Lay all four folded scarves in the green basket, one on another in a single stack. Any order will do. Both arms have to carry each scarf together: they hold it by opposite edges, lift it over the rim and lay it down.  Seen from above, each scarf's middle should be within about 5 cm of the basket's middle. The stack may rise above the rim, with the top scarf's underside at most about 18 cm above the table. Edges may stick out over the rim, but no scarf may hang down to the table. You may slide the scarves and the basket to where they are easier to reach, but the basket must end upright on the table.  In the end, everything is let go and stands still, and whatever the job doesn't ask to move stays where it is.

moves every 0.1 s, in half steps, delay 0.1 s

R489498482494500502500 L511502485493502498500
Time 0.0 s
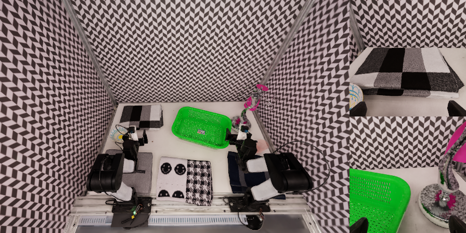C551 R592684377503512599600501497090 L437688382498516599600501502090

R479496466488500503500 L519502468487502497500
R464492441479502506500 L533502446480504495500
R460492426473506507500 L542504431473506492500
R459512414461510508500 L543520421463506491500
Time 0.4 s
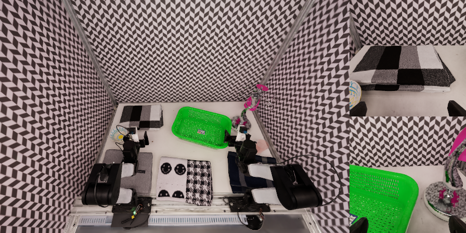C551 R586680371499514599600502500090 L440686378501520598600501499090

R465540406451512509500 L539538413454504489500
R468558399442514507493 L539554405446504491493
R468554395439516505493 L540564399440504493493
R464542385439518505485 L542560390438504493485
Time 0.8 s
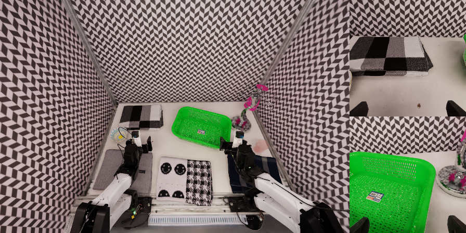C551 R575679357495530595600508503086 L449684365509532595600495492086

R465538375441520505489 L542548384441504495489
R470542367441522503483 L541542378441502497483
R478542367445526502488 L533544374444500498488
R483540370451530502482 L527546375444498500482
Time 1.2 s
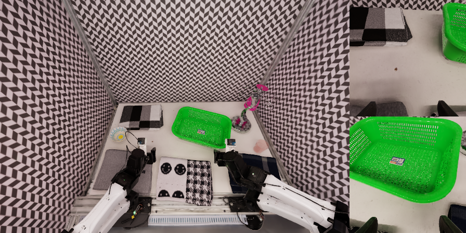C551 R560682338488555582599514505065 L461688348520551583598488484065

R481542373455530501488 L519546375449496501488
R481542379462530504493 L515542382455494503494
R477538388467530507500 L513536391463492501500
R481534412476528510500 L503532417474486503500
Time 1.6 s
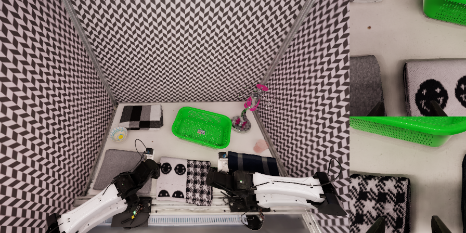C551 R550691317491575565599512500050 L471695327529571565596483476050

R479530429480526511500 L495528441480482503500
R492516461488522509500 L485514475490478501500
R499500482493516506500 L483498496498480499500
R505490497499512504500 L485490506504482499500
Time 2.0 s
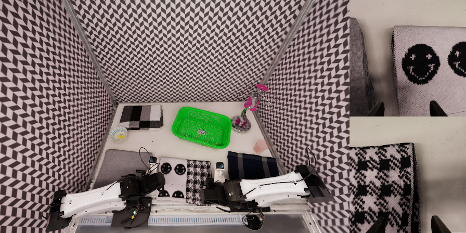C551 R546697306493581558599515492050 L473701316527579555596482478050

R506488500501508502500 L487488507504488501500
R507488502 L489488507504492501500
R507488502 L489488507504494501500
R507490502 L491488506504496501500
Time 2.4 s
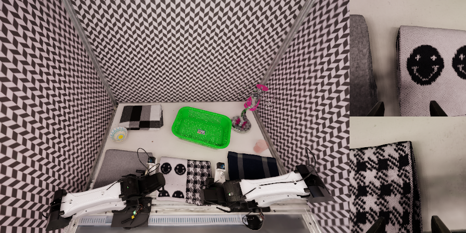C551 R546697306493581558598517488050 L472701316525579556597482483050

R507492502 L495490503
R504494501 L497494503
R502496501
R499496502
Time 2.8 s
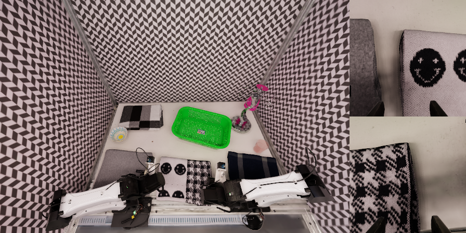C551 R547696306495581558598515487050 L471700317523578558597482484050

hold
hold
hold
R501498481502496499500 L504504514500494500500
R503496462502492499500 L503508528500490500500
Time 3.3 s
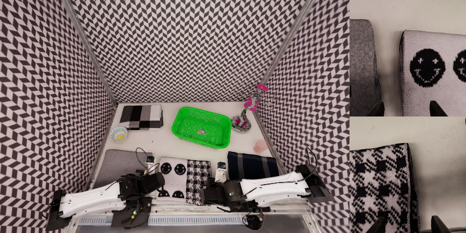C551 R547696305494581558598516487050 L471699317524578558597482485050

R504518466502492499500 L506530538500488500500
R506542484 L512552538500494500500
R511562501 L514564523
R510576508 L516564512498506499500
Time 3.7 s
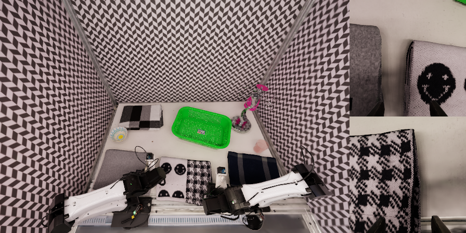C551 R546698300491581557598517493050 L470703323517577561598483494050

R502554508 L520538505498508494500
R495532505 L517522504498506494500
R495514505501500504484 L513514501499506496484
R502512506502500501484 L508516498498504499484
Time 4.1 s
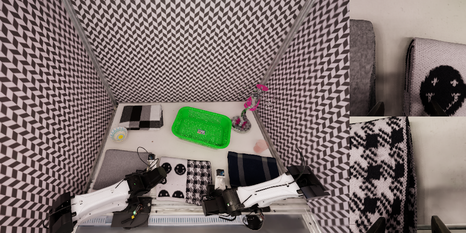C551 R546705300491581557598516492047 L472708324519577561598482493046

R508512508501502498478 L503518495496504501478
R512514507503502495486 L500520494494504502486
R514514507500500494483 L498516494494504502484
R515514502500500494490 L497512495497502503491
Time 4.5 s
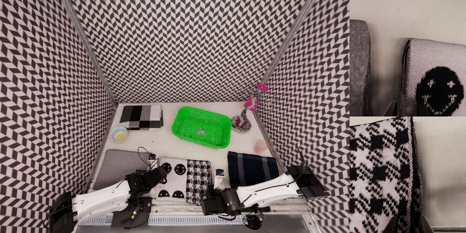C551 R545705301489581558598519492020 L473708325520577561598481492019

R513512501498500494490 L495512495497502503490
R510510497498500494494 L495510495497502505495
R508510498497500495489 L492510494497500505490
R505510497497500497490 L492510494497500505491
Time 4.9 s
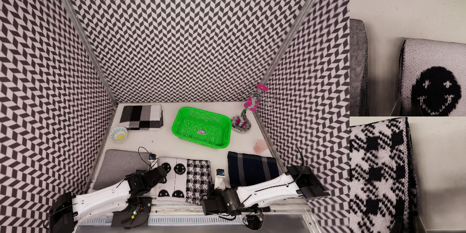C551 R546705301490580559598518492010 L473709325522576561597480491009

R505510497497500497491 L492510494497500505492
R505510497497500497491 L492510494
R498490499 L500488494
R487470499 L511468493
R478450502 L521448493
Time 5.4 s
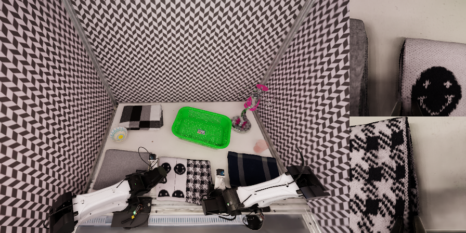C551 R546705301490580559598518492009 L473709325520577561598481492009

R471436501 L529432492
R476448502 L528442497
R478464502 L526456497499502490492
R484478500500502506491 L526470497500502485492
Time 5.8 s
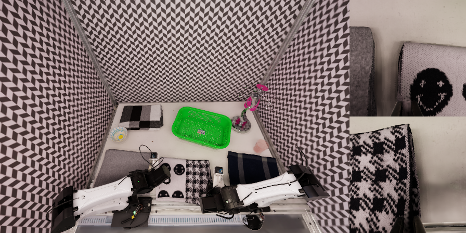C551 R545699301493581558599513493009 L473704324514579560599488493009

R482480501500502508491 L529472499500504485492
R482480503500502508491 L529470499500504485492
R482480503500504508491 L529470501500504485492
R484482502502504508491 L527474501502504485492
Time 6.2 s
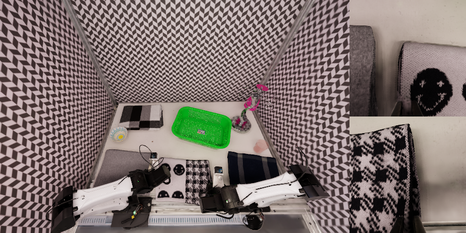C551 R544698301494582557599512493009 L473703324514579560599488493009

R486488502502502508491 L525480500501502487492
R490494503502502508491 L521488501501502489492
R492496502502502506491 L519490501499502490492
R492496502 L515494500500502492492
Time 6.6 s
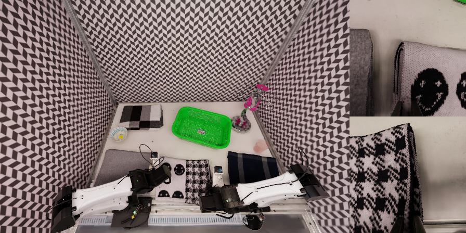C551 R544697301493582557599513493009 L475701324516578560599486493009

R494496502 L510498499
R494498502 L504500499
R494498502
R497498503
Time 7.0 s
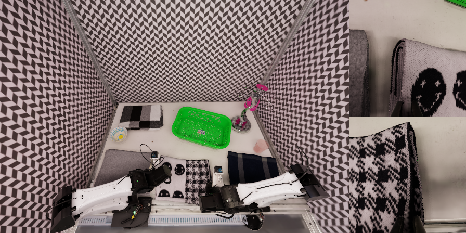C551 R543697301493582557599514492009 L476700324518578560598484492009

hold
hold
hold
hold
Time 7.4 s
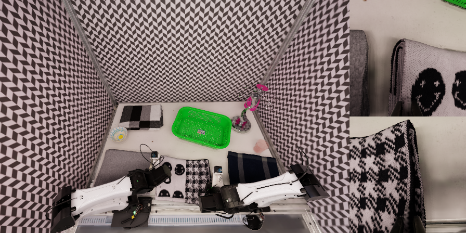C551 R543697301492582557598515492009 L476700324518578560598483492009

hold
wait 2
R507472502 L506476498
R509444504 L513448501
R516410506 L519412503
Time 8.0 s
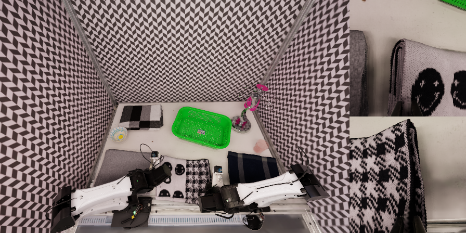C551 R542695301491581557598517492009 L477698324520577560598481492009

R527394508 L514398505
R548376517501498489491 L502386514501496510492
R565366527503498481491 L492374525500494515492
R573362543503498479491 L490366548502496514492
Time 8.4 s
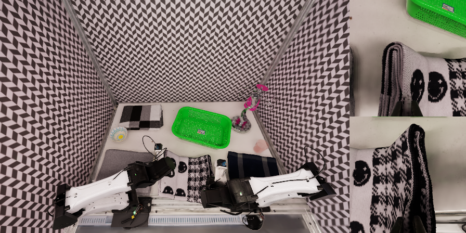C551 R540676303484580557596527490009 L486679325528576559596474489009

R576366555502500475491 L487372563500498515492
R576390571502502475491 L488396588500504516492
R570410577498504476491 L496414604500510515492
R563446591496504476491 L504446625498514515492
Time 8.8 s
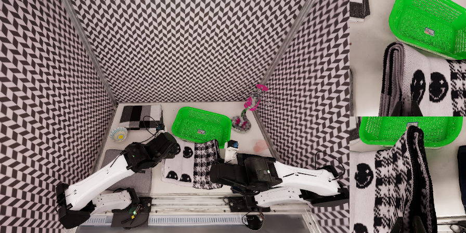C551 R547651314487579560595527485009 L491656338531575559595470488009

R550466598495504481491 L512464633499516511492
R543490609495502487491 L520486641500516508492
R530498616497500495491 L527498644502514506492
R527508627500498500491 L530510647502510506492
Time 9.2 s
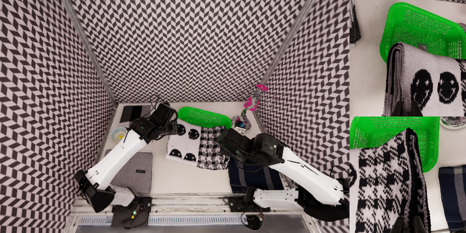C551 R558645331500581559595518476009 L498650361537575554593469480009

R521512637503496503491 L530518649502508506492
R521520645506494507491 L529526650503502505492
R521526652508492506491 L527532650504498507492
R518526642508488508491 L521534635504494509492
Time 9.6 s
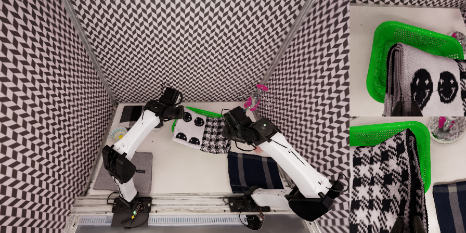C551 R567649351505583556594515469009 L508653385543575551590466473009

R516526632511486510491 L515534622504492509492
R504526602511484510491 L497540592501488512492
R493526583510484508491 L483544570502486514492
R481550555506484498491 L470568543503486526492
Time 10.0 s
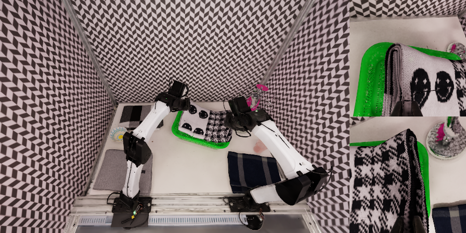C551 R574656369507583555594514468009 L517659403546573551589465470009

R477580539501486489491 L464588530505486536492
R478614528494488469491 L462622522513488557492
R479630524491488451491 L464644520520488575492
R489616521493490450491 L464632520521490573492
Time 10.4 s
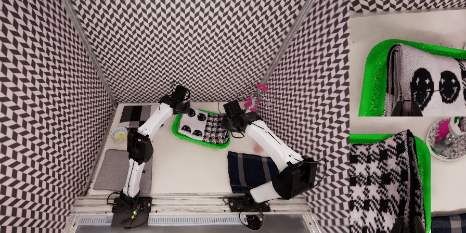C551 R574670372514585551596502471009 L516673406535578551593477471009

R501596520498494459491 L459610525521490565492
R496578524507496480491 L456598528516488547492
R489574528513496495491 L460596523513488534492
R484576525514496505491 L468598510507490525492
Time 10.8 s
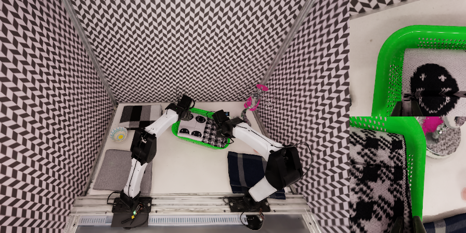C551 R577685371534583545593475475009 L512688408516580558595503470009

R486584518508496506491 L467600507504490522492
R483564513504496507491 L470576504501492518492
R483558505499496511491 L471558499499492519492
R479556499493496512517 L469556492493492520518
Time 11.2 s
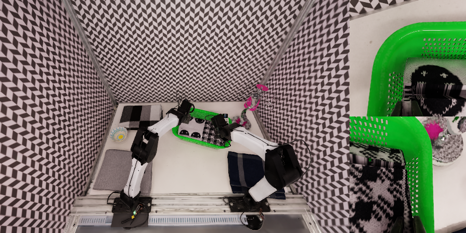C551 R577689374537577552593474474009 L512695411514576563595507471009

R478554495491496513517 L468556488490492519518
R478554493489496513514 L467556486489492520514
R478544487488494511500 L465554486491490521500
R479528489490492511500 L467540492494490518500
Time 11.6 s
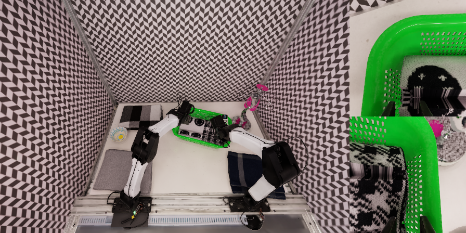C551 R578694375537578551593475472025 L512698410514578561595507470026

R480516493494492510500 L471518499500490515500
R484508494496494507500 L472516497497492513500
R490506494497496503500 L474516496497492511500
R497502497 L478516495496494507500
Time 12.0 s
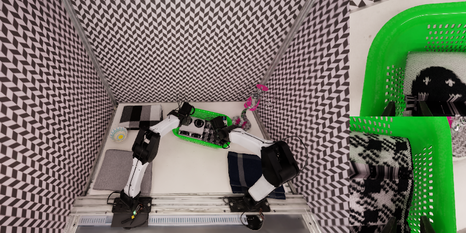C551 R576696374532581550594478474025 L510699410509578562595511472026

L484516496495496505500
L488514495495498503500
L492512494
L492512494
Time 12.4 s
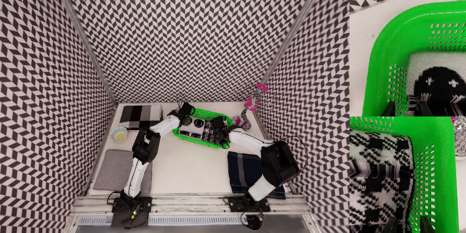C551 R575696374532581550594479475025 L509700410507578562595513473026

L492512494
L493512496
L495512495
L495512495
L495510495
L495510495
L495510497
L497508497
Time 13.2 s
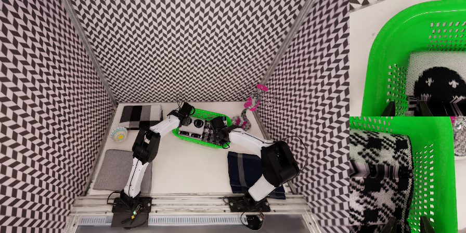C551 R575697373532581549594478475025 L509700409507578562595513473026

L497508497
L498506499
L498506499
hold
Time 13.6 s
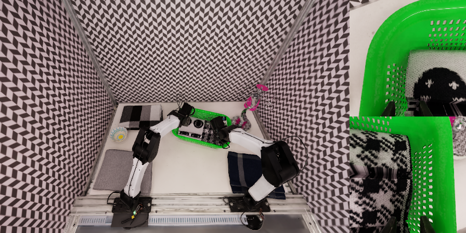C551 R576697373532581549594478475025 L509701409506579561595513473025

hold
hold
hold
hold
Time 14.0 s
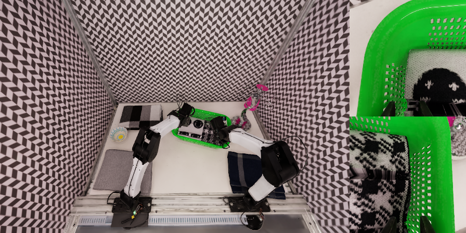C551 R576696373532581549594478475025 L509701409506579560595513473025

hold
L502496501
L502496501
R498470501 L502468501
R500442500 L503438503
R495406495501498504500 L498400501504500499500
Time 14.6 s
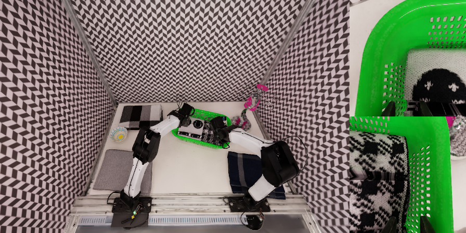C551 R576696373532581549594478475025 L508702408506581559595514472025

R490378492505496505500 L499362504513500495500
R463384468514492513500 L492340500530498490500
R438404446518488520500 L483328492544498485500
R409438418515486525500 L465318478557498481500
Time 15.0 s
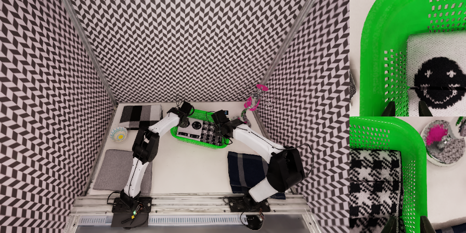C551 R573680372529580553595481477025 L504700401501587550594516470025

R393462406513490528500 L461310477569498478500
R384482402509494527500 L460312481576498476500
R382488405507498527500 L464316489580498475500
R386492412507502525509 L466320490580500473508
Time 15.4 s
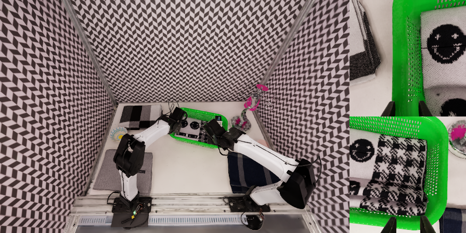C551 R553674357513578561599493488025 L491692388499582557594520472025

R389490415508506525509 L468320490579502471508
R385492422508508525509 L467320486581502471509
R378496428507510525505 L464320482581502471505
R374500436504510524507 L463322477580502473507
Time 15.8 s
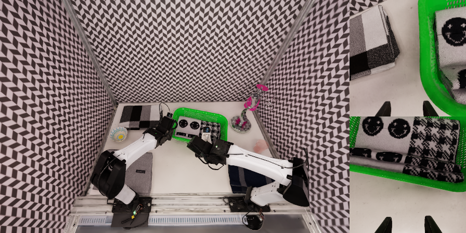C551 R533675341501578563600503494036 L480684378502571570594523474036

R372504438504510524505 L460320473578502474505
R371510442504508522507 L457322470576502474507
R370516445501506520505 L452326465574502475505
R367524450501506518506 L448330458570502476505
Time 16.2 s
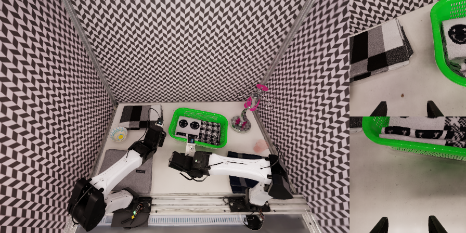C551 R511678330494577563599511496045 L469676368505557582594524477045

R366528452498506517500 L448332451569504478500
R363538457498504515500 L449336447567506479500
R364544463497504513500 L448344441561508482500
R368552470497504511500 L447354437556510483500
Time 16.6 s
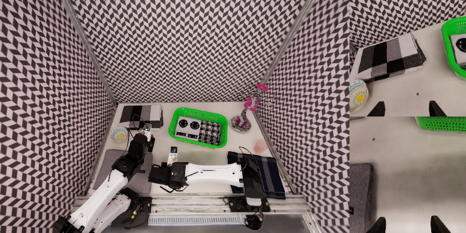C551 R488685321488577562598518497049 L457664359506541591596524483049

R372560475496502509500 L450358434552512486500
R394556482495502505500 L464370441549512489500
R416550487495500503500 L481380449544516493500
R454528491 L504392466540518494500
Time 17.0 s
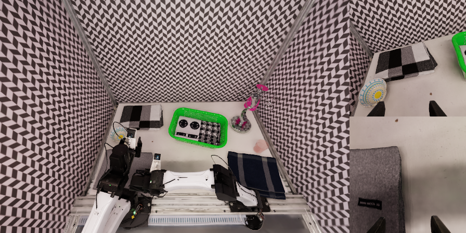C551 R468694318484577562598522497049 L445656350504531595597522489049

R481514492 L515390478540516494500
R496504493 L523384486544516495500
R496502493 L522378488546512494500
R494502491 L518374489548510494500
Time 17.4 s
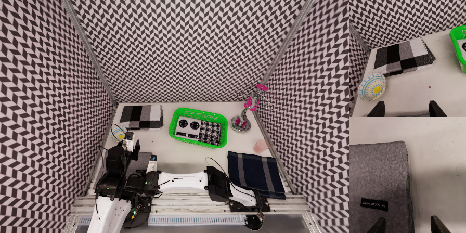C551 R465697318485577562598522497049 L444658348507535594597521485049

R494502491 L514374490548508494500
R494504493 L510382491546506494500
R497508495 L506406498538504496500
R498510494 L505436503528502497500
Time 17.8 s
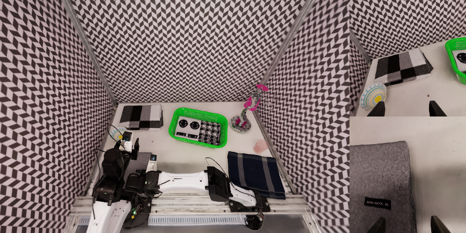C551 R464696318484578561597523497049 L445648346510524597596521485049

R499508496 L503458505518502497500
L501470504514500498500
L499478502510500497500
L498486501506498498500
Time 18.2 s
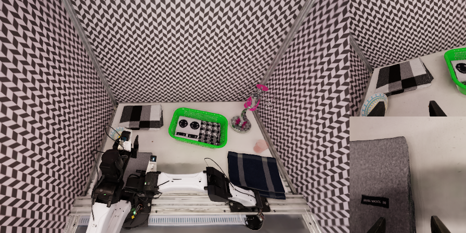C551 R464698317484579560598522497049 L446643347512516598596522485049

L498496501
hold
hold
L498504501
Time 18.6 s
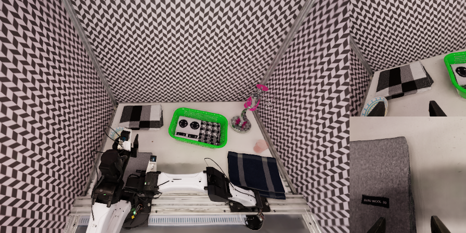C551 R464697317484578560597522497049 L446641347512513598596522485049

L498504501
L498504501
L498504501
hold
hold
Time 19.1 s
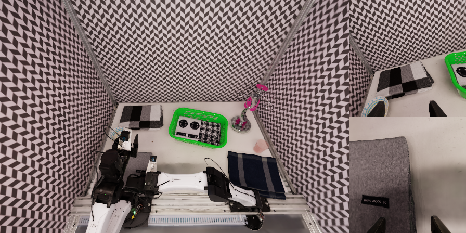C551 R464697317484578560597522497049 L446641347512513598597522486049

hold
R491522515500496500500
R482544525498490499500
R480566528498490499500
R486588524497492497500
R496574517498496494500
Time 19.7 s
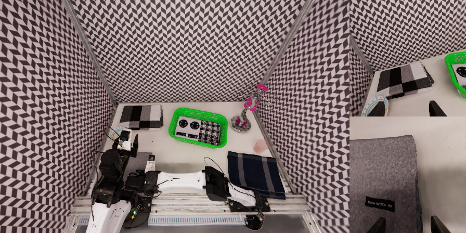C551 R461701319481578559597524500049 L446641347511513598597522486049

R496548507
R497522503498496501484
R499520502498496499484
R502522501497496497478
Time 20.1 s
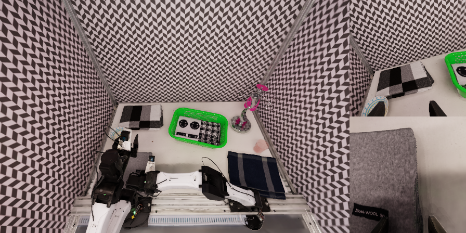C551 R460706320480578559597524500039 L446642347511514598597522486049

R511526501498498492486
R513524501498498492483
R510524499497498495489
R508524498495498495489
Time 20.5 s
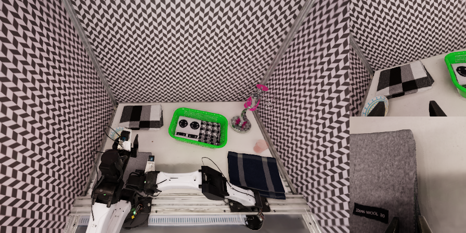C551 R460706321480577560597524501017 L446642347511514598597522486049

R507526496493498496493
R505526497493498496489
R505526497493500498490
R505524497493500498491
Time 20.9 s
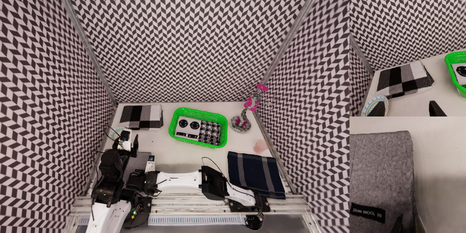C551 R460706321481577561597523502010 L446642347511514598597522486049

R505522497493500498491
R505522497493500498491
R505522497493500498491
R505522497493500498491
R505522497493500498491
R505522497493500498491
R505522497493500498491
R505522497493500498491
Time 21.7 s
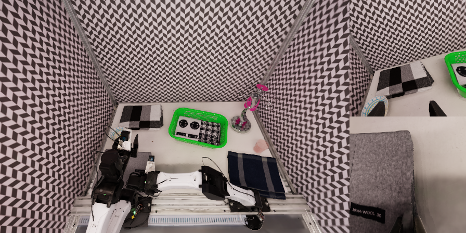C551 R460706321480577561597523502009 L446642347511514598597522486049

R505522497493500498491
R505522497493500498491
R505522497493500498491
R505522497493500498491
R518516506493498498491 L485512500493498498500
R528512513493494496491 L473522499487496497500
R545506523494490493491 L453548494473492491500
R560500534494488491491 L449566488463494487500
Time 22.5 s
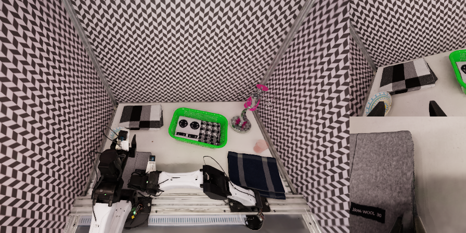C551 R461706321477577560596526504009 L441644347506518598597520490049

R571500535496488486491 L447590479453496479500
R576502536497488482491 L454608473446500475500
R574504528499492482491 L462618466443504471500
R570502523499494482491 L472620462443508471500
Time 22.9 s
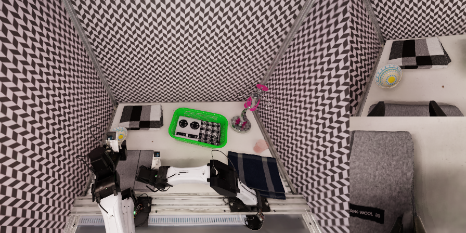C551 R467705326473578557596526510009 L426657344495540592600509502049

R571502519499496482491 L475618459447510470500
R570502517499498482491 L475616459452510473500
R572502516499498482491 L473612460459510476500
R572502514499500482491 L469610461463510479500
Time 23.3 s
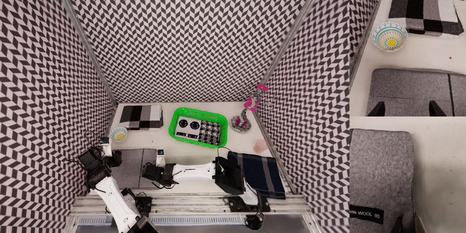C551 R473705328472578556596524514009 L417677338500566575599492507049

R568502513499500482491 L476598465471510483500
R563502513500500484491 L484588469478510485500
R559502514498502484491 L492570475487512489500
R559502514498502486491 L491556480492510494500
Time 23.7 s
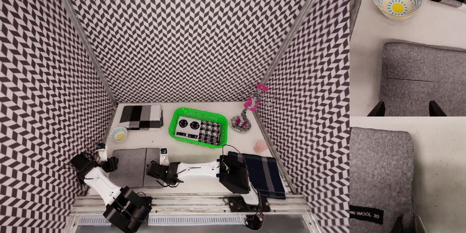C551 R478705330473578556596522516009 L410693333508578562598482511049

R552502511498502486491 L497536488497510497500
R546502509498504486491 L507520494499510498500
R539500506498504486491 L512508497502508499500
R538500504498504486491 L514506496503506497500
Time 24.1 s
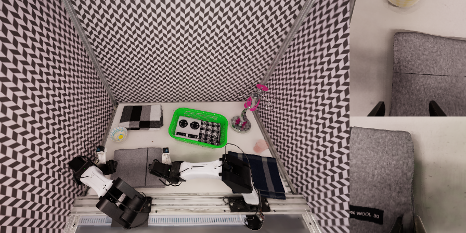C551 R480705330472579555596522517009 L407698331510580559598482509049

R538500504498506486491 L517532502503506497500
R538500504498506486491 L519556510503504497500
R536502505500506485491 L520570511
R534502504501504487491 L510566516
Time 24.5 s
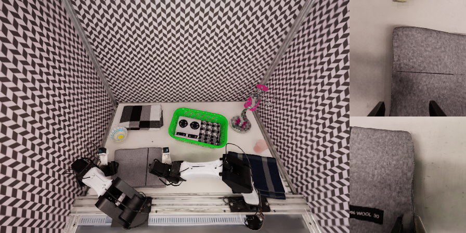C551 R481705331473579555596521517009 L409704331511580558598481508049

R525502502499504490491 L501540512
R519502501500502492491 L497518511
R511504501500502494491 L498504507502500501485
R508502500 L502508501500500500485
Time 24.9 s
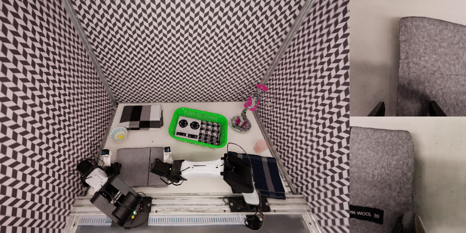C551 R484705331477580555597518516009 L409709333511579560598481507046

R504502499 L508510498497500497479
L509510496495500497486
L509512494495500497483
L506512492495500497490
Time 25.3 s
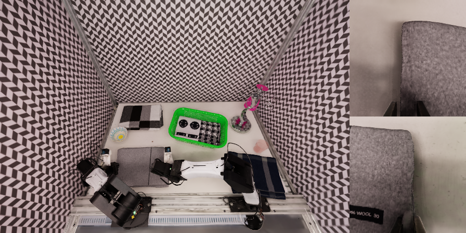C551 R484705331478580555597516515009 L409709334511578561598482507019

L508512492495500497490
L510512491495500495495
R496502499 L510510491495500495488
R496502499 L508510492495500495489
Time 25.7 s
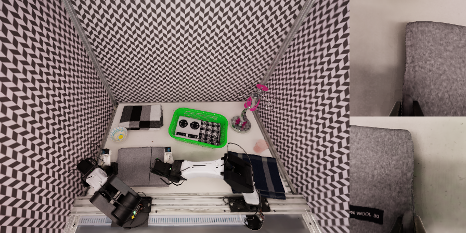C551 R485705331479580556598515515009 L408709334510578561598483506011

R496502499 L508508492495498495489
R496502499 L506508492497498495490
R485484500 L517486494497496495490
R475468498 L527466493497496495490
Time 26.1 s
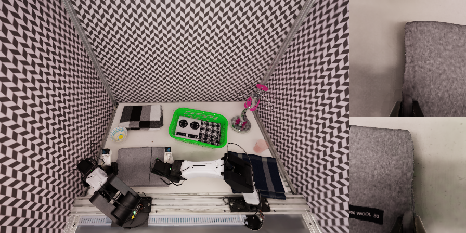C551 R485705331479580556598515515009 L409709334510578561598483505011

R467454498 L533448493497496495490
R452444500501500510491 L531436494497494495490
R445448504503502520491 L519444501500494494490
R441454505507502525491 L509458504502494493490
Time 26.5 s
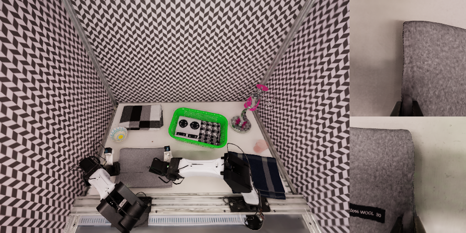C551 R487702331488584553599504516009 L413705332511581558599484504010

R441464505507502527491 L501472504502494493490
R440466507508502529491 L498474507505494497490
R436464508508502531491 L494472510508494498491
R434462509509502533491 L493472512508496500491
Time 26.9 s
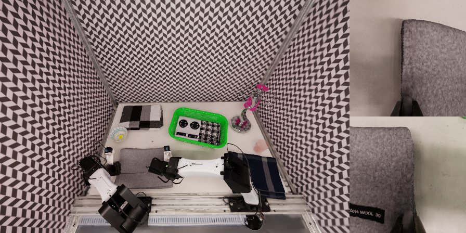C551 R488702330490585552599501516009 L415704331512582556598482506010

R437464510509502533491 L493472514508496500491
R441470513508504531491 L493478514509498502491
R447474512508504529491 L495484512509498502491
R451478511507504527491 L494488510508500500491
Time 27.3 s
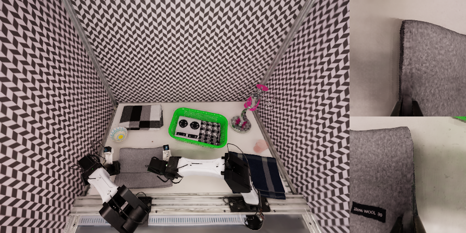C551 R486700331488584553599504515009 L415702331512582557598481507010

R457484509506502523491 L498492509506500500491
R461486508506502521491 L498494509
R467488507505502519491 L500498506
R470488506505500517491 L501500504
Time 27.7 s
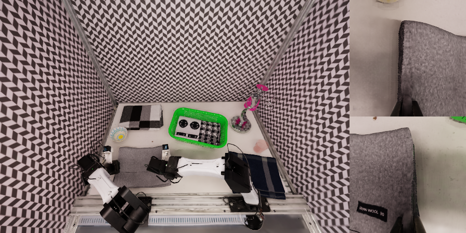C551 R484699331485583554599508515009 L414701332511580558598482507010

R474492503502500514491
R478494502501500512491 L506502500
R484496500501500510491 L508502498
R484496500501500510491 L508504498
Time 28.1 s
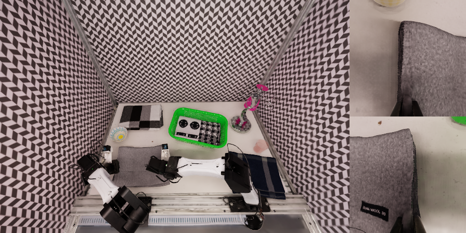C551 R483698332483582555598511515009 L413700333510580559598484506010

R485496500500500508491 L508504498
R485496500500500508491 L508504498
R487498499500500508491 L506502498
R487498497500500508491 L506502498
R487498499500500508491 L506504498
R487498499500500508491 L506504498
R487498499500500508491 L505504497
R487498497500500506491 L503504497
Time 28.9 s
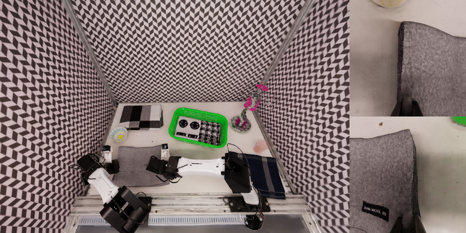C551 R482698332483581556598511514009 L413700333510580560598483507010

R487498497500500506491 L505504497
R487498497500500506491 L506504498
R487498497500500506491 L505504497
R491472496500500506491 L512476497
R497444495500500506491 L520450497
R506412492500502506491 L529418499499504498491
R522386488499504504491 L531400500498508501491
R555358482498510499491 L539382506498516507491
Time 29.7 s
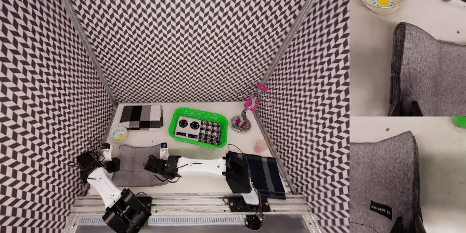C551 R479693331479580556598517512009 L418692334515578561597476508009

R593342478499514488491 L542368512497522513491
R631342478498518478491 L557364522499530519491
R654350479499520471491 L564368531500532523491
R676372487499520465491 L573388543500530523491
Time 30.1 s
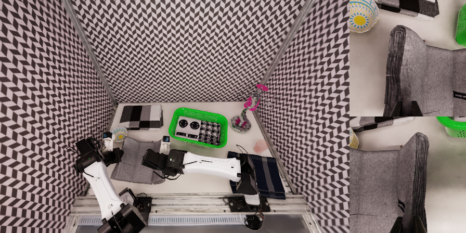C551 R480670329474578557595531501009 L430670337526577559595470497009

R689390496500520461491 L576400553500524525491
R703412519502514458491 L579420566502516524491
R710422536502510458491 L580428578507508525491
R717438565502502460491 L580442595513498526491
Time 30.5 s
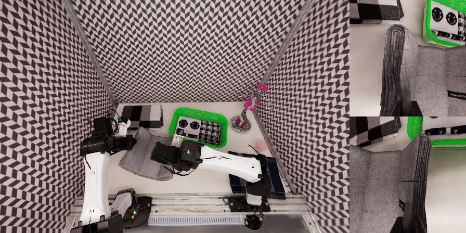C551 R496653328481579558594532488009 L451656344538579548593467481009

R719454579504496460491 L582450601515492525491
R714476593504492460491 L582464609516490523492
R699486597504488462491 L582472615518490522492
R679498602505486464491 L581484621518492522492
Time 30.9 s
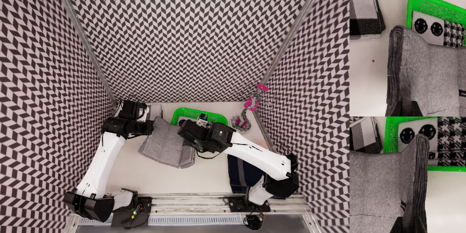C551 R522646342487581558594529481009 L471651359537580547593468481009

R665504604506482467491 L586484622520496522492
R655512604505480470491 L586488624522500519492
R649514604506480474491 L587488626523502519492
R638514603504482476491 L580490626523504519492
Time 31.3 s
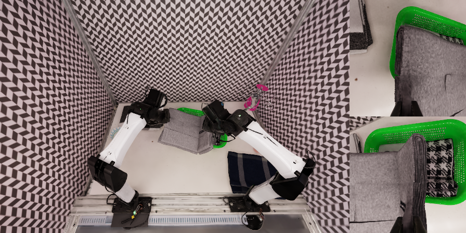C551 R544648361491581557595525480009 L489654377534582546594469486009

R629514599505482478491 L576492625523506519492
R602522581503482479491 L553496602524506521492
R578532562499482482491 L533502580522506521492
R552544534500484484491 L510516553520504522492
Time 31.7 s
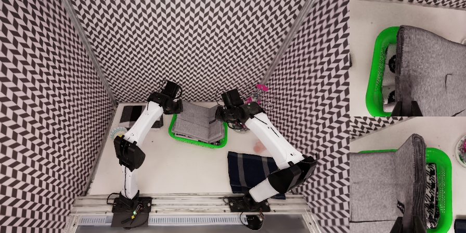C551 R561651378492581559596523481009 L505659394535581547594468486009

R544554518500486485491 L500524541522506521491
R536586505500488484491 L495556530522508521492
R532602498500490485491 L494584526524510521491
R536594495503492487491 L488568526527510518491
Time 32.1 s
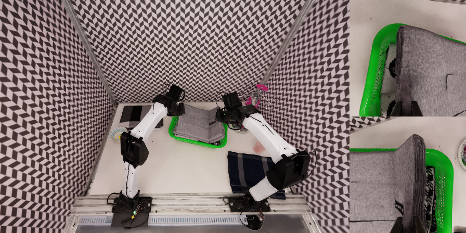C551 R564663382491582556597521485009 L506672397531585543595471489009

R542574493508494490491 L486528533536512511491
R539584482497494490491 L492508539536512505492
R536596470491492488491 L495514545536512505491
R530602463484490488491 L498518548536510505492
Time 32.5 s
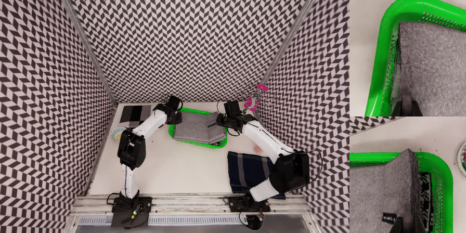C551 R568673385493577564596522485010 L501688395528587541596474489009

R522606459482490488491 L499520546534508506491
R516592459480490489491 L501506543533508508491
R512582458477490490491 L503504543530508511492
R506568459475488490517 L506498538526508512517
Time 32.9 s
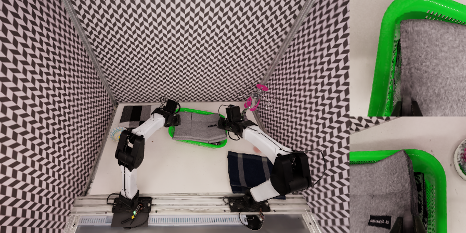C551 R572679385494574567596522485010 L500692396531584545595472487009

R502560460475488492517 L507498533524506512517
R500558459477488491513 L506498530522508513514
R501546454477484490500 L502494532523508517500
R502532458481484490500 L496492532523508517500
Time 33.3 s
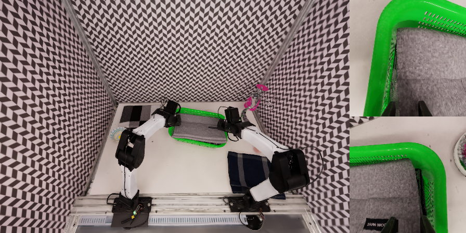C551 R572684385495576564596522482025 L502693397532583546595470487025

R504520468485486491500 L497490528521508515500
R505516472487490491500 L495488522518508512500
R506512476490492492500 L494488516513506509500
R506508482493496496500 L494494508508506506500
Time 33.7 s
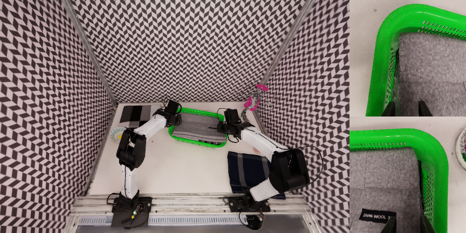C551 R572687382494580560597518486025 L502692400530580552595475483025

R504500491 L494498502503504505500
R503496495 L496500499
R501496498 L497500497
R502496499
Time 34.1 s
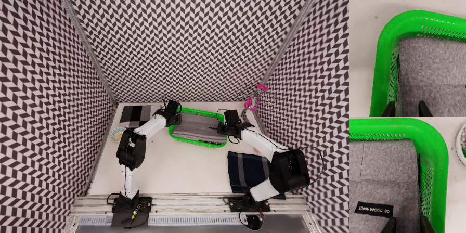C551 R572687380494581558598516488025 L501692402529580553596479480025

hold
hold
hold
hold
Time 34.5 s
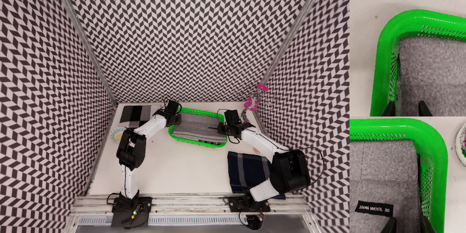C551 R572687380494581558598516488025 L501692401529580553596479480025

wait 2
R499470502 L499470498
R499442502 L499444498
R502408499 L506404492
R504384499 L514372490
R515402479509498502500 L534376454502500499500
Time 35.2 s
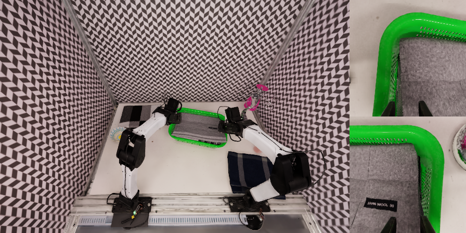C551 R572680380494581558598516488025 L501686401528581552596479480025

R528432458510496499500 L547388418499500502500
R542468439510496499500 L565414384
R545486437510496497500 L572432372497496503500
R542496439512494497506 L572452372499492502506
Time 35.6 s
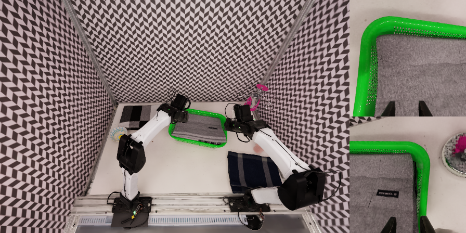C551 R577668373493577564598518489025 L512673389529581550595481476025

R539496444514494498506 L570468379500490500506
R536494449516494498508 L569484385501488498508
R535488454518494499505 L568496389503486497505
R531488459520494499508 L571510393503484497507
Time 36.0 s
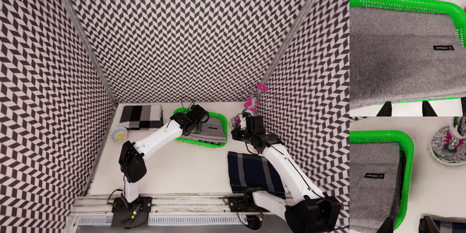C551 R584669360493574567598518490034 L528670367529582548595482474035

R529488459518494499506 L577518397505484495505
R525490462518492497508 L579534407505484495508
R523490463516492498506 L583554414503484497506
R521494461514492498507 L588576424501484498507
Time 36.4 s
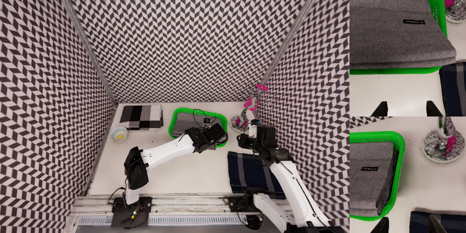C551 R590668351493568573598519491044 L543672347531581550594480474044

R517496461512494499500 L592580426503484495500
R513498462510492497500 L598574433506484490500
R511500464508492498500 L604566438507484486500
R508500467506492498500 L604568446509486485500
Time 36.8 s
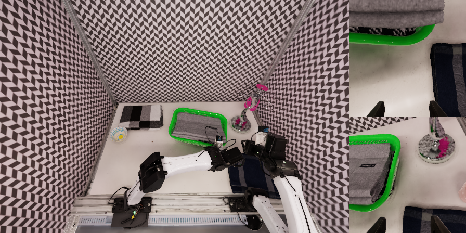C551 R594666344494562579598519492049 L557688331528583549595482476049

R504500468504492499500 L601576451507486486500
R500502475502492499500 L584570464507488488500
R497500482502492499500 L570558474506488490500
R496500491500492500500 L542528493506490492500
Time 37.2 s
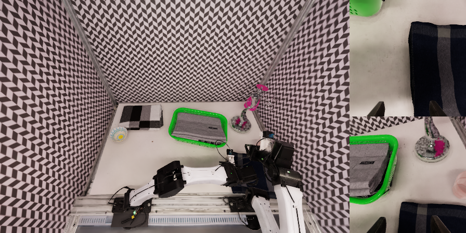C551 R596666338494559581598519493049 L571702321529581551595479477049

R495500497500494500500 L524504506506490492500
R495500503 L507492511505492495500
R497498505 L507490511505494497500
R497498505 L507492511505494497500
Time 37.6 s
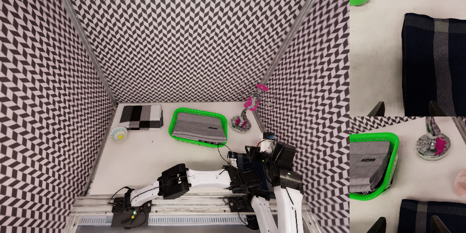C551 R596666337493559580598519494049 L575706320530580552595478479049

R499496504 L507492511505494497500
R499496504 L502498508
R499496504 L497506505
R499498504 L497510503
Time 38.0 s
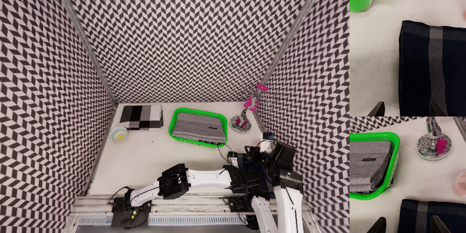C551 R596666337492559580598519495049 L576703321531578554595476481049

R501498504 L498508501
R501496504
R501496504
R501496504
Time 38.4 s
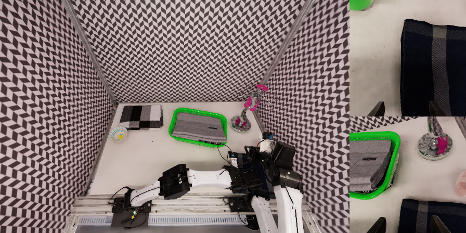C551 R596667337492560580598519496049 L576705321530578554595477481049

R503494503
R502496501
hold
hold
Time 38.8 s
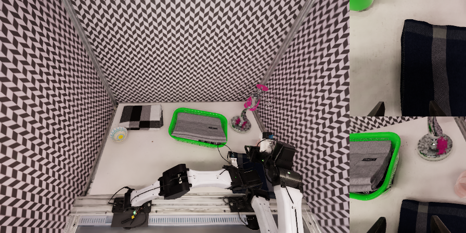C551 R596666337492559580598519496049 L576705321530578554595477481049

L505522505
L511546512498498501500
L514566513
L512578513
L507552511
L504526509
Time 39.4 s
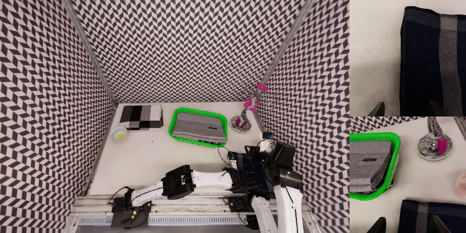C551 R596666337492559580598519496049 L577713321528579555596478482049

L502518508498500499484
L500520506496500501484
L496520507496500501479
L493522506497500503487
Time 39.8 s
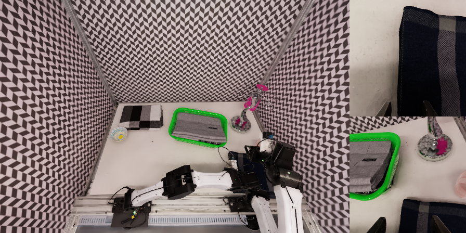C551 R596666337492559580598519496049 L579713322530578555595476482031

L491524504497500505484
L488524503496500507490
L486522502496500507490
L487522499498500507494
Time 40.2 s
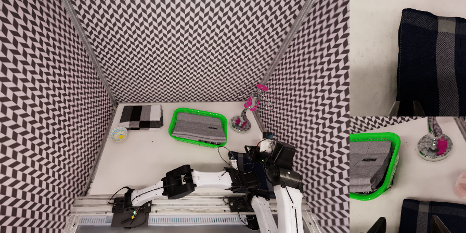C551 R596666337492559580598519496049 L579713323531577555595475482012

L491520498497502505490
L491520498497502505491
L491518498497502505491
L491518498497502505491
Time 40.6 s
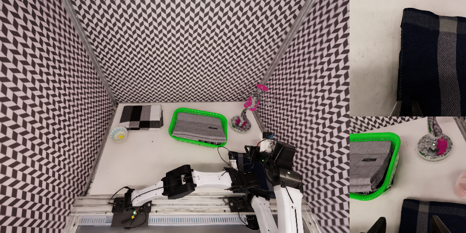C551 R596666337492559580598519496049 L579713323531577555595475482009

L489516499497500505491
L491516498497500505491
L489518499495500505491
L489518499496500507491
L489518499498502507491
L491516498497502505491
L491516498497500505491
L489518499495500505491
L489518499495500505491
L491516498497500505491
L491516498497502505491
R501504498 L467516498496498507491
R503510497498498501500 L442514501496494507491
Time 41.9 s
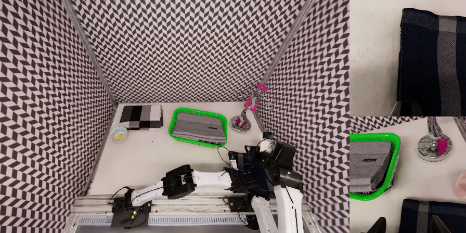C551 R596666337492559581598519496049 L579714323532577555595474482009

R506524492494496502500 L401506501496488507491
R507538488490494501500 L360498503495484514492
R509564479482488503500 L333498502496478517492
R509590471474484503500 L329496501499474519492
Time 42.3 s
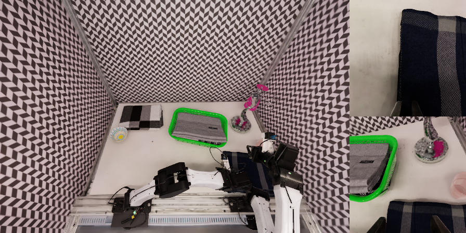C551 R598666337494558581598517495049 L567713323531577556595471487009

R514622459462476506500 L353496499498472517492
R512640451456468505500 L377496495498472517492
R510636450458466505500 L410496495498476515492
R501624450462464506500 L426496492498478515492
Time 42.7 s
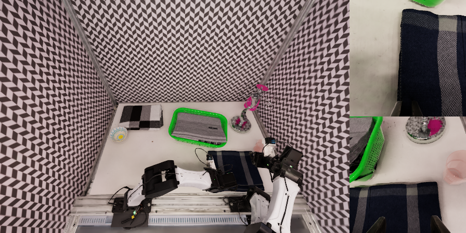C551 R605681332491570570599517496049 L549713323521578559597476497009

R495600458472466503500 L431496489498482515492
R494586462478472504500 L431496489496484516492
R484560471487478505500 L439494487496488516492
R482538480493486504500 L449494486496492516492
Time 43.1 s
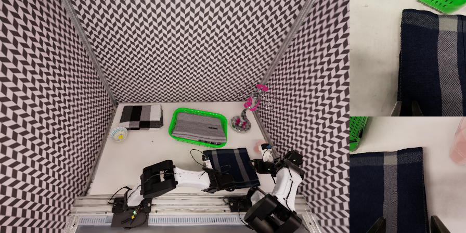C551 R609695328482580557598518505049 L544713324516578560597476505009

R480520487497490505500 L457494486497496513492
R479518489496494507500 L460494488497498513492
R475544492494496510500 L462494487497498513492
R471568499495498512500 L465494486495498514492
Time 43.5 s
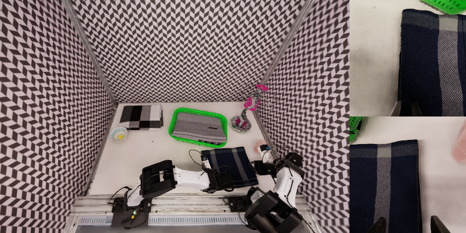C551 R609697327482581557598515509049 L542713324514578561597477507009

R473580501494498510500 L470494487497500513492
R483574506498500507500 L477496490496500509492
R496548507 L486496493498500507491
R499526504 L497496495
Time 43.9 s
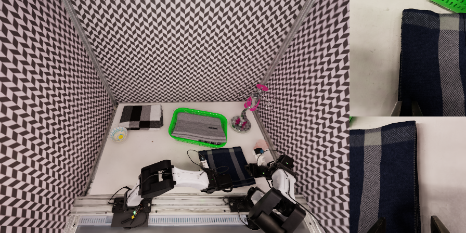C551 R606707327478581554598519511049 L538713323509579560598483509009

R499510502501502502485 L503496495
R495510497497502503485 L505496497
R490512494495502505478 L508496498
R489514490493502506486 L510496497
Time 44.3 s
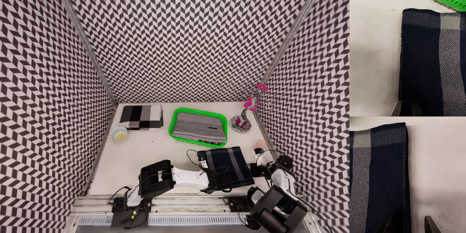C551 R607708329479580556598517511032 L536713323507580560598484509009

R489514490493502506483 L510496497
R494512491495502503490 L510496497
R498510492494502502490 L508498498
R502510493494502500495 L508498500
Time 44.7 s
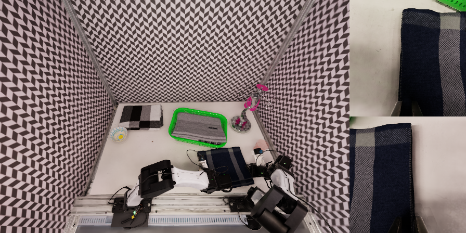C551 R605709328477579556597521511011 L536712323507580560598484510009

R502510493495502497490 L508498500
R505508495495502497490 L508498500
R505508495497502497491 L508498500
R503508495 L508498500
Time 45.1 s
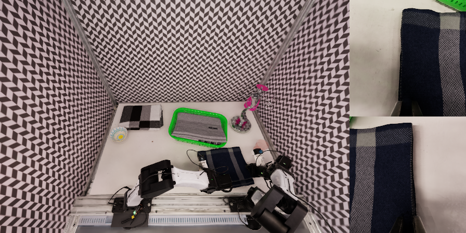C551 R605709328477579556597521511009 L536712323507580560598484510009

R494486493 L516482500
R486466493 L525468502
R475448492 L534456504
R469434492495502505491 L538454504
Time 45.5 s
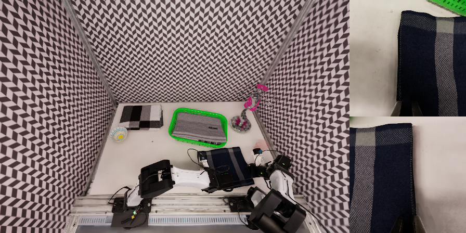C551 R605708328481581556598516511009 L537710322506581559599486510009

R470444497499502511491 L534470506504500493491
R470462495498502515491 L531486507504500491492
R472478497500502516491 L526498504504500491492
R477480500502500516491 L526498506506500490491
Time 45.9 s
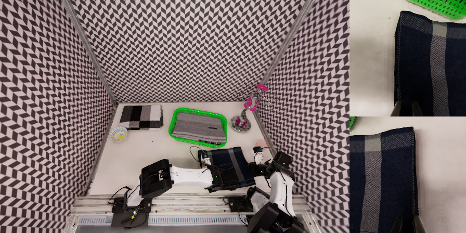C551 R604703327484583554599513509009 L539705322504582558599488510009

R481478505505498513491 L527498508505500488491
R481476507505498513491 L529496509505500488492
R484476508507498511491 L527496509505500488491
R486482508507498511491 L525494508506500490491
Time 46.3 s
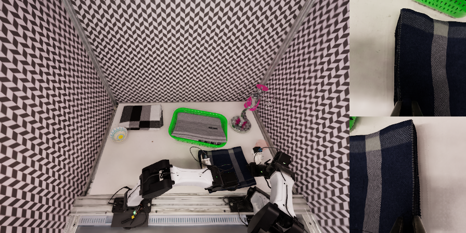C551 R603702326483583552598515508009 L539706322504582557599488509009

R486488508506496509491 L521494509506500490491
R487492505506496507491 L521492509506500490491
R489494505506498507491 L520494505504500491491
R490498503503498505491 L517496504502500491491
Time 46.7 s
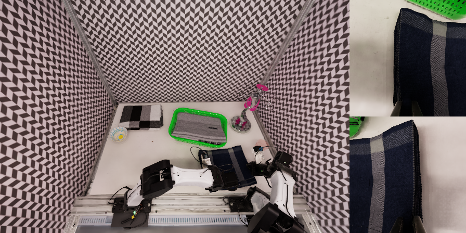C551 R602700327481582554598517509009 L539705322505581559599487509009

R492500502 L515496502502500491491
R494502502 L515498500500500492491
R494502500 L512500499498500494491
R496502499 L510500497498500494492
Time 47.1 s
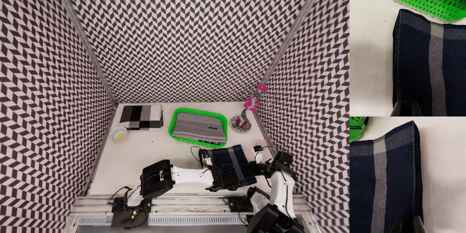C551 R602699328481581555598517510009 L540705323506580560599486508009

R496502499 L510500497498500494491
R496502499 L510500497
R495504497 L510502497
R495502497 L508502498
R495504497 L508502498
R495504497 L507502496
R495504497 L507502496
R495504497 L508502498
R495504497 L507502496
R474504496499502502491 L485502500497502495491
R453504494499504502491 L463502501497504495491
R434508486497508503491 L443500504497508495491
R427516475492516508491 L433490505495512495491
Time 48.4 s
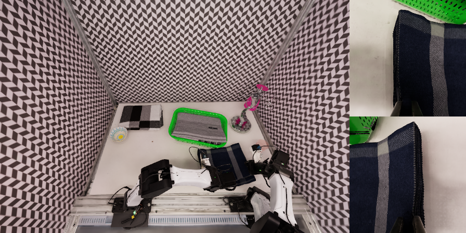C551 R598697329481579559598514514009 L537706324506578562599485509009

R428526471484526510491 L429484504495516497492
R429532467482532511491 L421486506494520500492
R435536465482536509491 L420490509494522502492
R445542465479542507491 L420494509493526504492
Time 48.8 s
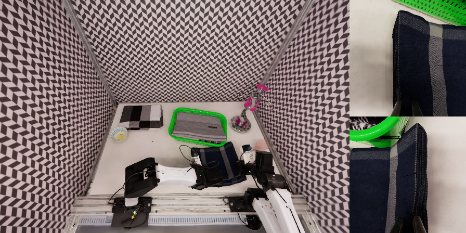C551 R583694329479575562598515515009 L526705327511578562598482505009

R452550465478546504491 L416498511495528505491
R454552465479548499491 L410502513494530508492
R443554465481552497491 L395504517494534510492
R433554464482552494491 L388504521495536512492
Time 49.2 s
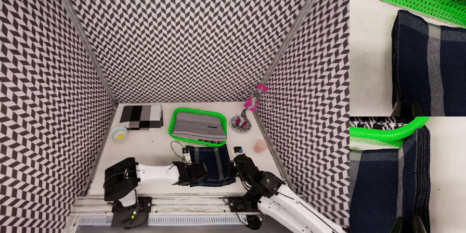C551 R568693326482575564598520504009 L515704330520578559598479495009

R426548463484550496491 L383500518497538511492
R422540462487546499491 L384498516497536513492
R432502462489534507491 L411472498499530511492
R427444474499522521491 L439448487498520509492
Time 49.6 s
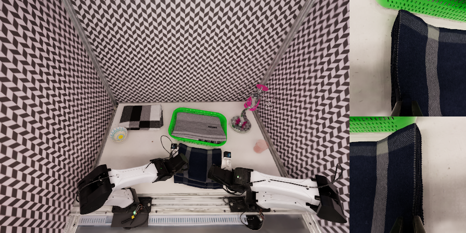C551 R559700319505581559598507482009 L500702334529579554596479480009

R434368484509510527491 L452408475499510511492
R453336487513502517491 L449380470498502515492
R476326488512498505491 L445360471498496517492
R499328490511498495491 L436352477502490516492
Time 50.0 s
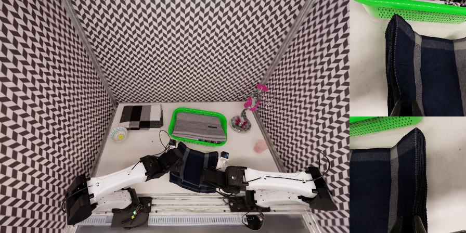C551 R547684314498583555594520473007 L500685331538578550592475469007

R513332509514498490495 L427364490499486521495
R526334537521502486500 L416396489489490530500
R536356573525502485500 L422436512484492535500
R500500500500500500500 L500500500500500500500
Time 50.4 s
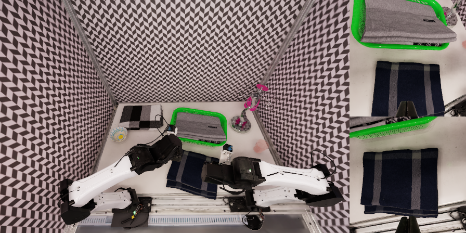C551 R544659310494586550594522474000 L502652334544569557590468470000

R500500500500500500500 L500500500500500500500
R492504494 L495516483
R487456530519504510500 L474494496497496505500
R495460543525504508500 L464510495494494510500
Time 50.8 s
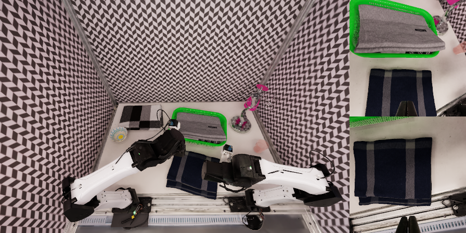C551 R544661306495592539595517472000 L507647336549565558587464467000

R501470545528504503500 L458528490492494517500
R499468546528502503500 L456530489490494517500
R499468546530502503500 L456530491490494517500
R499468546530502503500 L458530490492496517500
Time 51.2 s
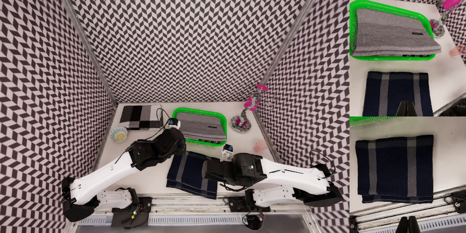C551 R544660306494592538594518471000 L507646336549564559587463467000

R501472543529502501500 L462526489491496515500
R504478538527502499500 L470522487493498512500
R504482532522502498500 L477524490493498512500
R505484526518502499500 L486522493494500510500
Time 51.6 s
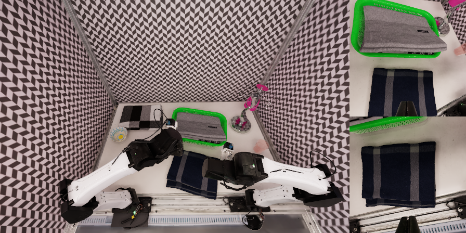C551 R544658308494590543594520472000 L504647335546567558589465469000

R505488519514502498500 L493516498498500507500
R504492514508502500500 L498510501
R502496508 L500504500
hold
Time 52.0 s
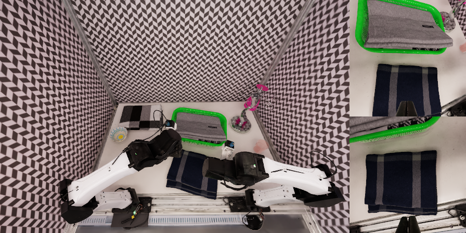C551 R544657311494587549594522473000 L502650335544569557590468470000

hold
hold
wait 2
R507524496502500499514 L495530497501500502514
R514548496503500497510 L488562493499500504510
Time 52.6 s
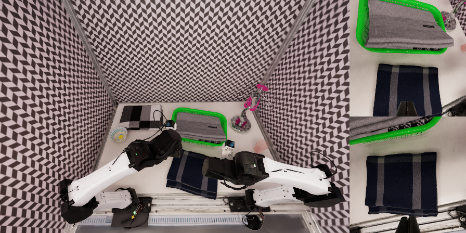C551 R544657311494586550594522473001 L502650335543570557590468471001

R526586497507500494515 L478606487498502509514
R531610498512502491506 L476626488499502511506
R529620499516504492525 L477636490499504513525
R523620500519504493522 L480636493501504512522
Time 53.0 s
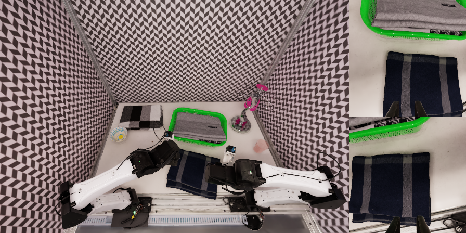C551 R550670311499585553595518474021 L495671331536576554593475472022

R522616505520506497523 L480632495503504510523
R522614505520506499512 L481630497503504510512
R518596506517506502506 L488604501505504505506
R512578505514506505500 L495582505506502500500
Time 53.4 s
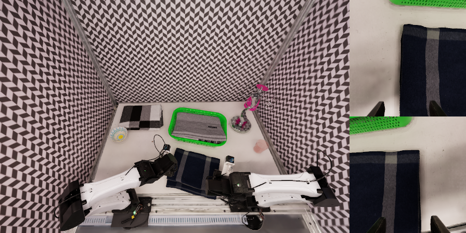C551 R555689310504580559596514474049 L488697327528582550595485471049

R502544506510504506500 L509540510507502496500
R499524502507504504500 L514510513507502494500
R501512502 L516490514506500492500
R506512500 L511492510505500497500
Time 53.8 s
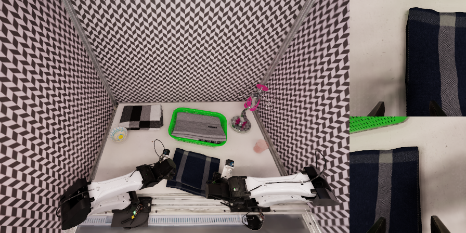C551 R555695311502578563595519473049 L487706327528581551594486470049

R510512499 L506496507
R512514499500500494500 L503498503
R512512499500500494500
R510508497
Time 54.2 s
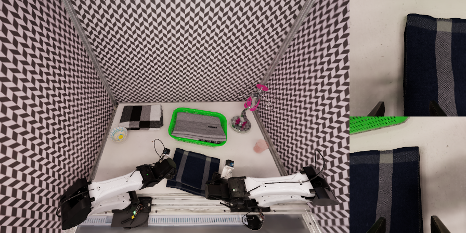C551 R556696311503577563594519473049 L488705328529580552594485471049

R504504499
hold
hold
hold
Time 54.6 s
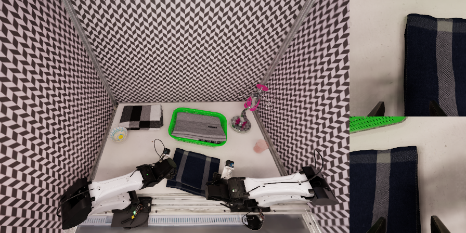C551 R556697311503577563595518473049 L488705328528580553594486470049

hold
R504528499493498498500 L507514511501502496500
R508556498485496498500 L513532519502504491500
R505574497485494500500 L513550519502504491500
R494576493486494504500 L513558511500504492500
R479550491489494507500 L518532506500504492500
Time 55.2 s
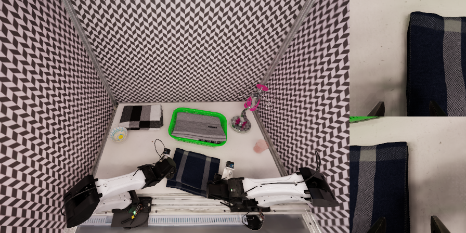C551 R560705311507579562595513473049 L488711331528580553594486470049

R476526494492496510500 L518510506501504489500
R474508494493498512485 L508510498498504494484
R478508493492498510485 L500510494497504497484
R483508492494498508478 L498512492496502499478
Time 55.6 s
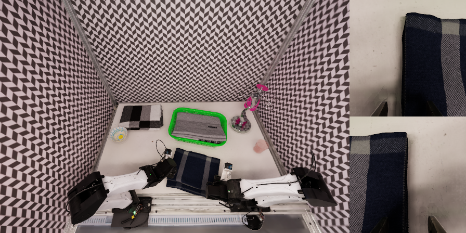C551 R559709311505579561595514474039 L491712332532577555594483469038

R490508492493498504486 L494514491494502502487
R496508491492498502483 L492514492494500502484
R502510491491498498490 L490514492495500503490
R504510491491498496490 L490514492495500505490
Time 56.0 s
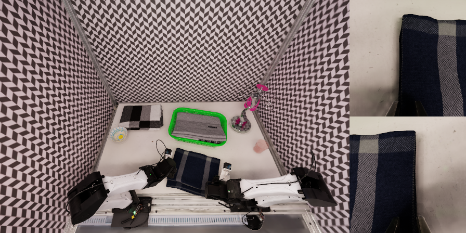C551 R557709312502579562595518474015 L492712332535577554593481468015

R506508492493498496494 L490512492495500505495
R504508493493500498490 L488512493495500505490
R504508493495500497490 L488512493495500505491
R504506493495498497491 L488512493498500507491
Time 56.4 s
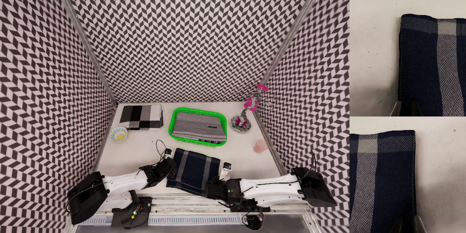C551 R557709312502579561595518474009 L492712332535577554593480468009

R504506493 L490510494497500505491
R495486495 L500490492497500505491
R485466500 L510468489498500507491
R478446502 L517450487498500507491
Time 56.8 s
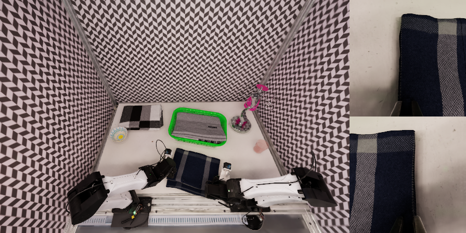C551 R557708311502580560595517474009 L492712332535577553593480469009

R473432509 L527434491
R477442514508498500491 L529440499505498495492
R484456519513498501491 L533444506507500488492
R485468522515500502491 L536452511510500483492
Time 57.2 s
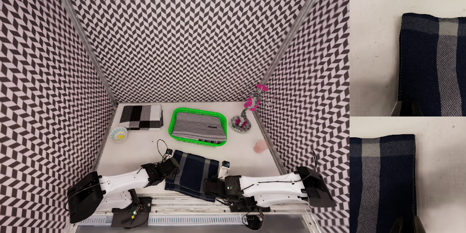C551 R555704309504585553595512473009 L489710329526583550595488470009

R486468524517500504491 L539452515510500481492
R488468526517500504491 L539452515510500481492
R488468526517500504491 L539452515511502480492
R488470524517500504491 L539456515511502480492
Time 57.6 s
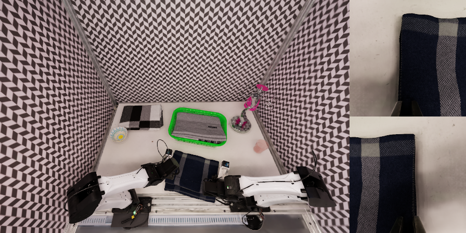C551 R554704309505585552596511473009 L489709328526583549595488470009

R486472524518500506491 L535464514510502483492
R485478522516500506491 L532472512507502486492
R486482518514500507491 L527478509505502486492
R487488512510498508491 L522486505503502489492
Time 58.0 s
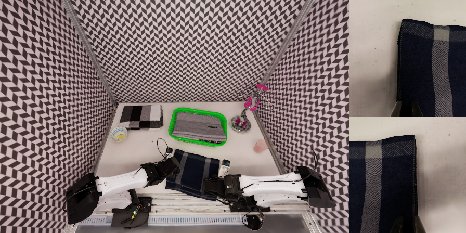C551 R555701311507583555596511473009 L492706330528580553595486471009

R486492508506500509491 L517492502502502491492
R488496503502500508491 L508498500
R493502498
R498504494 L497504497
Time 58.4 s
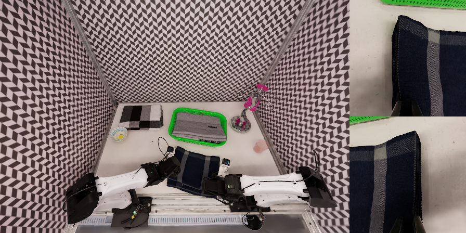C551 R553699312504580560595515473009 L494704331532577554594482469009

R500506494 L497506497
R500506494 L497506497
R500506494 L495506497
R500506494 L497506497
R501506496 L497506497
R501504496 L497506497
R501504496 L495504497
R501504496 L495504497
R496478491 L494478493
R493450487 L495450487
R490414486 L492416486
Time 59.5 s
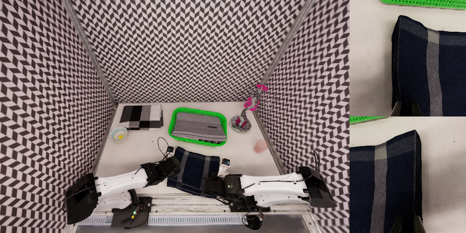C551 R553698312503581559595516473009 L495702330533578554593481470009

R496396486 L488396487
R512376489499498490491 L475378490500496508492
R525362492498498484491 L465364499501490512492
R537350507499498482491 L464348513503488512492
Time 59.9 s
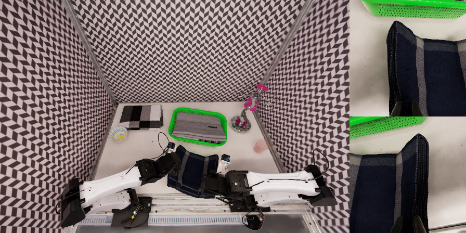C551 R546680311495581559594524475009 L497685327538578550591477466009

R542350520501498479491 L465348526505486513492
R554370548500494475491 L470368551504484515492
R558386572499492471491 L474390575503482518492
R564418603499488471491 L482424606503484518492
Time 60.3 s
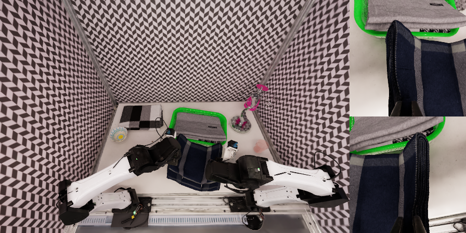C551 R547654315493580559593527474009 L499657331540576551591474468009

R558438621499484473491 L492444620503488518492
R552470637498482476491 L500474636502492516492
R537484650499480482491 L508490643502496514492
R528500656503480487491 L512506650501498512492
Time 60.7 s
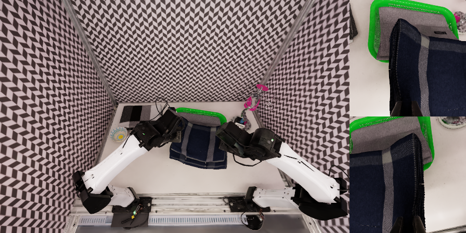C551 R556644335499582557594520473009 L501647351534577554594476475009

R524504663504482491491 L516510657503500510492
R522508666507486494491 L517514661506500507492
R521508668508488498491 L516516663508500506492
R517512646508490498491 L511518646508500506492
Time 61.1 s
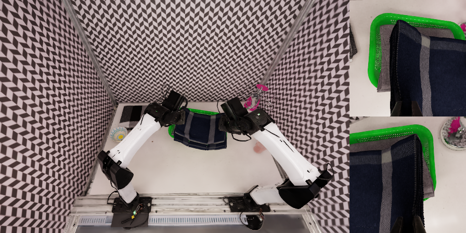C551 R561647360499584555596516477009 L505650375532579552594477476009

R516512626508492498491 L508516626508500506492
R513518590506494498491 L497526594506498507492
R511526567506496498491 L489536571506498507492
R511554541 L483562546504496509492
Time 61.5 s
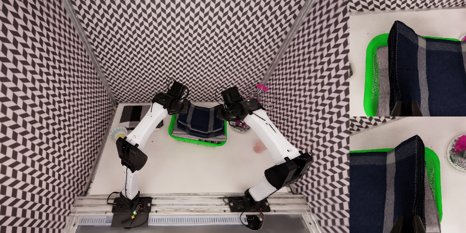C551 R563651379497583556597516480009 L510654392534579552594477475009

R511580528 L485582537506496507492
R519598516 L478596528506496507492
R526578512506504500491 L472574526511496503492
R525552516514504505491 L471538530520496499492
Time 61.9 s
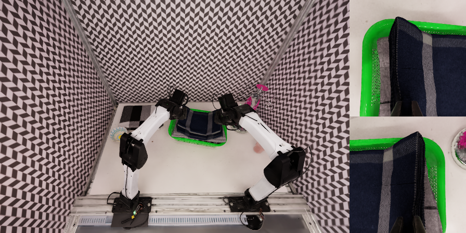C551 R565667381499586552597513481009 L507673394529584547595480477009

R517546518516502506491 L479526532521498494492
R511548520514502507491 L487530528519498495492
R509550518514502507491 L487534528517498495492
R502528516512500505491 L491518523514498496492
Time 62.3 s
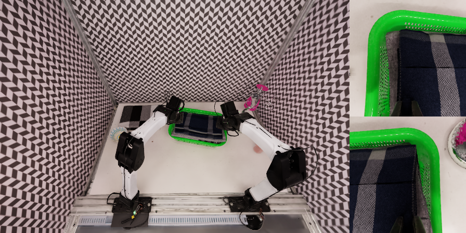C551 R569677381500584554597513479009 L504683396529581550595480477009

R500512508507498504491 L489508515508500500492
R499504502503498503517 L489502507505500503518
R499504498501498502517 L488502503503500503518
R501504496499500502514 L488504501503500503514
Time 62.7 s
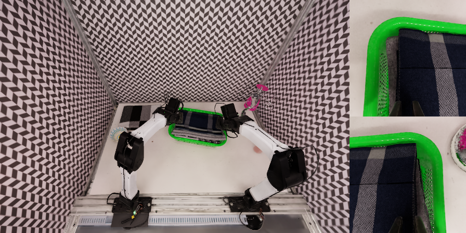C551 R569679383498582557597516481018 L504683399531578554595478476018

R507504496 L484506500502498506500
R509504496 L481508499500498508500
R510502497 L480504501500496508500
R510500497 L481504499500496506500
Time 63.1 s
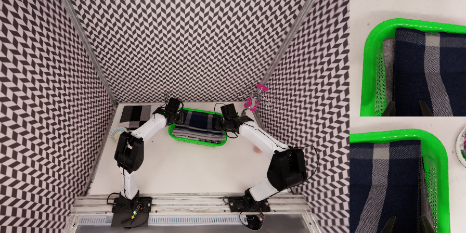C551 R568680382496582557597517482025 L505683399533578554594478475026

R508496500 L485504498500496506500
R506498498 L487504497
R504500499 L489498499
R504500499 L494498500
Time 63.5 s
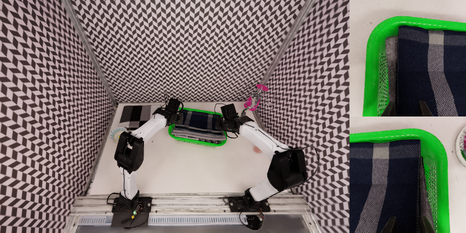C551 R568680382496582557597517482025 L504684399531578554595480475026

R504502501 L496498499
R504502501
hold
hold
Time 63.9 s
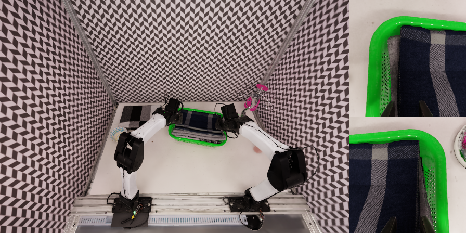C551 R569680382497582557597517481025 L503684398530579554595481476026

hold
hold
hold
R500474500 L501470502
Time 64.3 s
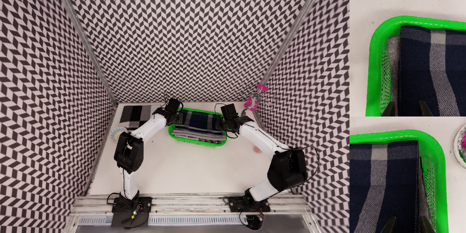C551 R569680382497582557597517481025 L503684398530579554595481476026

R500448500 L501442502
R504412499502500499500 L495406505
R508388498506500500500 L489386507503498497500
R525404477508500500500 L457414509503496497500
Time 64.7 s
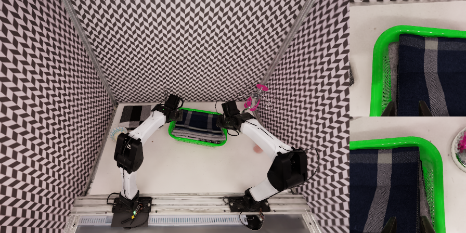C551 R568672383497582558597517481025 L503674399530578555595480476026

R543422458510502497500 L426452511501492498500
R555452442507502496500 L389494518500490500500
R558474437505500497500 L371514527504490499500
R551502441 L366530533508490498505
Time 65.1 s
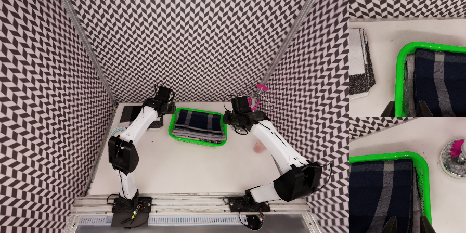C551 R575658377498577564596519479025 L489665403526576560596480483026

R542514448497496497500 L372530541514494496505
R527520460496492499508 L382526547517496495508
R521524468494492502508 L385524551522498496505
R515526478492490502508 L385528551522498498508
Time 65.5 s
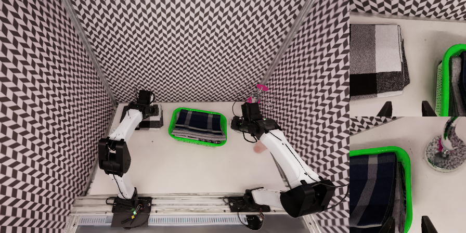C551 R583660369502577564596517477030 L463673407519576562598481493034

R510530483490490503505 L385530551522500498505
R502534493490490503507 L383532551523500500508
R497540497489492505500 L384542553521502501505
R492544508489492505505 L386562552517502502507
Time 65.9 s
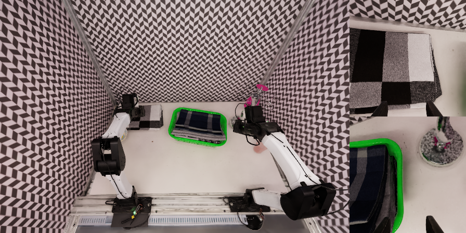C551 R587664366502580560596516477039 L439678412514571569598482498043

R489550520489492505500 L386580552513502501505
R480560536487492505500 L386592548511502501500
R477564547487492505500 L386590546511504501500
R468566560489494505500 L387590544511504501500
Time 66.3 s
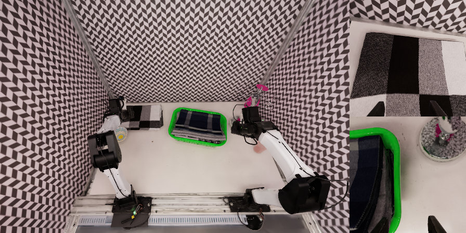C551 R586672368501584554596515476043 L417688417509567573599484503049

R460562568491494506500 L390588545511506503500
R457546571495494505500 L411568546513506503500
R458530571500496506500 L429548545516508504500
R469508556506496507500 L466522538515510502500
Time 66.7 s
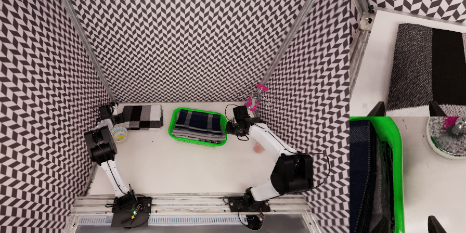C551 R583684375500589546596512477043 L397703420506567574599484506049

R479496537506498507500 L492508533513510501500
R485492522506498507500 L505504526510510499500
R486492518505498505500 L508506523508508498500
R486494516503496505500 L507510521506508498500
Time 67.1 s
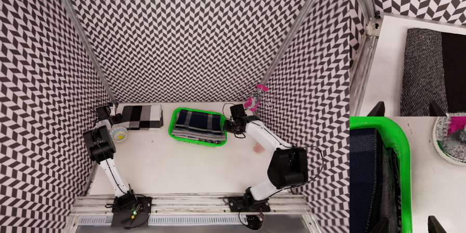C551 R581685379499588547596513477043 L394703422506565576599486504049

R486494516503496505500 L507510519504506499500
R487496514503496505500 L506512515503506497500
R490500509 L506510509
R493502504 L505506505
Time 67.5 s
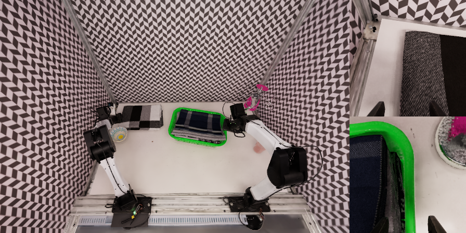C551 R580684381498587549596515477043 L394704424508563577599485502049

L503500503
hold
hold
hold
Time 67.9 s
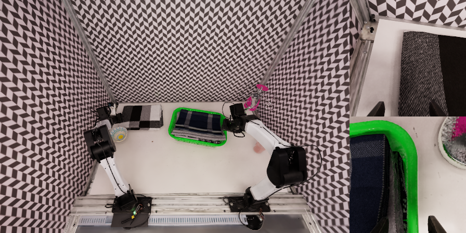C551 R580684381497587549596516478043 L395704424509563577599484501049

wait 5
R503522510497498488500 L498524509494502510500
R506546521495494481500 L494544518489506520500
R506566523495494481500 L492564519488506518500
R511572520498496484500 L499574513488504511500
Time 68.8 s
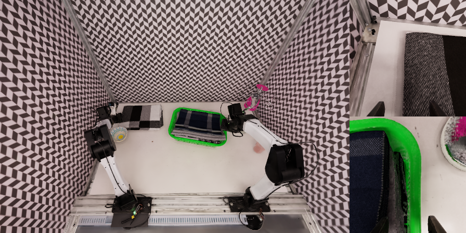C551 R579688383498588547597513480043 L393707427508563577599489499049

R513548509499500490500 L504554501491502506500
R510536497498500492500 L502526499497500505500
R511532487494500493491 L505526495495500503484
R510532483492500494491 L504528493492498502484
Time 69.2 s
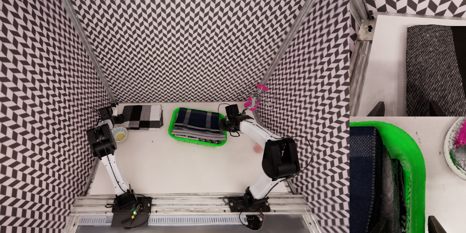C551 R579692387500587550598511481041 L393711428507564576600492497046

R511532480490500494481 L504528491492498502479
R508530481491500496486 L504528491492498500487
R504528483491498498483 L503528489492498500484
R498524484492498500489 L501528487492498500490
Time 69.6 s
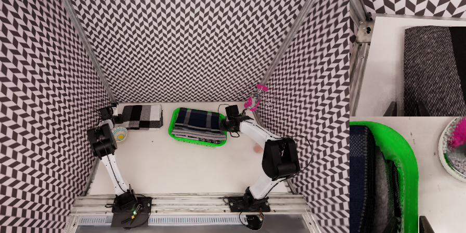C551 R581692387504586550598507480021 L394712429508564577600492497019

R495524483490498501488 L499526488492498500490
R494522483490498503490 L495526487492496500495
R494522483490498503483 L495526487492496500490
R494522483490498503484 L497526488492498500491
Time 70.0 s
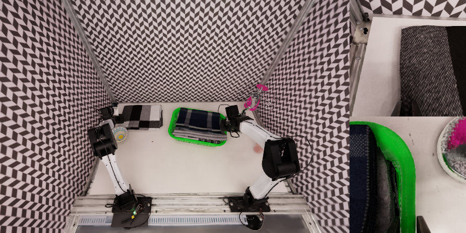C551 R581693387504586551598507480017 L395712429508564577600493496009

R494524483490498503484 L497524488492498500492
R494522483490498503490 L497524488491498498492
R510524466490498503490 L497522488492498500492
R524524448490498503490 L497522488492498500492
R540522432490496501490 L497522488491498498492
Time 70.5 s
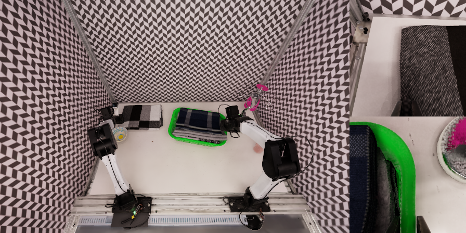C551 R581693387504585552598508480017 L395712429508564577600493496009

R552522414485496500490 L499522488491498498492
R565522400480496495490 L497522488491498498492
R570522397478496493490 L497522488491498498492
R570522397479496491490 L499522488493498498492
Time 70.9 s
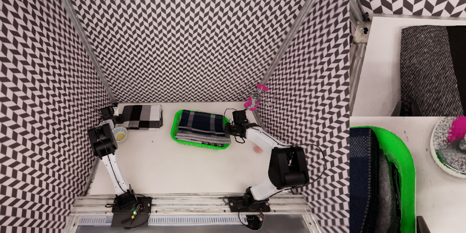C551 R586693381499583556597513481016 L395712429508564577600493496009

R570522397479496491490 L497522488493498498492
R567520400479498491490 L497522488491498498492
R564520405479496489490 L499520488491498498492
R546520424479496489490 L499520488491498498492
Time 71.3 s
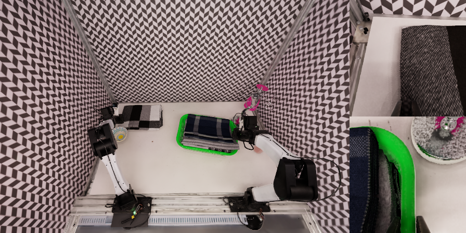C551 R595693371499583555597514481016 L395712429508564577600493496009

R530520439479496489490 L499522488491498498492
R518520452480496489490 L499522488491498498492
R517520454480498489490 L497520488491498498492
R517520454480498489490 L497520488491498498492
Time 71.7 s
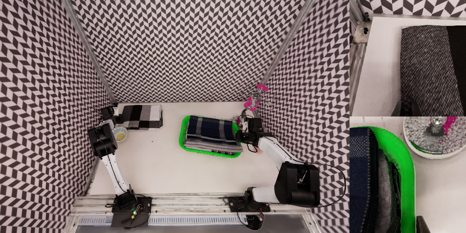C551 R598693368498583555597514481016 L395712429508564577600493496009

R515520455480496489490 L499522488491498498492
R515520455480496489490 L499522488491498498492
R514520459481496490490 L499522488491498498492
R511518464481498490490 L499522488491498498492
R508518469483498492490 L499522488491498498492
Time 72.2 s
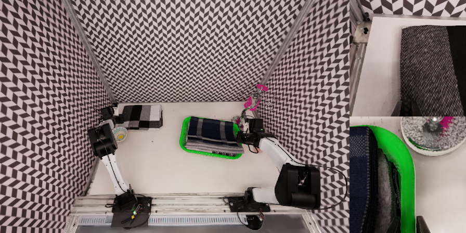C551 R599693366499584554597513481016 L395712429508564577600493496009

R506518474486500493490 L499522488491498498492
R505518478486500495490 L499522488491498498492
R505518480488500495490 L499522488491498498492
R503516481488500495490 L499522488491498498492
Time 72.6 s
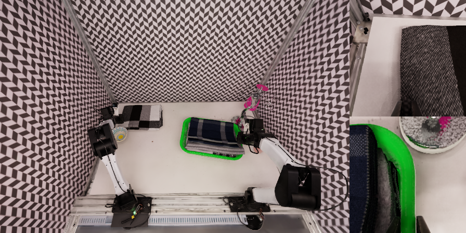C551 R599693365500585552598511482016 L395712429507564577600493496009

R503518481488500495490 L499522488491498498492
R503518481489500497490 L499522488491498498492
R506516482489502497490 L499522488491498498492
R504516483489502497490 L499522488491498498492
R504516483489500497490 L499522488491498498492
R504516483489500497490 L499522488491498498492
R504516483489500497490 L499522488491498498492
R504516483489502497490 L499522488491498498492
R504516483489502497490 L499522488491498498492
R502516483489502497490 L499522488491498498492
R504516483489502497490 L499520488491498498492
R504516484489502499490 L499522488491498498492
R504516484489502499490 L499522488491498498492
R502516483489502499490 L499522488491498498492
R502516483489502499528 L499522488491498498492
R502514485489502499528 L499522488491498498492
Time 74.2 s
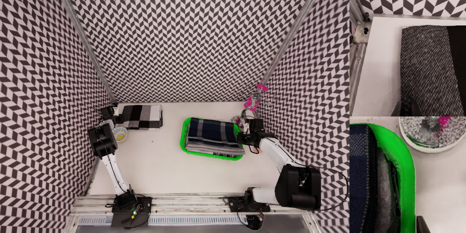C551 R599693365500586551598510483019 L394712429507564577600493496009

R501512487492504500522 L499522488491498498492
R488498509504508514500 L499522488491498498492
R488474516508510514500 L506520492491502498492
R488452516508510514500 L514520498491506498492
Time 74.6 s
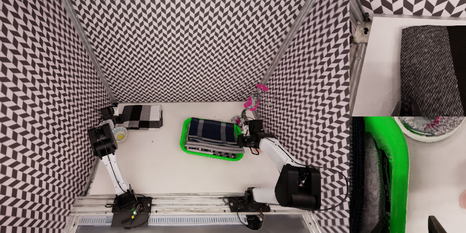C551 R601695361505589545599502485043 L394712429507564577600493496009

R488408516507508513500 L527516508491512498492
R488368524511508512500 L539512517493518498492
R483332539524508512500 L553510519493522496492
R479316547532510510500 L567506520492526494492
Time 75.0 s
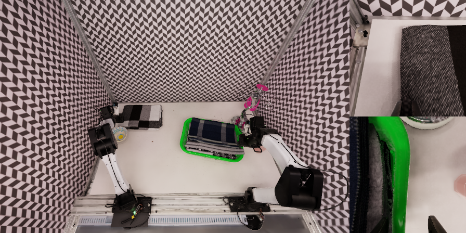C551 R601688357504593536599501484043 L394712431508564576600496494009

R450332546538516513500 L579504519491528490492
R420344543543520514500 L591504518493530487492
R390366547546524517500 L601504515492532486492
R380372554551530520500 L608504511494536483492
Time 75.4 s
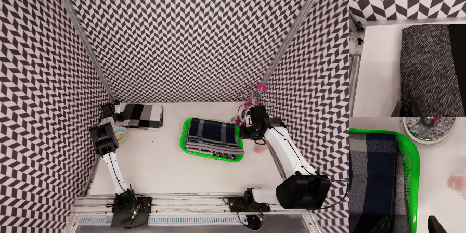C551 R593670359505592539599501484043 L396712435510565575599498489009

R374378564556536523500 L614504508493538481492
R369384569558538524500 L616506503493538479492
R366396574557540527500 L617506498492538477492
R362404575555540529500 L618504494492538475492
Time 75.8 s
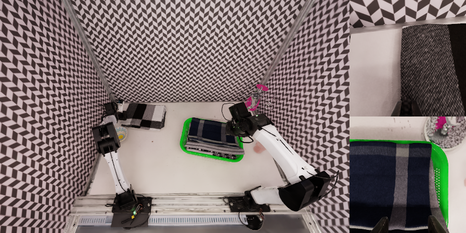C551 R573661360509587548598501480043 L401711437514565574598499482009

R361410576554540532500 L619506490490538476492
R356412573555540535500 L616504486490538476492
R353420569555538537505 L613504481490538476492
R350426566554536540505 L610506478489538474492
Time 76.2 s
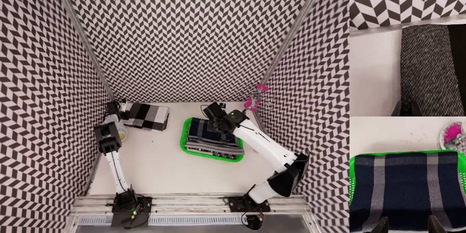C551 R552658366515581557596502473044 L407711438521566573597497475009

R349436564552536540500 L607504474489536474492
R347442564550534543500 L605504473487534474492
R348456560548534543500 L602504469487534474492
R349468556546532544500 L601504466487534474492
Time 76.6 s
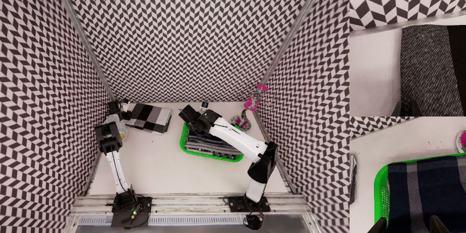C551 R530658371519573566594506466048 L412712437527565571595495468009

R353484553546530544500 L598504462487532474492
R358498549544528542500 L597504458486532477492
R369518544542528543500 L592502455486532477492
R377532542540526543500 L590502450484532477492
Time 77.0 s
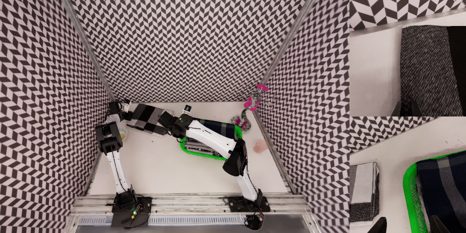C551 R509665376523564573591512460048 L415712436532564569593493463009

R398552537538524544500 L589502446483530475492
R410564536538522544500 L586502442481530476492
R428572533537518546500 L581502440481528476492
R436582533535516549500 L575502439482528478492
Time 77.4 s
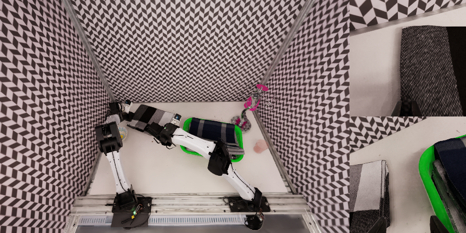C551 R499682378529558576588514456048 L418712435537564567590492458009

R448574530533514549500 L569500441480526478492
R446554533534512553500 L564500444480524480492
R446530533533510554500 L558500446480520480492
R448516530530508552500 L552500447480518480492
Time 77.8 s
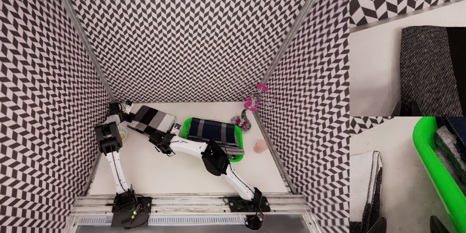C551 R499700378531554578587517454048 L420712432542564565588491453009

R454498529527508547500 L551500450480516480492
R459488525522508544500 L550500452480516480492
R460478523519508541500 L548500454480514480492
R464476522518508539500 L546500455480512480492
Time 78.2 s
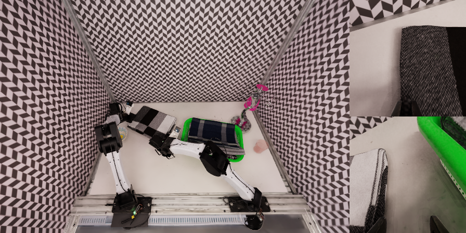C551 R498704378528552581586523455048 L421712432543564564586491451009

R464476522516508537500 L546500455480512480492
R464476522516506537500 L544500455480512480492
R466476521515506533500 L544500455480512480492
R468478519514504529500 L545500457480512480492
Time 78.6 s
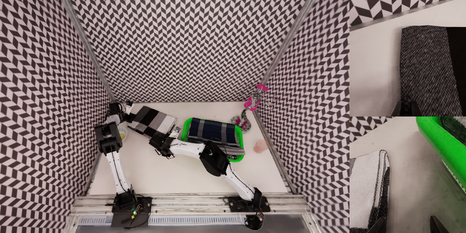C551 R497704379527552581584528454048 L422712431544564564586491450009

R473480517510502524500 L545500457480512480492
R479482514509500518500 L545500457481512482492
R484484510505500511500 L545498457483512482492
R489488507502500506500 L545500457481512482492
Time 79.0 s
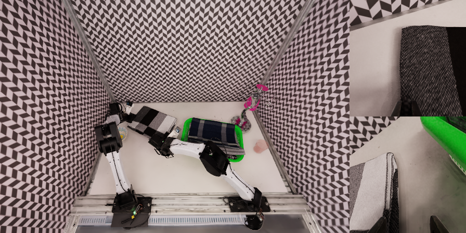C551 R494703380524550583580538454048 L422712431544564564586491450009

R494490502 L545500457481512482492
L543500458481512482492
R505508495 L543500458481510482492
R505510495 L543500458481510482492
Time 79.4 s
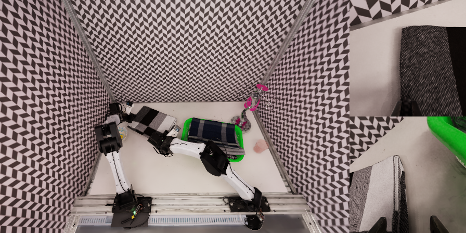C551 R493701381522549584579542455048 L422712431544564563586491450009

R505508497 L543500458481510482492
R503508497 L543500458481510482492
R503506497 L543498458481510482492
R501506498 L543500458481510482492
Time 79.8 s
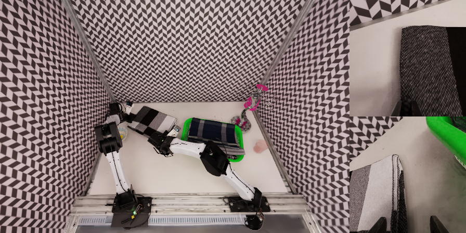C551 R493701381522550584579541454048 L422712431544564563586491450009

R502504499 L543500458481510482492
L543498458481510482492
L543500458481510482492
R500500500 L500500500500500500492
hold
hold
L505500497
L505500497
L503500497
L505500497
L503500497
L503500497
L503500497
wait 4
L513488488496502493492
L524476479493504489492
L535470466490506484492
L546464455486510477492
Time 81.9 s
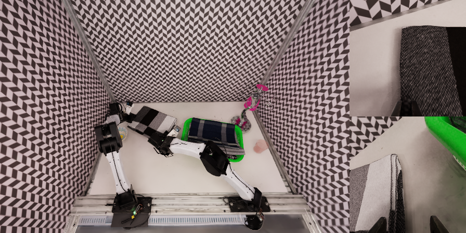C551 R493702381523550583579540454048 L422712431544564563586491450009

L545466457486508479492
L538466470491508482492
L530466480494506485492
L527466485497506488492
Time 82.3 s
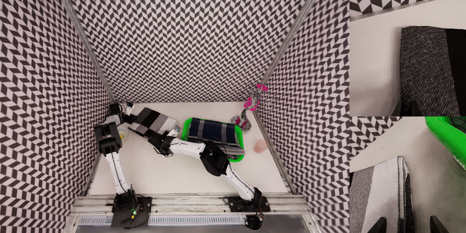C551 R493701381523550583579540454048 L424712427548564560584484449009

L524466488497504488492
L524466488497504490492
L520466491498504492492
L516468498503504495492
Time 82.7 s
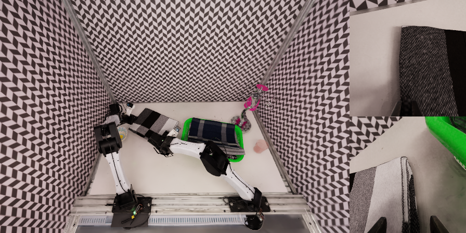C551 R493701381523550583579540454048 L426712425551565557584479449009

L510470508508504498492
L504470514510502499492
L500472516513502501492
L498474517511500503492
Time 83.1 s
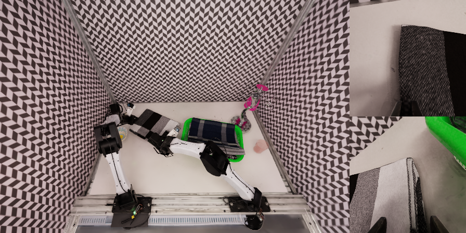C551 R493701381523550583579540454048 L428711423553565554582475449009

L496474517511500503492
L494476518511500503492
L492476517511500503492
L492478517511500503492
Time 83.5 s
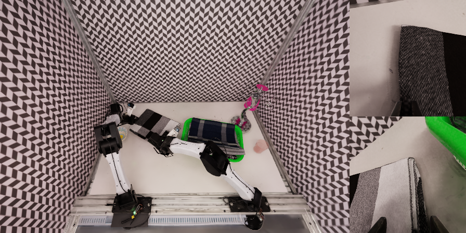C551 R493701381523550583579540454048 L429711423554565554582475449009

L492478517511500503492
L493482514509500502492
L493488512507498502492
L492492510
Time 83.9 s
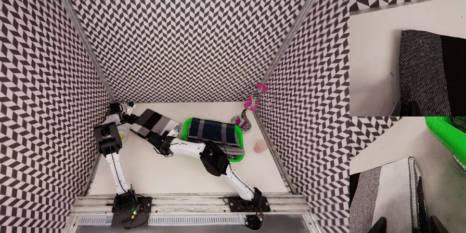C551 R493701381523550583579540454048 L429709424554563555582476447009

L492496508
L493498506
L495500503
L494502502
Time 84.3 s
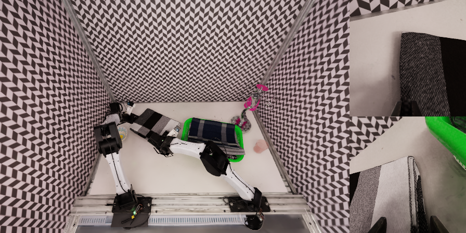C551 R493701381523550583579540454048 L429708425554562557582478447009

L494502502
L496502499
L496502499
L496502499
L496504499
L496502499
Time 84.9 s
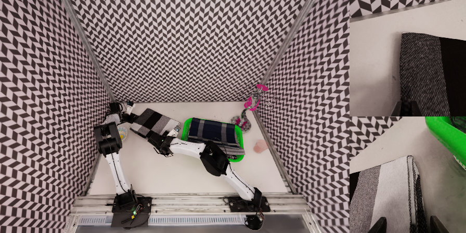C551 R493701381523550583579540454048 L428708425553562557582478447009

L498502499
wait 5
R502518508499494498500
R504536515499486496500
R506558517499486496500
R505564517498490499500
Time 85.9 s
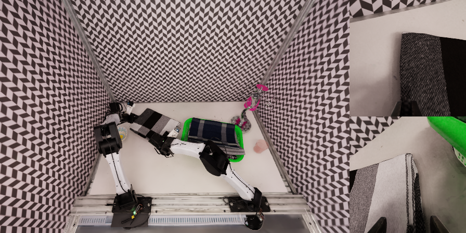C551 R494706382522550584581538456048 L428708425553563557583478448009

R492530517502492506500
R486518510502494506500
R490516503501494504486 L505502495
R494516502499496502486 L505502495
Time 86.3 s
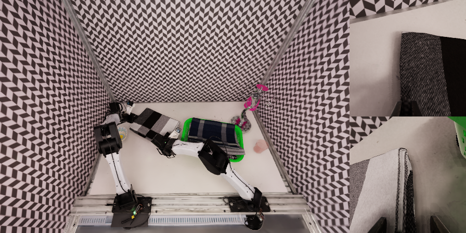C551 R495709384520550584582538458045 L427708426551563558583480448009

R498518499498496501479 L505502495
R501520496496498499486 L507502494
R505522495495498497483 L507502494
R508522492495498495489 L505502495
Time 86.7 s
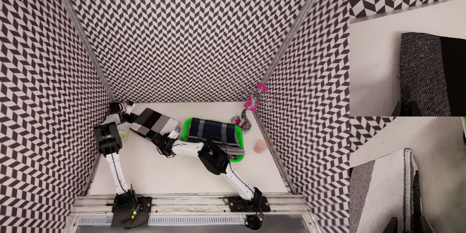C551 R493709385518549586581542459022 L427708426551563558583480448009

R506522492495498495487 L505502495
R504520493493496496490 L505502495
R500522494491496496488 L507502496
R500522494489496499490 L505502495
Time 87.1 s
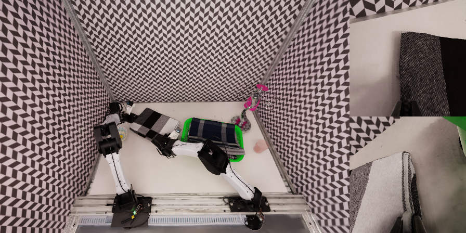C551 R494709385520546586581541459010 L427708426551563558583480449009

R500522494489496499491 L505502495
R498520494491496498491 L505502495
R491498498492496500491 L512496491
R482476503492496500491 L521490486
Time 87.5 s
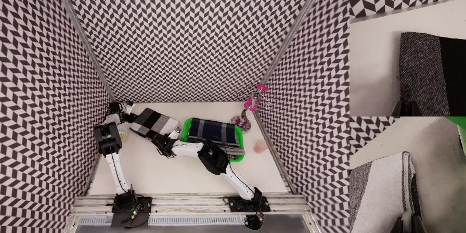C551 R494709385520546586582541459009 L427708426551563558583479449009

R475458508492496500491 L527484483
R468442512 L531482484
R472446511 L529490491
R476450510506500509491 L528502495
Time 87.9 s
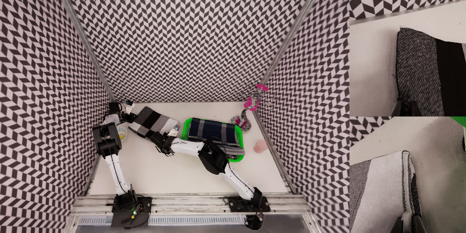C551 R493707385520553582584534458009 L428704423551562559584479449009

R478452510511502512491 L526514497496504501492
R478452510513502511491 L524516498496504501492
R478452510513502511491 L524516498496504499492
R480452511513502511491 L524516498496504501492
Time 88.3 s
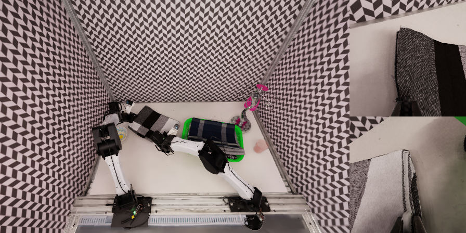C551 R493707385520555581585532457009 L429703423551562559584479449009

R480454511513502511491 L522516498
R482460511514502513491 L522516496
R482466511513502511491 L520514497496504499492
R484472508511502512491 L517514494495504497492
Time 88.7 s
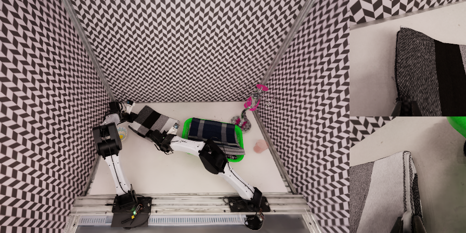C551 R493705386521553582584532457009 L429703424550562560584481449009

R483476506509500512491 L514514492495504497492
R483480505507500511491 L512514491493502496492
R485484504505500511491 L512514491493502496492
R486488504503498510491 L510514491493502496492
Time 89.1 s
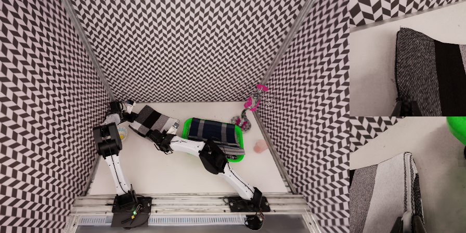C551 R493703386522551583584534458009 L430703424550562560584483448009

R486490504503498510491 L510514491493502496492
R488492503503498510491 L512514491493502496492
R488492503503498510491 L512514491493502496492
R488494503501498510491 L510514491493502496492
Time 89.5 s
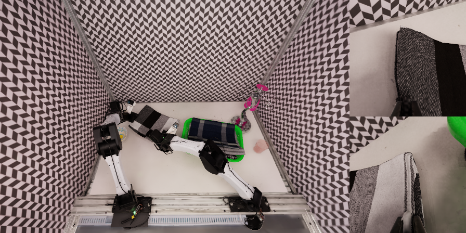C551 R492702386522550584584534458009 L430703424550562560584483448009

R488494501501498510491 L510514489493502496492
R488494501501498510491 L510514489493502496492
R488494501501498510491 L510514489493502496492
R488494501501498510491 L510514489493502496492
R488494501501498510491 L510514489493502496492
R488494501501498510491 L510514489493502496492
R488494501501498510491 L510514489493502496492
R488494501501498510491 L510514489493502496492
R489468507501498510491 L513488495493502496492
R491440513501498510491 L518462497493502496492
R494408518501498510491 L519426501493500496492
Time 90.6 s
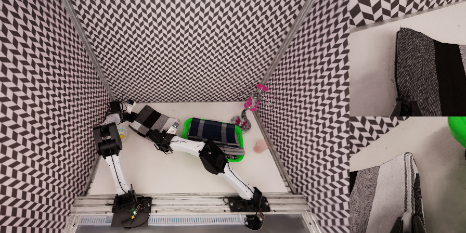C551 R492701387521550584584535458009 L430702425550562560584482448009

R501388520498496509491 L518400506495500495492
R523374519494492500491 L516364506497494497492
R547364513486488487491 L503332510504488501492
R568352513484482479491 L485306506511480503492
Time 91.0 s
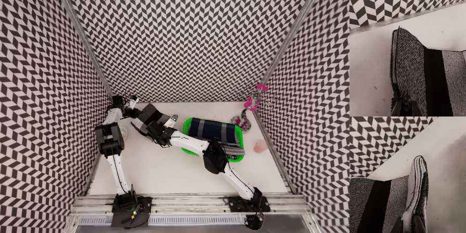C551 R487684392514547587579548462009 L439693424555565552581474447009

R577338511486478477491 L473290501517472508492
R596336504487472474491 L472286487520460513492
R608340501489468474491 L475286475521454515492
R628362492489466472491 L493300456521450517492
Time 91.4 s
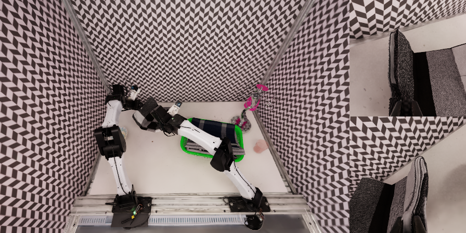C551 R492660396504548588583547470009 L446671421553566553583472453009

R642386488490468470491 L505316447523448517492
R654424472488472470491 L521348437521450515492
R658446463491476473491 L534376433519452516492
R666468447492486477491 L547410436516460514492
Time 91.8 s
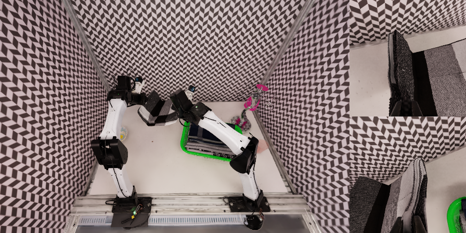C551 R510639393491551586589542484009 L459648409541567561591478464009

R668474438495494481491 L558428444516468512492
R669482433498498484491 L565440446517472510492
R671490433499502488491 L568442451519476510492
R673502434499504488491 L572444452520476507492
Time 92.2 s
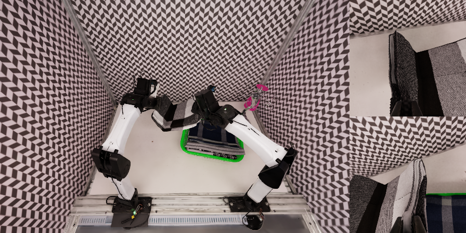C551 R533634382488554583592537489009 L480645395534571561593482469009

R672506437499504488491 L578442457522476505492
R668512440499504488491 L580446459521476503492
R669516442499504490491 L581448462521478501492
R663520445499506488491 L581452469518478499492
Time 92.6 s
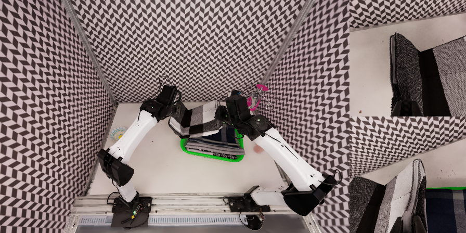C551 R557633371487555583592537490009 L502645383530572563594487470009

R656522447499506488491 L583460478516480498492
R624528460499506488491 L563476490512484499492
R596536471497504490491 L543488497510486499492
R562558484497502490491 L510508508510486499492
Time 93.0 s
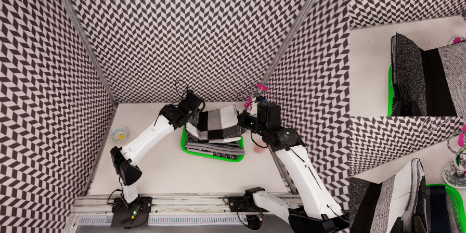C551 R580634362489555583592536488009 L520645375528569566595488472009

R544576495498502492491 L498520517512488497492
R529598501502504493491 L490550523515490496492
R522608507509504494491 L487554530520490491492
R525596508513506495491 L486528535527492483492
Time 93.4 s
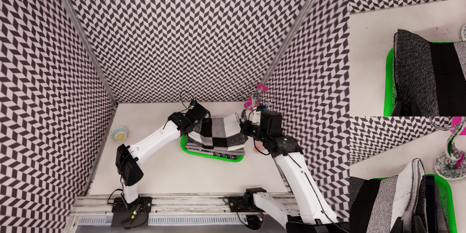C551 R585649359490559580593534487009 L520661372520575563597495475009

R528574513515506496491 L496508540527496476492
R524570512512504499491 L508502546526500473492
R523582509506502500491 L510502547525502471492
R517584502 L512506545523502476492
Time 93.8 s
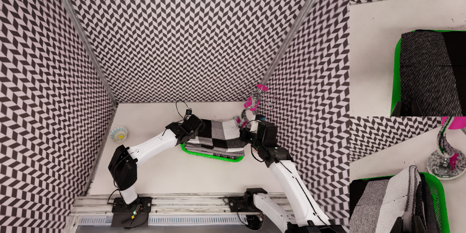C551 R589661359495555583594531485009 L515674371516573567598497479009

R512578499 L512512540519504478492
R504550499 L514496538516504481492
R499532496 L512488530513506486492
R497518495501494502517 L509482527510506491518
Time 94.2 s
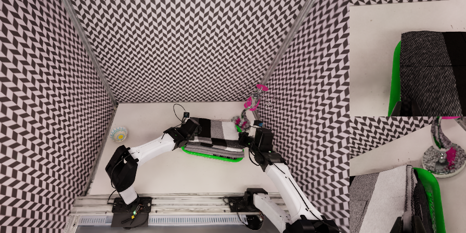C551 R592670360496553585594532484009 L515678374520568571598492480009

R496522491497494503517 L508482523508506492518
R495526489494496502514 L508482523506506492514
R499538482488498501500 L501478529509498494500
R501540481486498502500 L495480528509496494500
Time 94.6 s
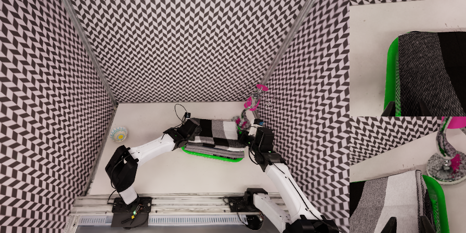C551 R591668362494549587594533488025 L517679373525568569596491475025

R502532483488500501500 L491480527509494496500
R500526485490500501500 L491482527509492496500
R501524487489500499500 L489484521508492498500
R501522489490500501500 L490486519508492498500
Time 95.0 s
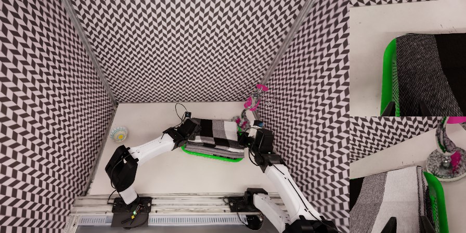C551 R591670361493550587594533488025 L519678374528567569596489473025

R500518492492500500500 L489488515506492498500
R500516494492502500500 L489492513504492501500
R500514494494502500500 L490492509504492501500
R501510496 L493494506502494501500
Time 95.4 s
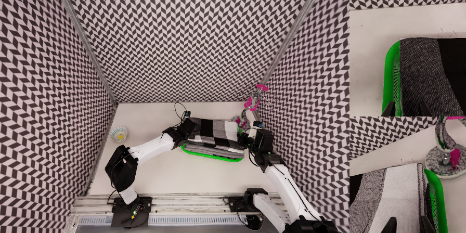C551 R591671360493552585594533488025 L518677375527565571596488474025

R502506499 L495494505
L495496503
R501496504 L495496503
R501496504 L496500501
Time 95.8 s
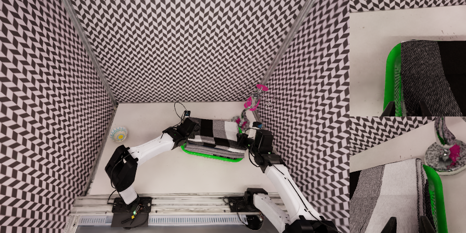C551 R591673359493554584594533487025 L518676376526564572596489475026

R503496503
R503496503 L501504498
R501496502 L503506497
R501496502 L503504497
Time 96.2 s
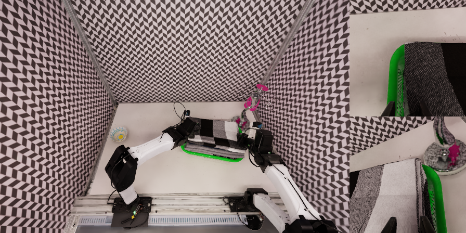C551 R591673359493554584594533486025 L517676376524564573597490477026

R501494502 L503504497
R501494502 L503504497
R499496502 L503504497
R499496502 L503504497
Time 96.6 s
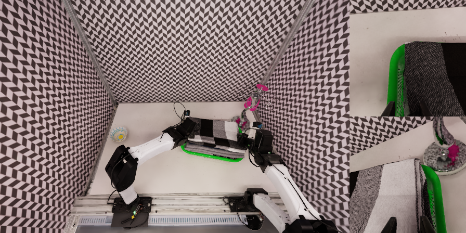C551 R591673359494554584594532486025 L517676376524564573597490477026

R499496502 L503502497
R499496502
R499496502
R499496502
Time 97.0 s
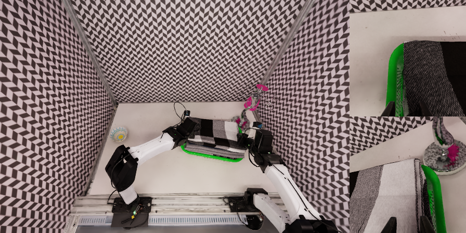C551 R591673359494554584594532486025 L517676376525565572597490476026

R499496502
R499496502
hold
hold
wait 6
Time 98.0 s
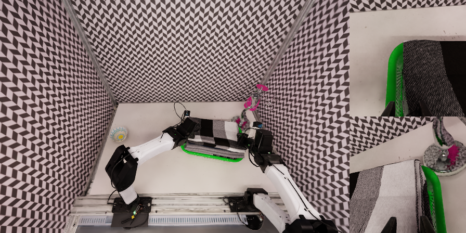C551 R591673359494554584594532486025 L517676376525565572596490476026

hold
R500468500 L500468500
R499440498 L500436500
R505412486 L488406493
R511402470500498500500 L475394482
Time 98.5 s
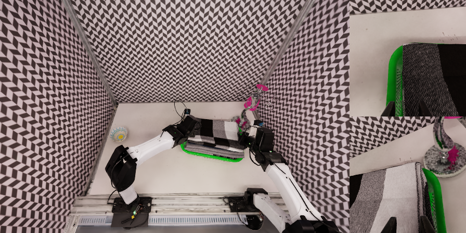C551 R591668360494553584594532486025 L518671376525565572596489476026

R525428427498498501534 L431420450499500502533
R536452391496496501534 L395434424499500502533
R540482361494494500540 L368454406500500500540
R532496353492490500532 L360478400500500500532
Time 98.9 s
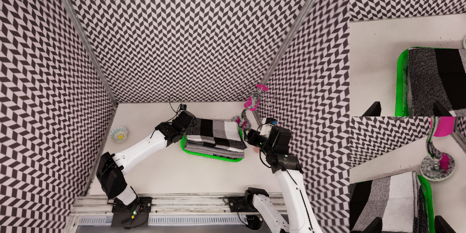C551 R598655350497551586593534483063 L509659370526564572596488476064

R510502380492484500521 L390498419499502502520
R487500408492476502506 L422506440497504505505
R462502450495470503500 L460508467498506507500
R456498474501472502500 L481512482498506507500
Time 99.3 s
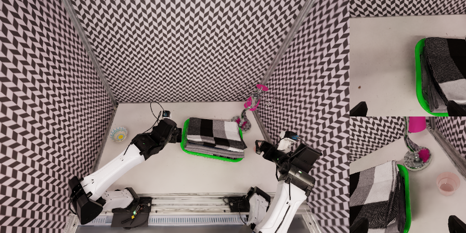C551 R607653332503553585592532476089 L492656358526563573597486478089

R461498492502476501500 L491510490497504505500
R472496495502484501500 L492506492
R481494497502490501500 L492504494
R487494497502492501500 L492502494
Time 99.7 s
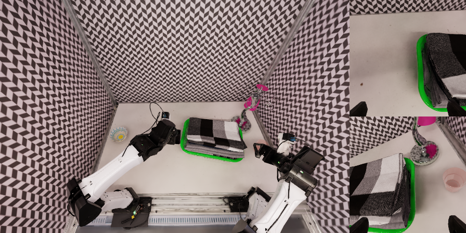C551 R604654330495554584593533484089 L491657357526564572596487477089

R491492498502494499500 L492502494
R494492500 L495500495
R498496501 L497498497
hold
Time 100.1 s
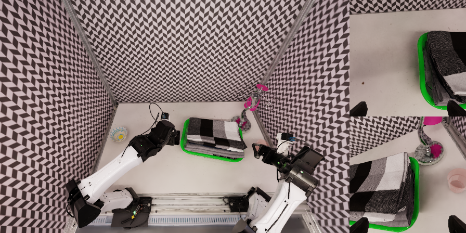C551 R602653330492553584594533488089 L490657357526565572596488476089

hold
hold
hold
hold
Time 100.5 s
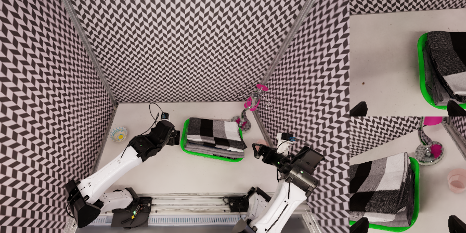C551 R602653330492553584594533488089 L490657357526565572596488476089

hold
hold
hold
hold
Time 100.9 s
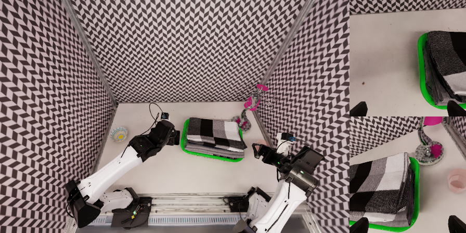C551 R602653330492553584594533488089 L490657357526565572596488476089

hold
hold
hold
hold
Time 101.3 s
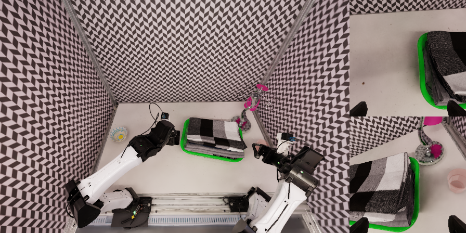C551 R602653330492553584594533488089 L490657357526565572596488476089

done
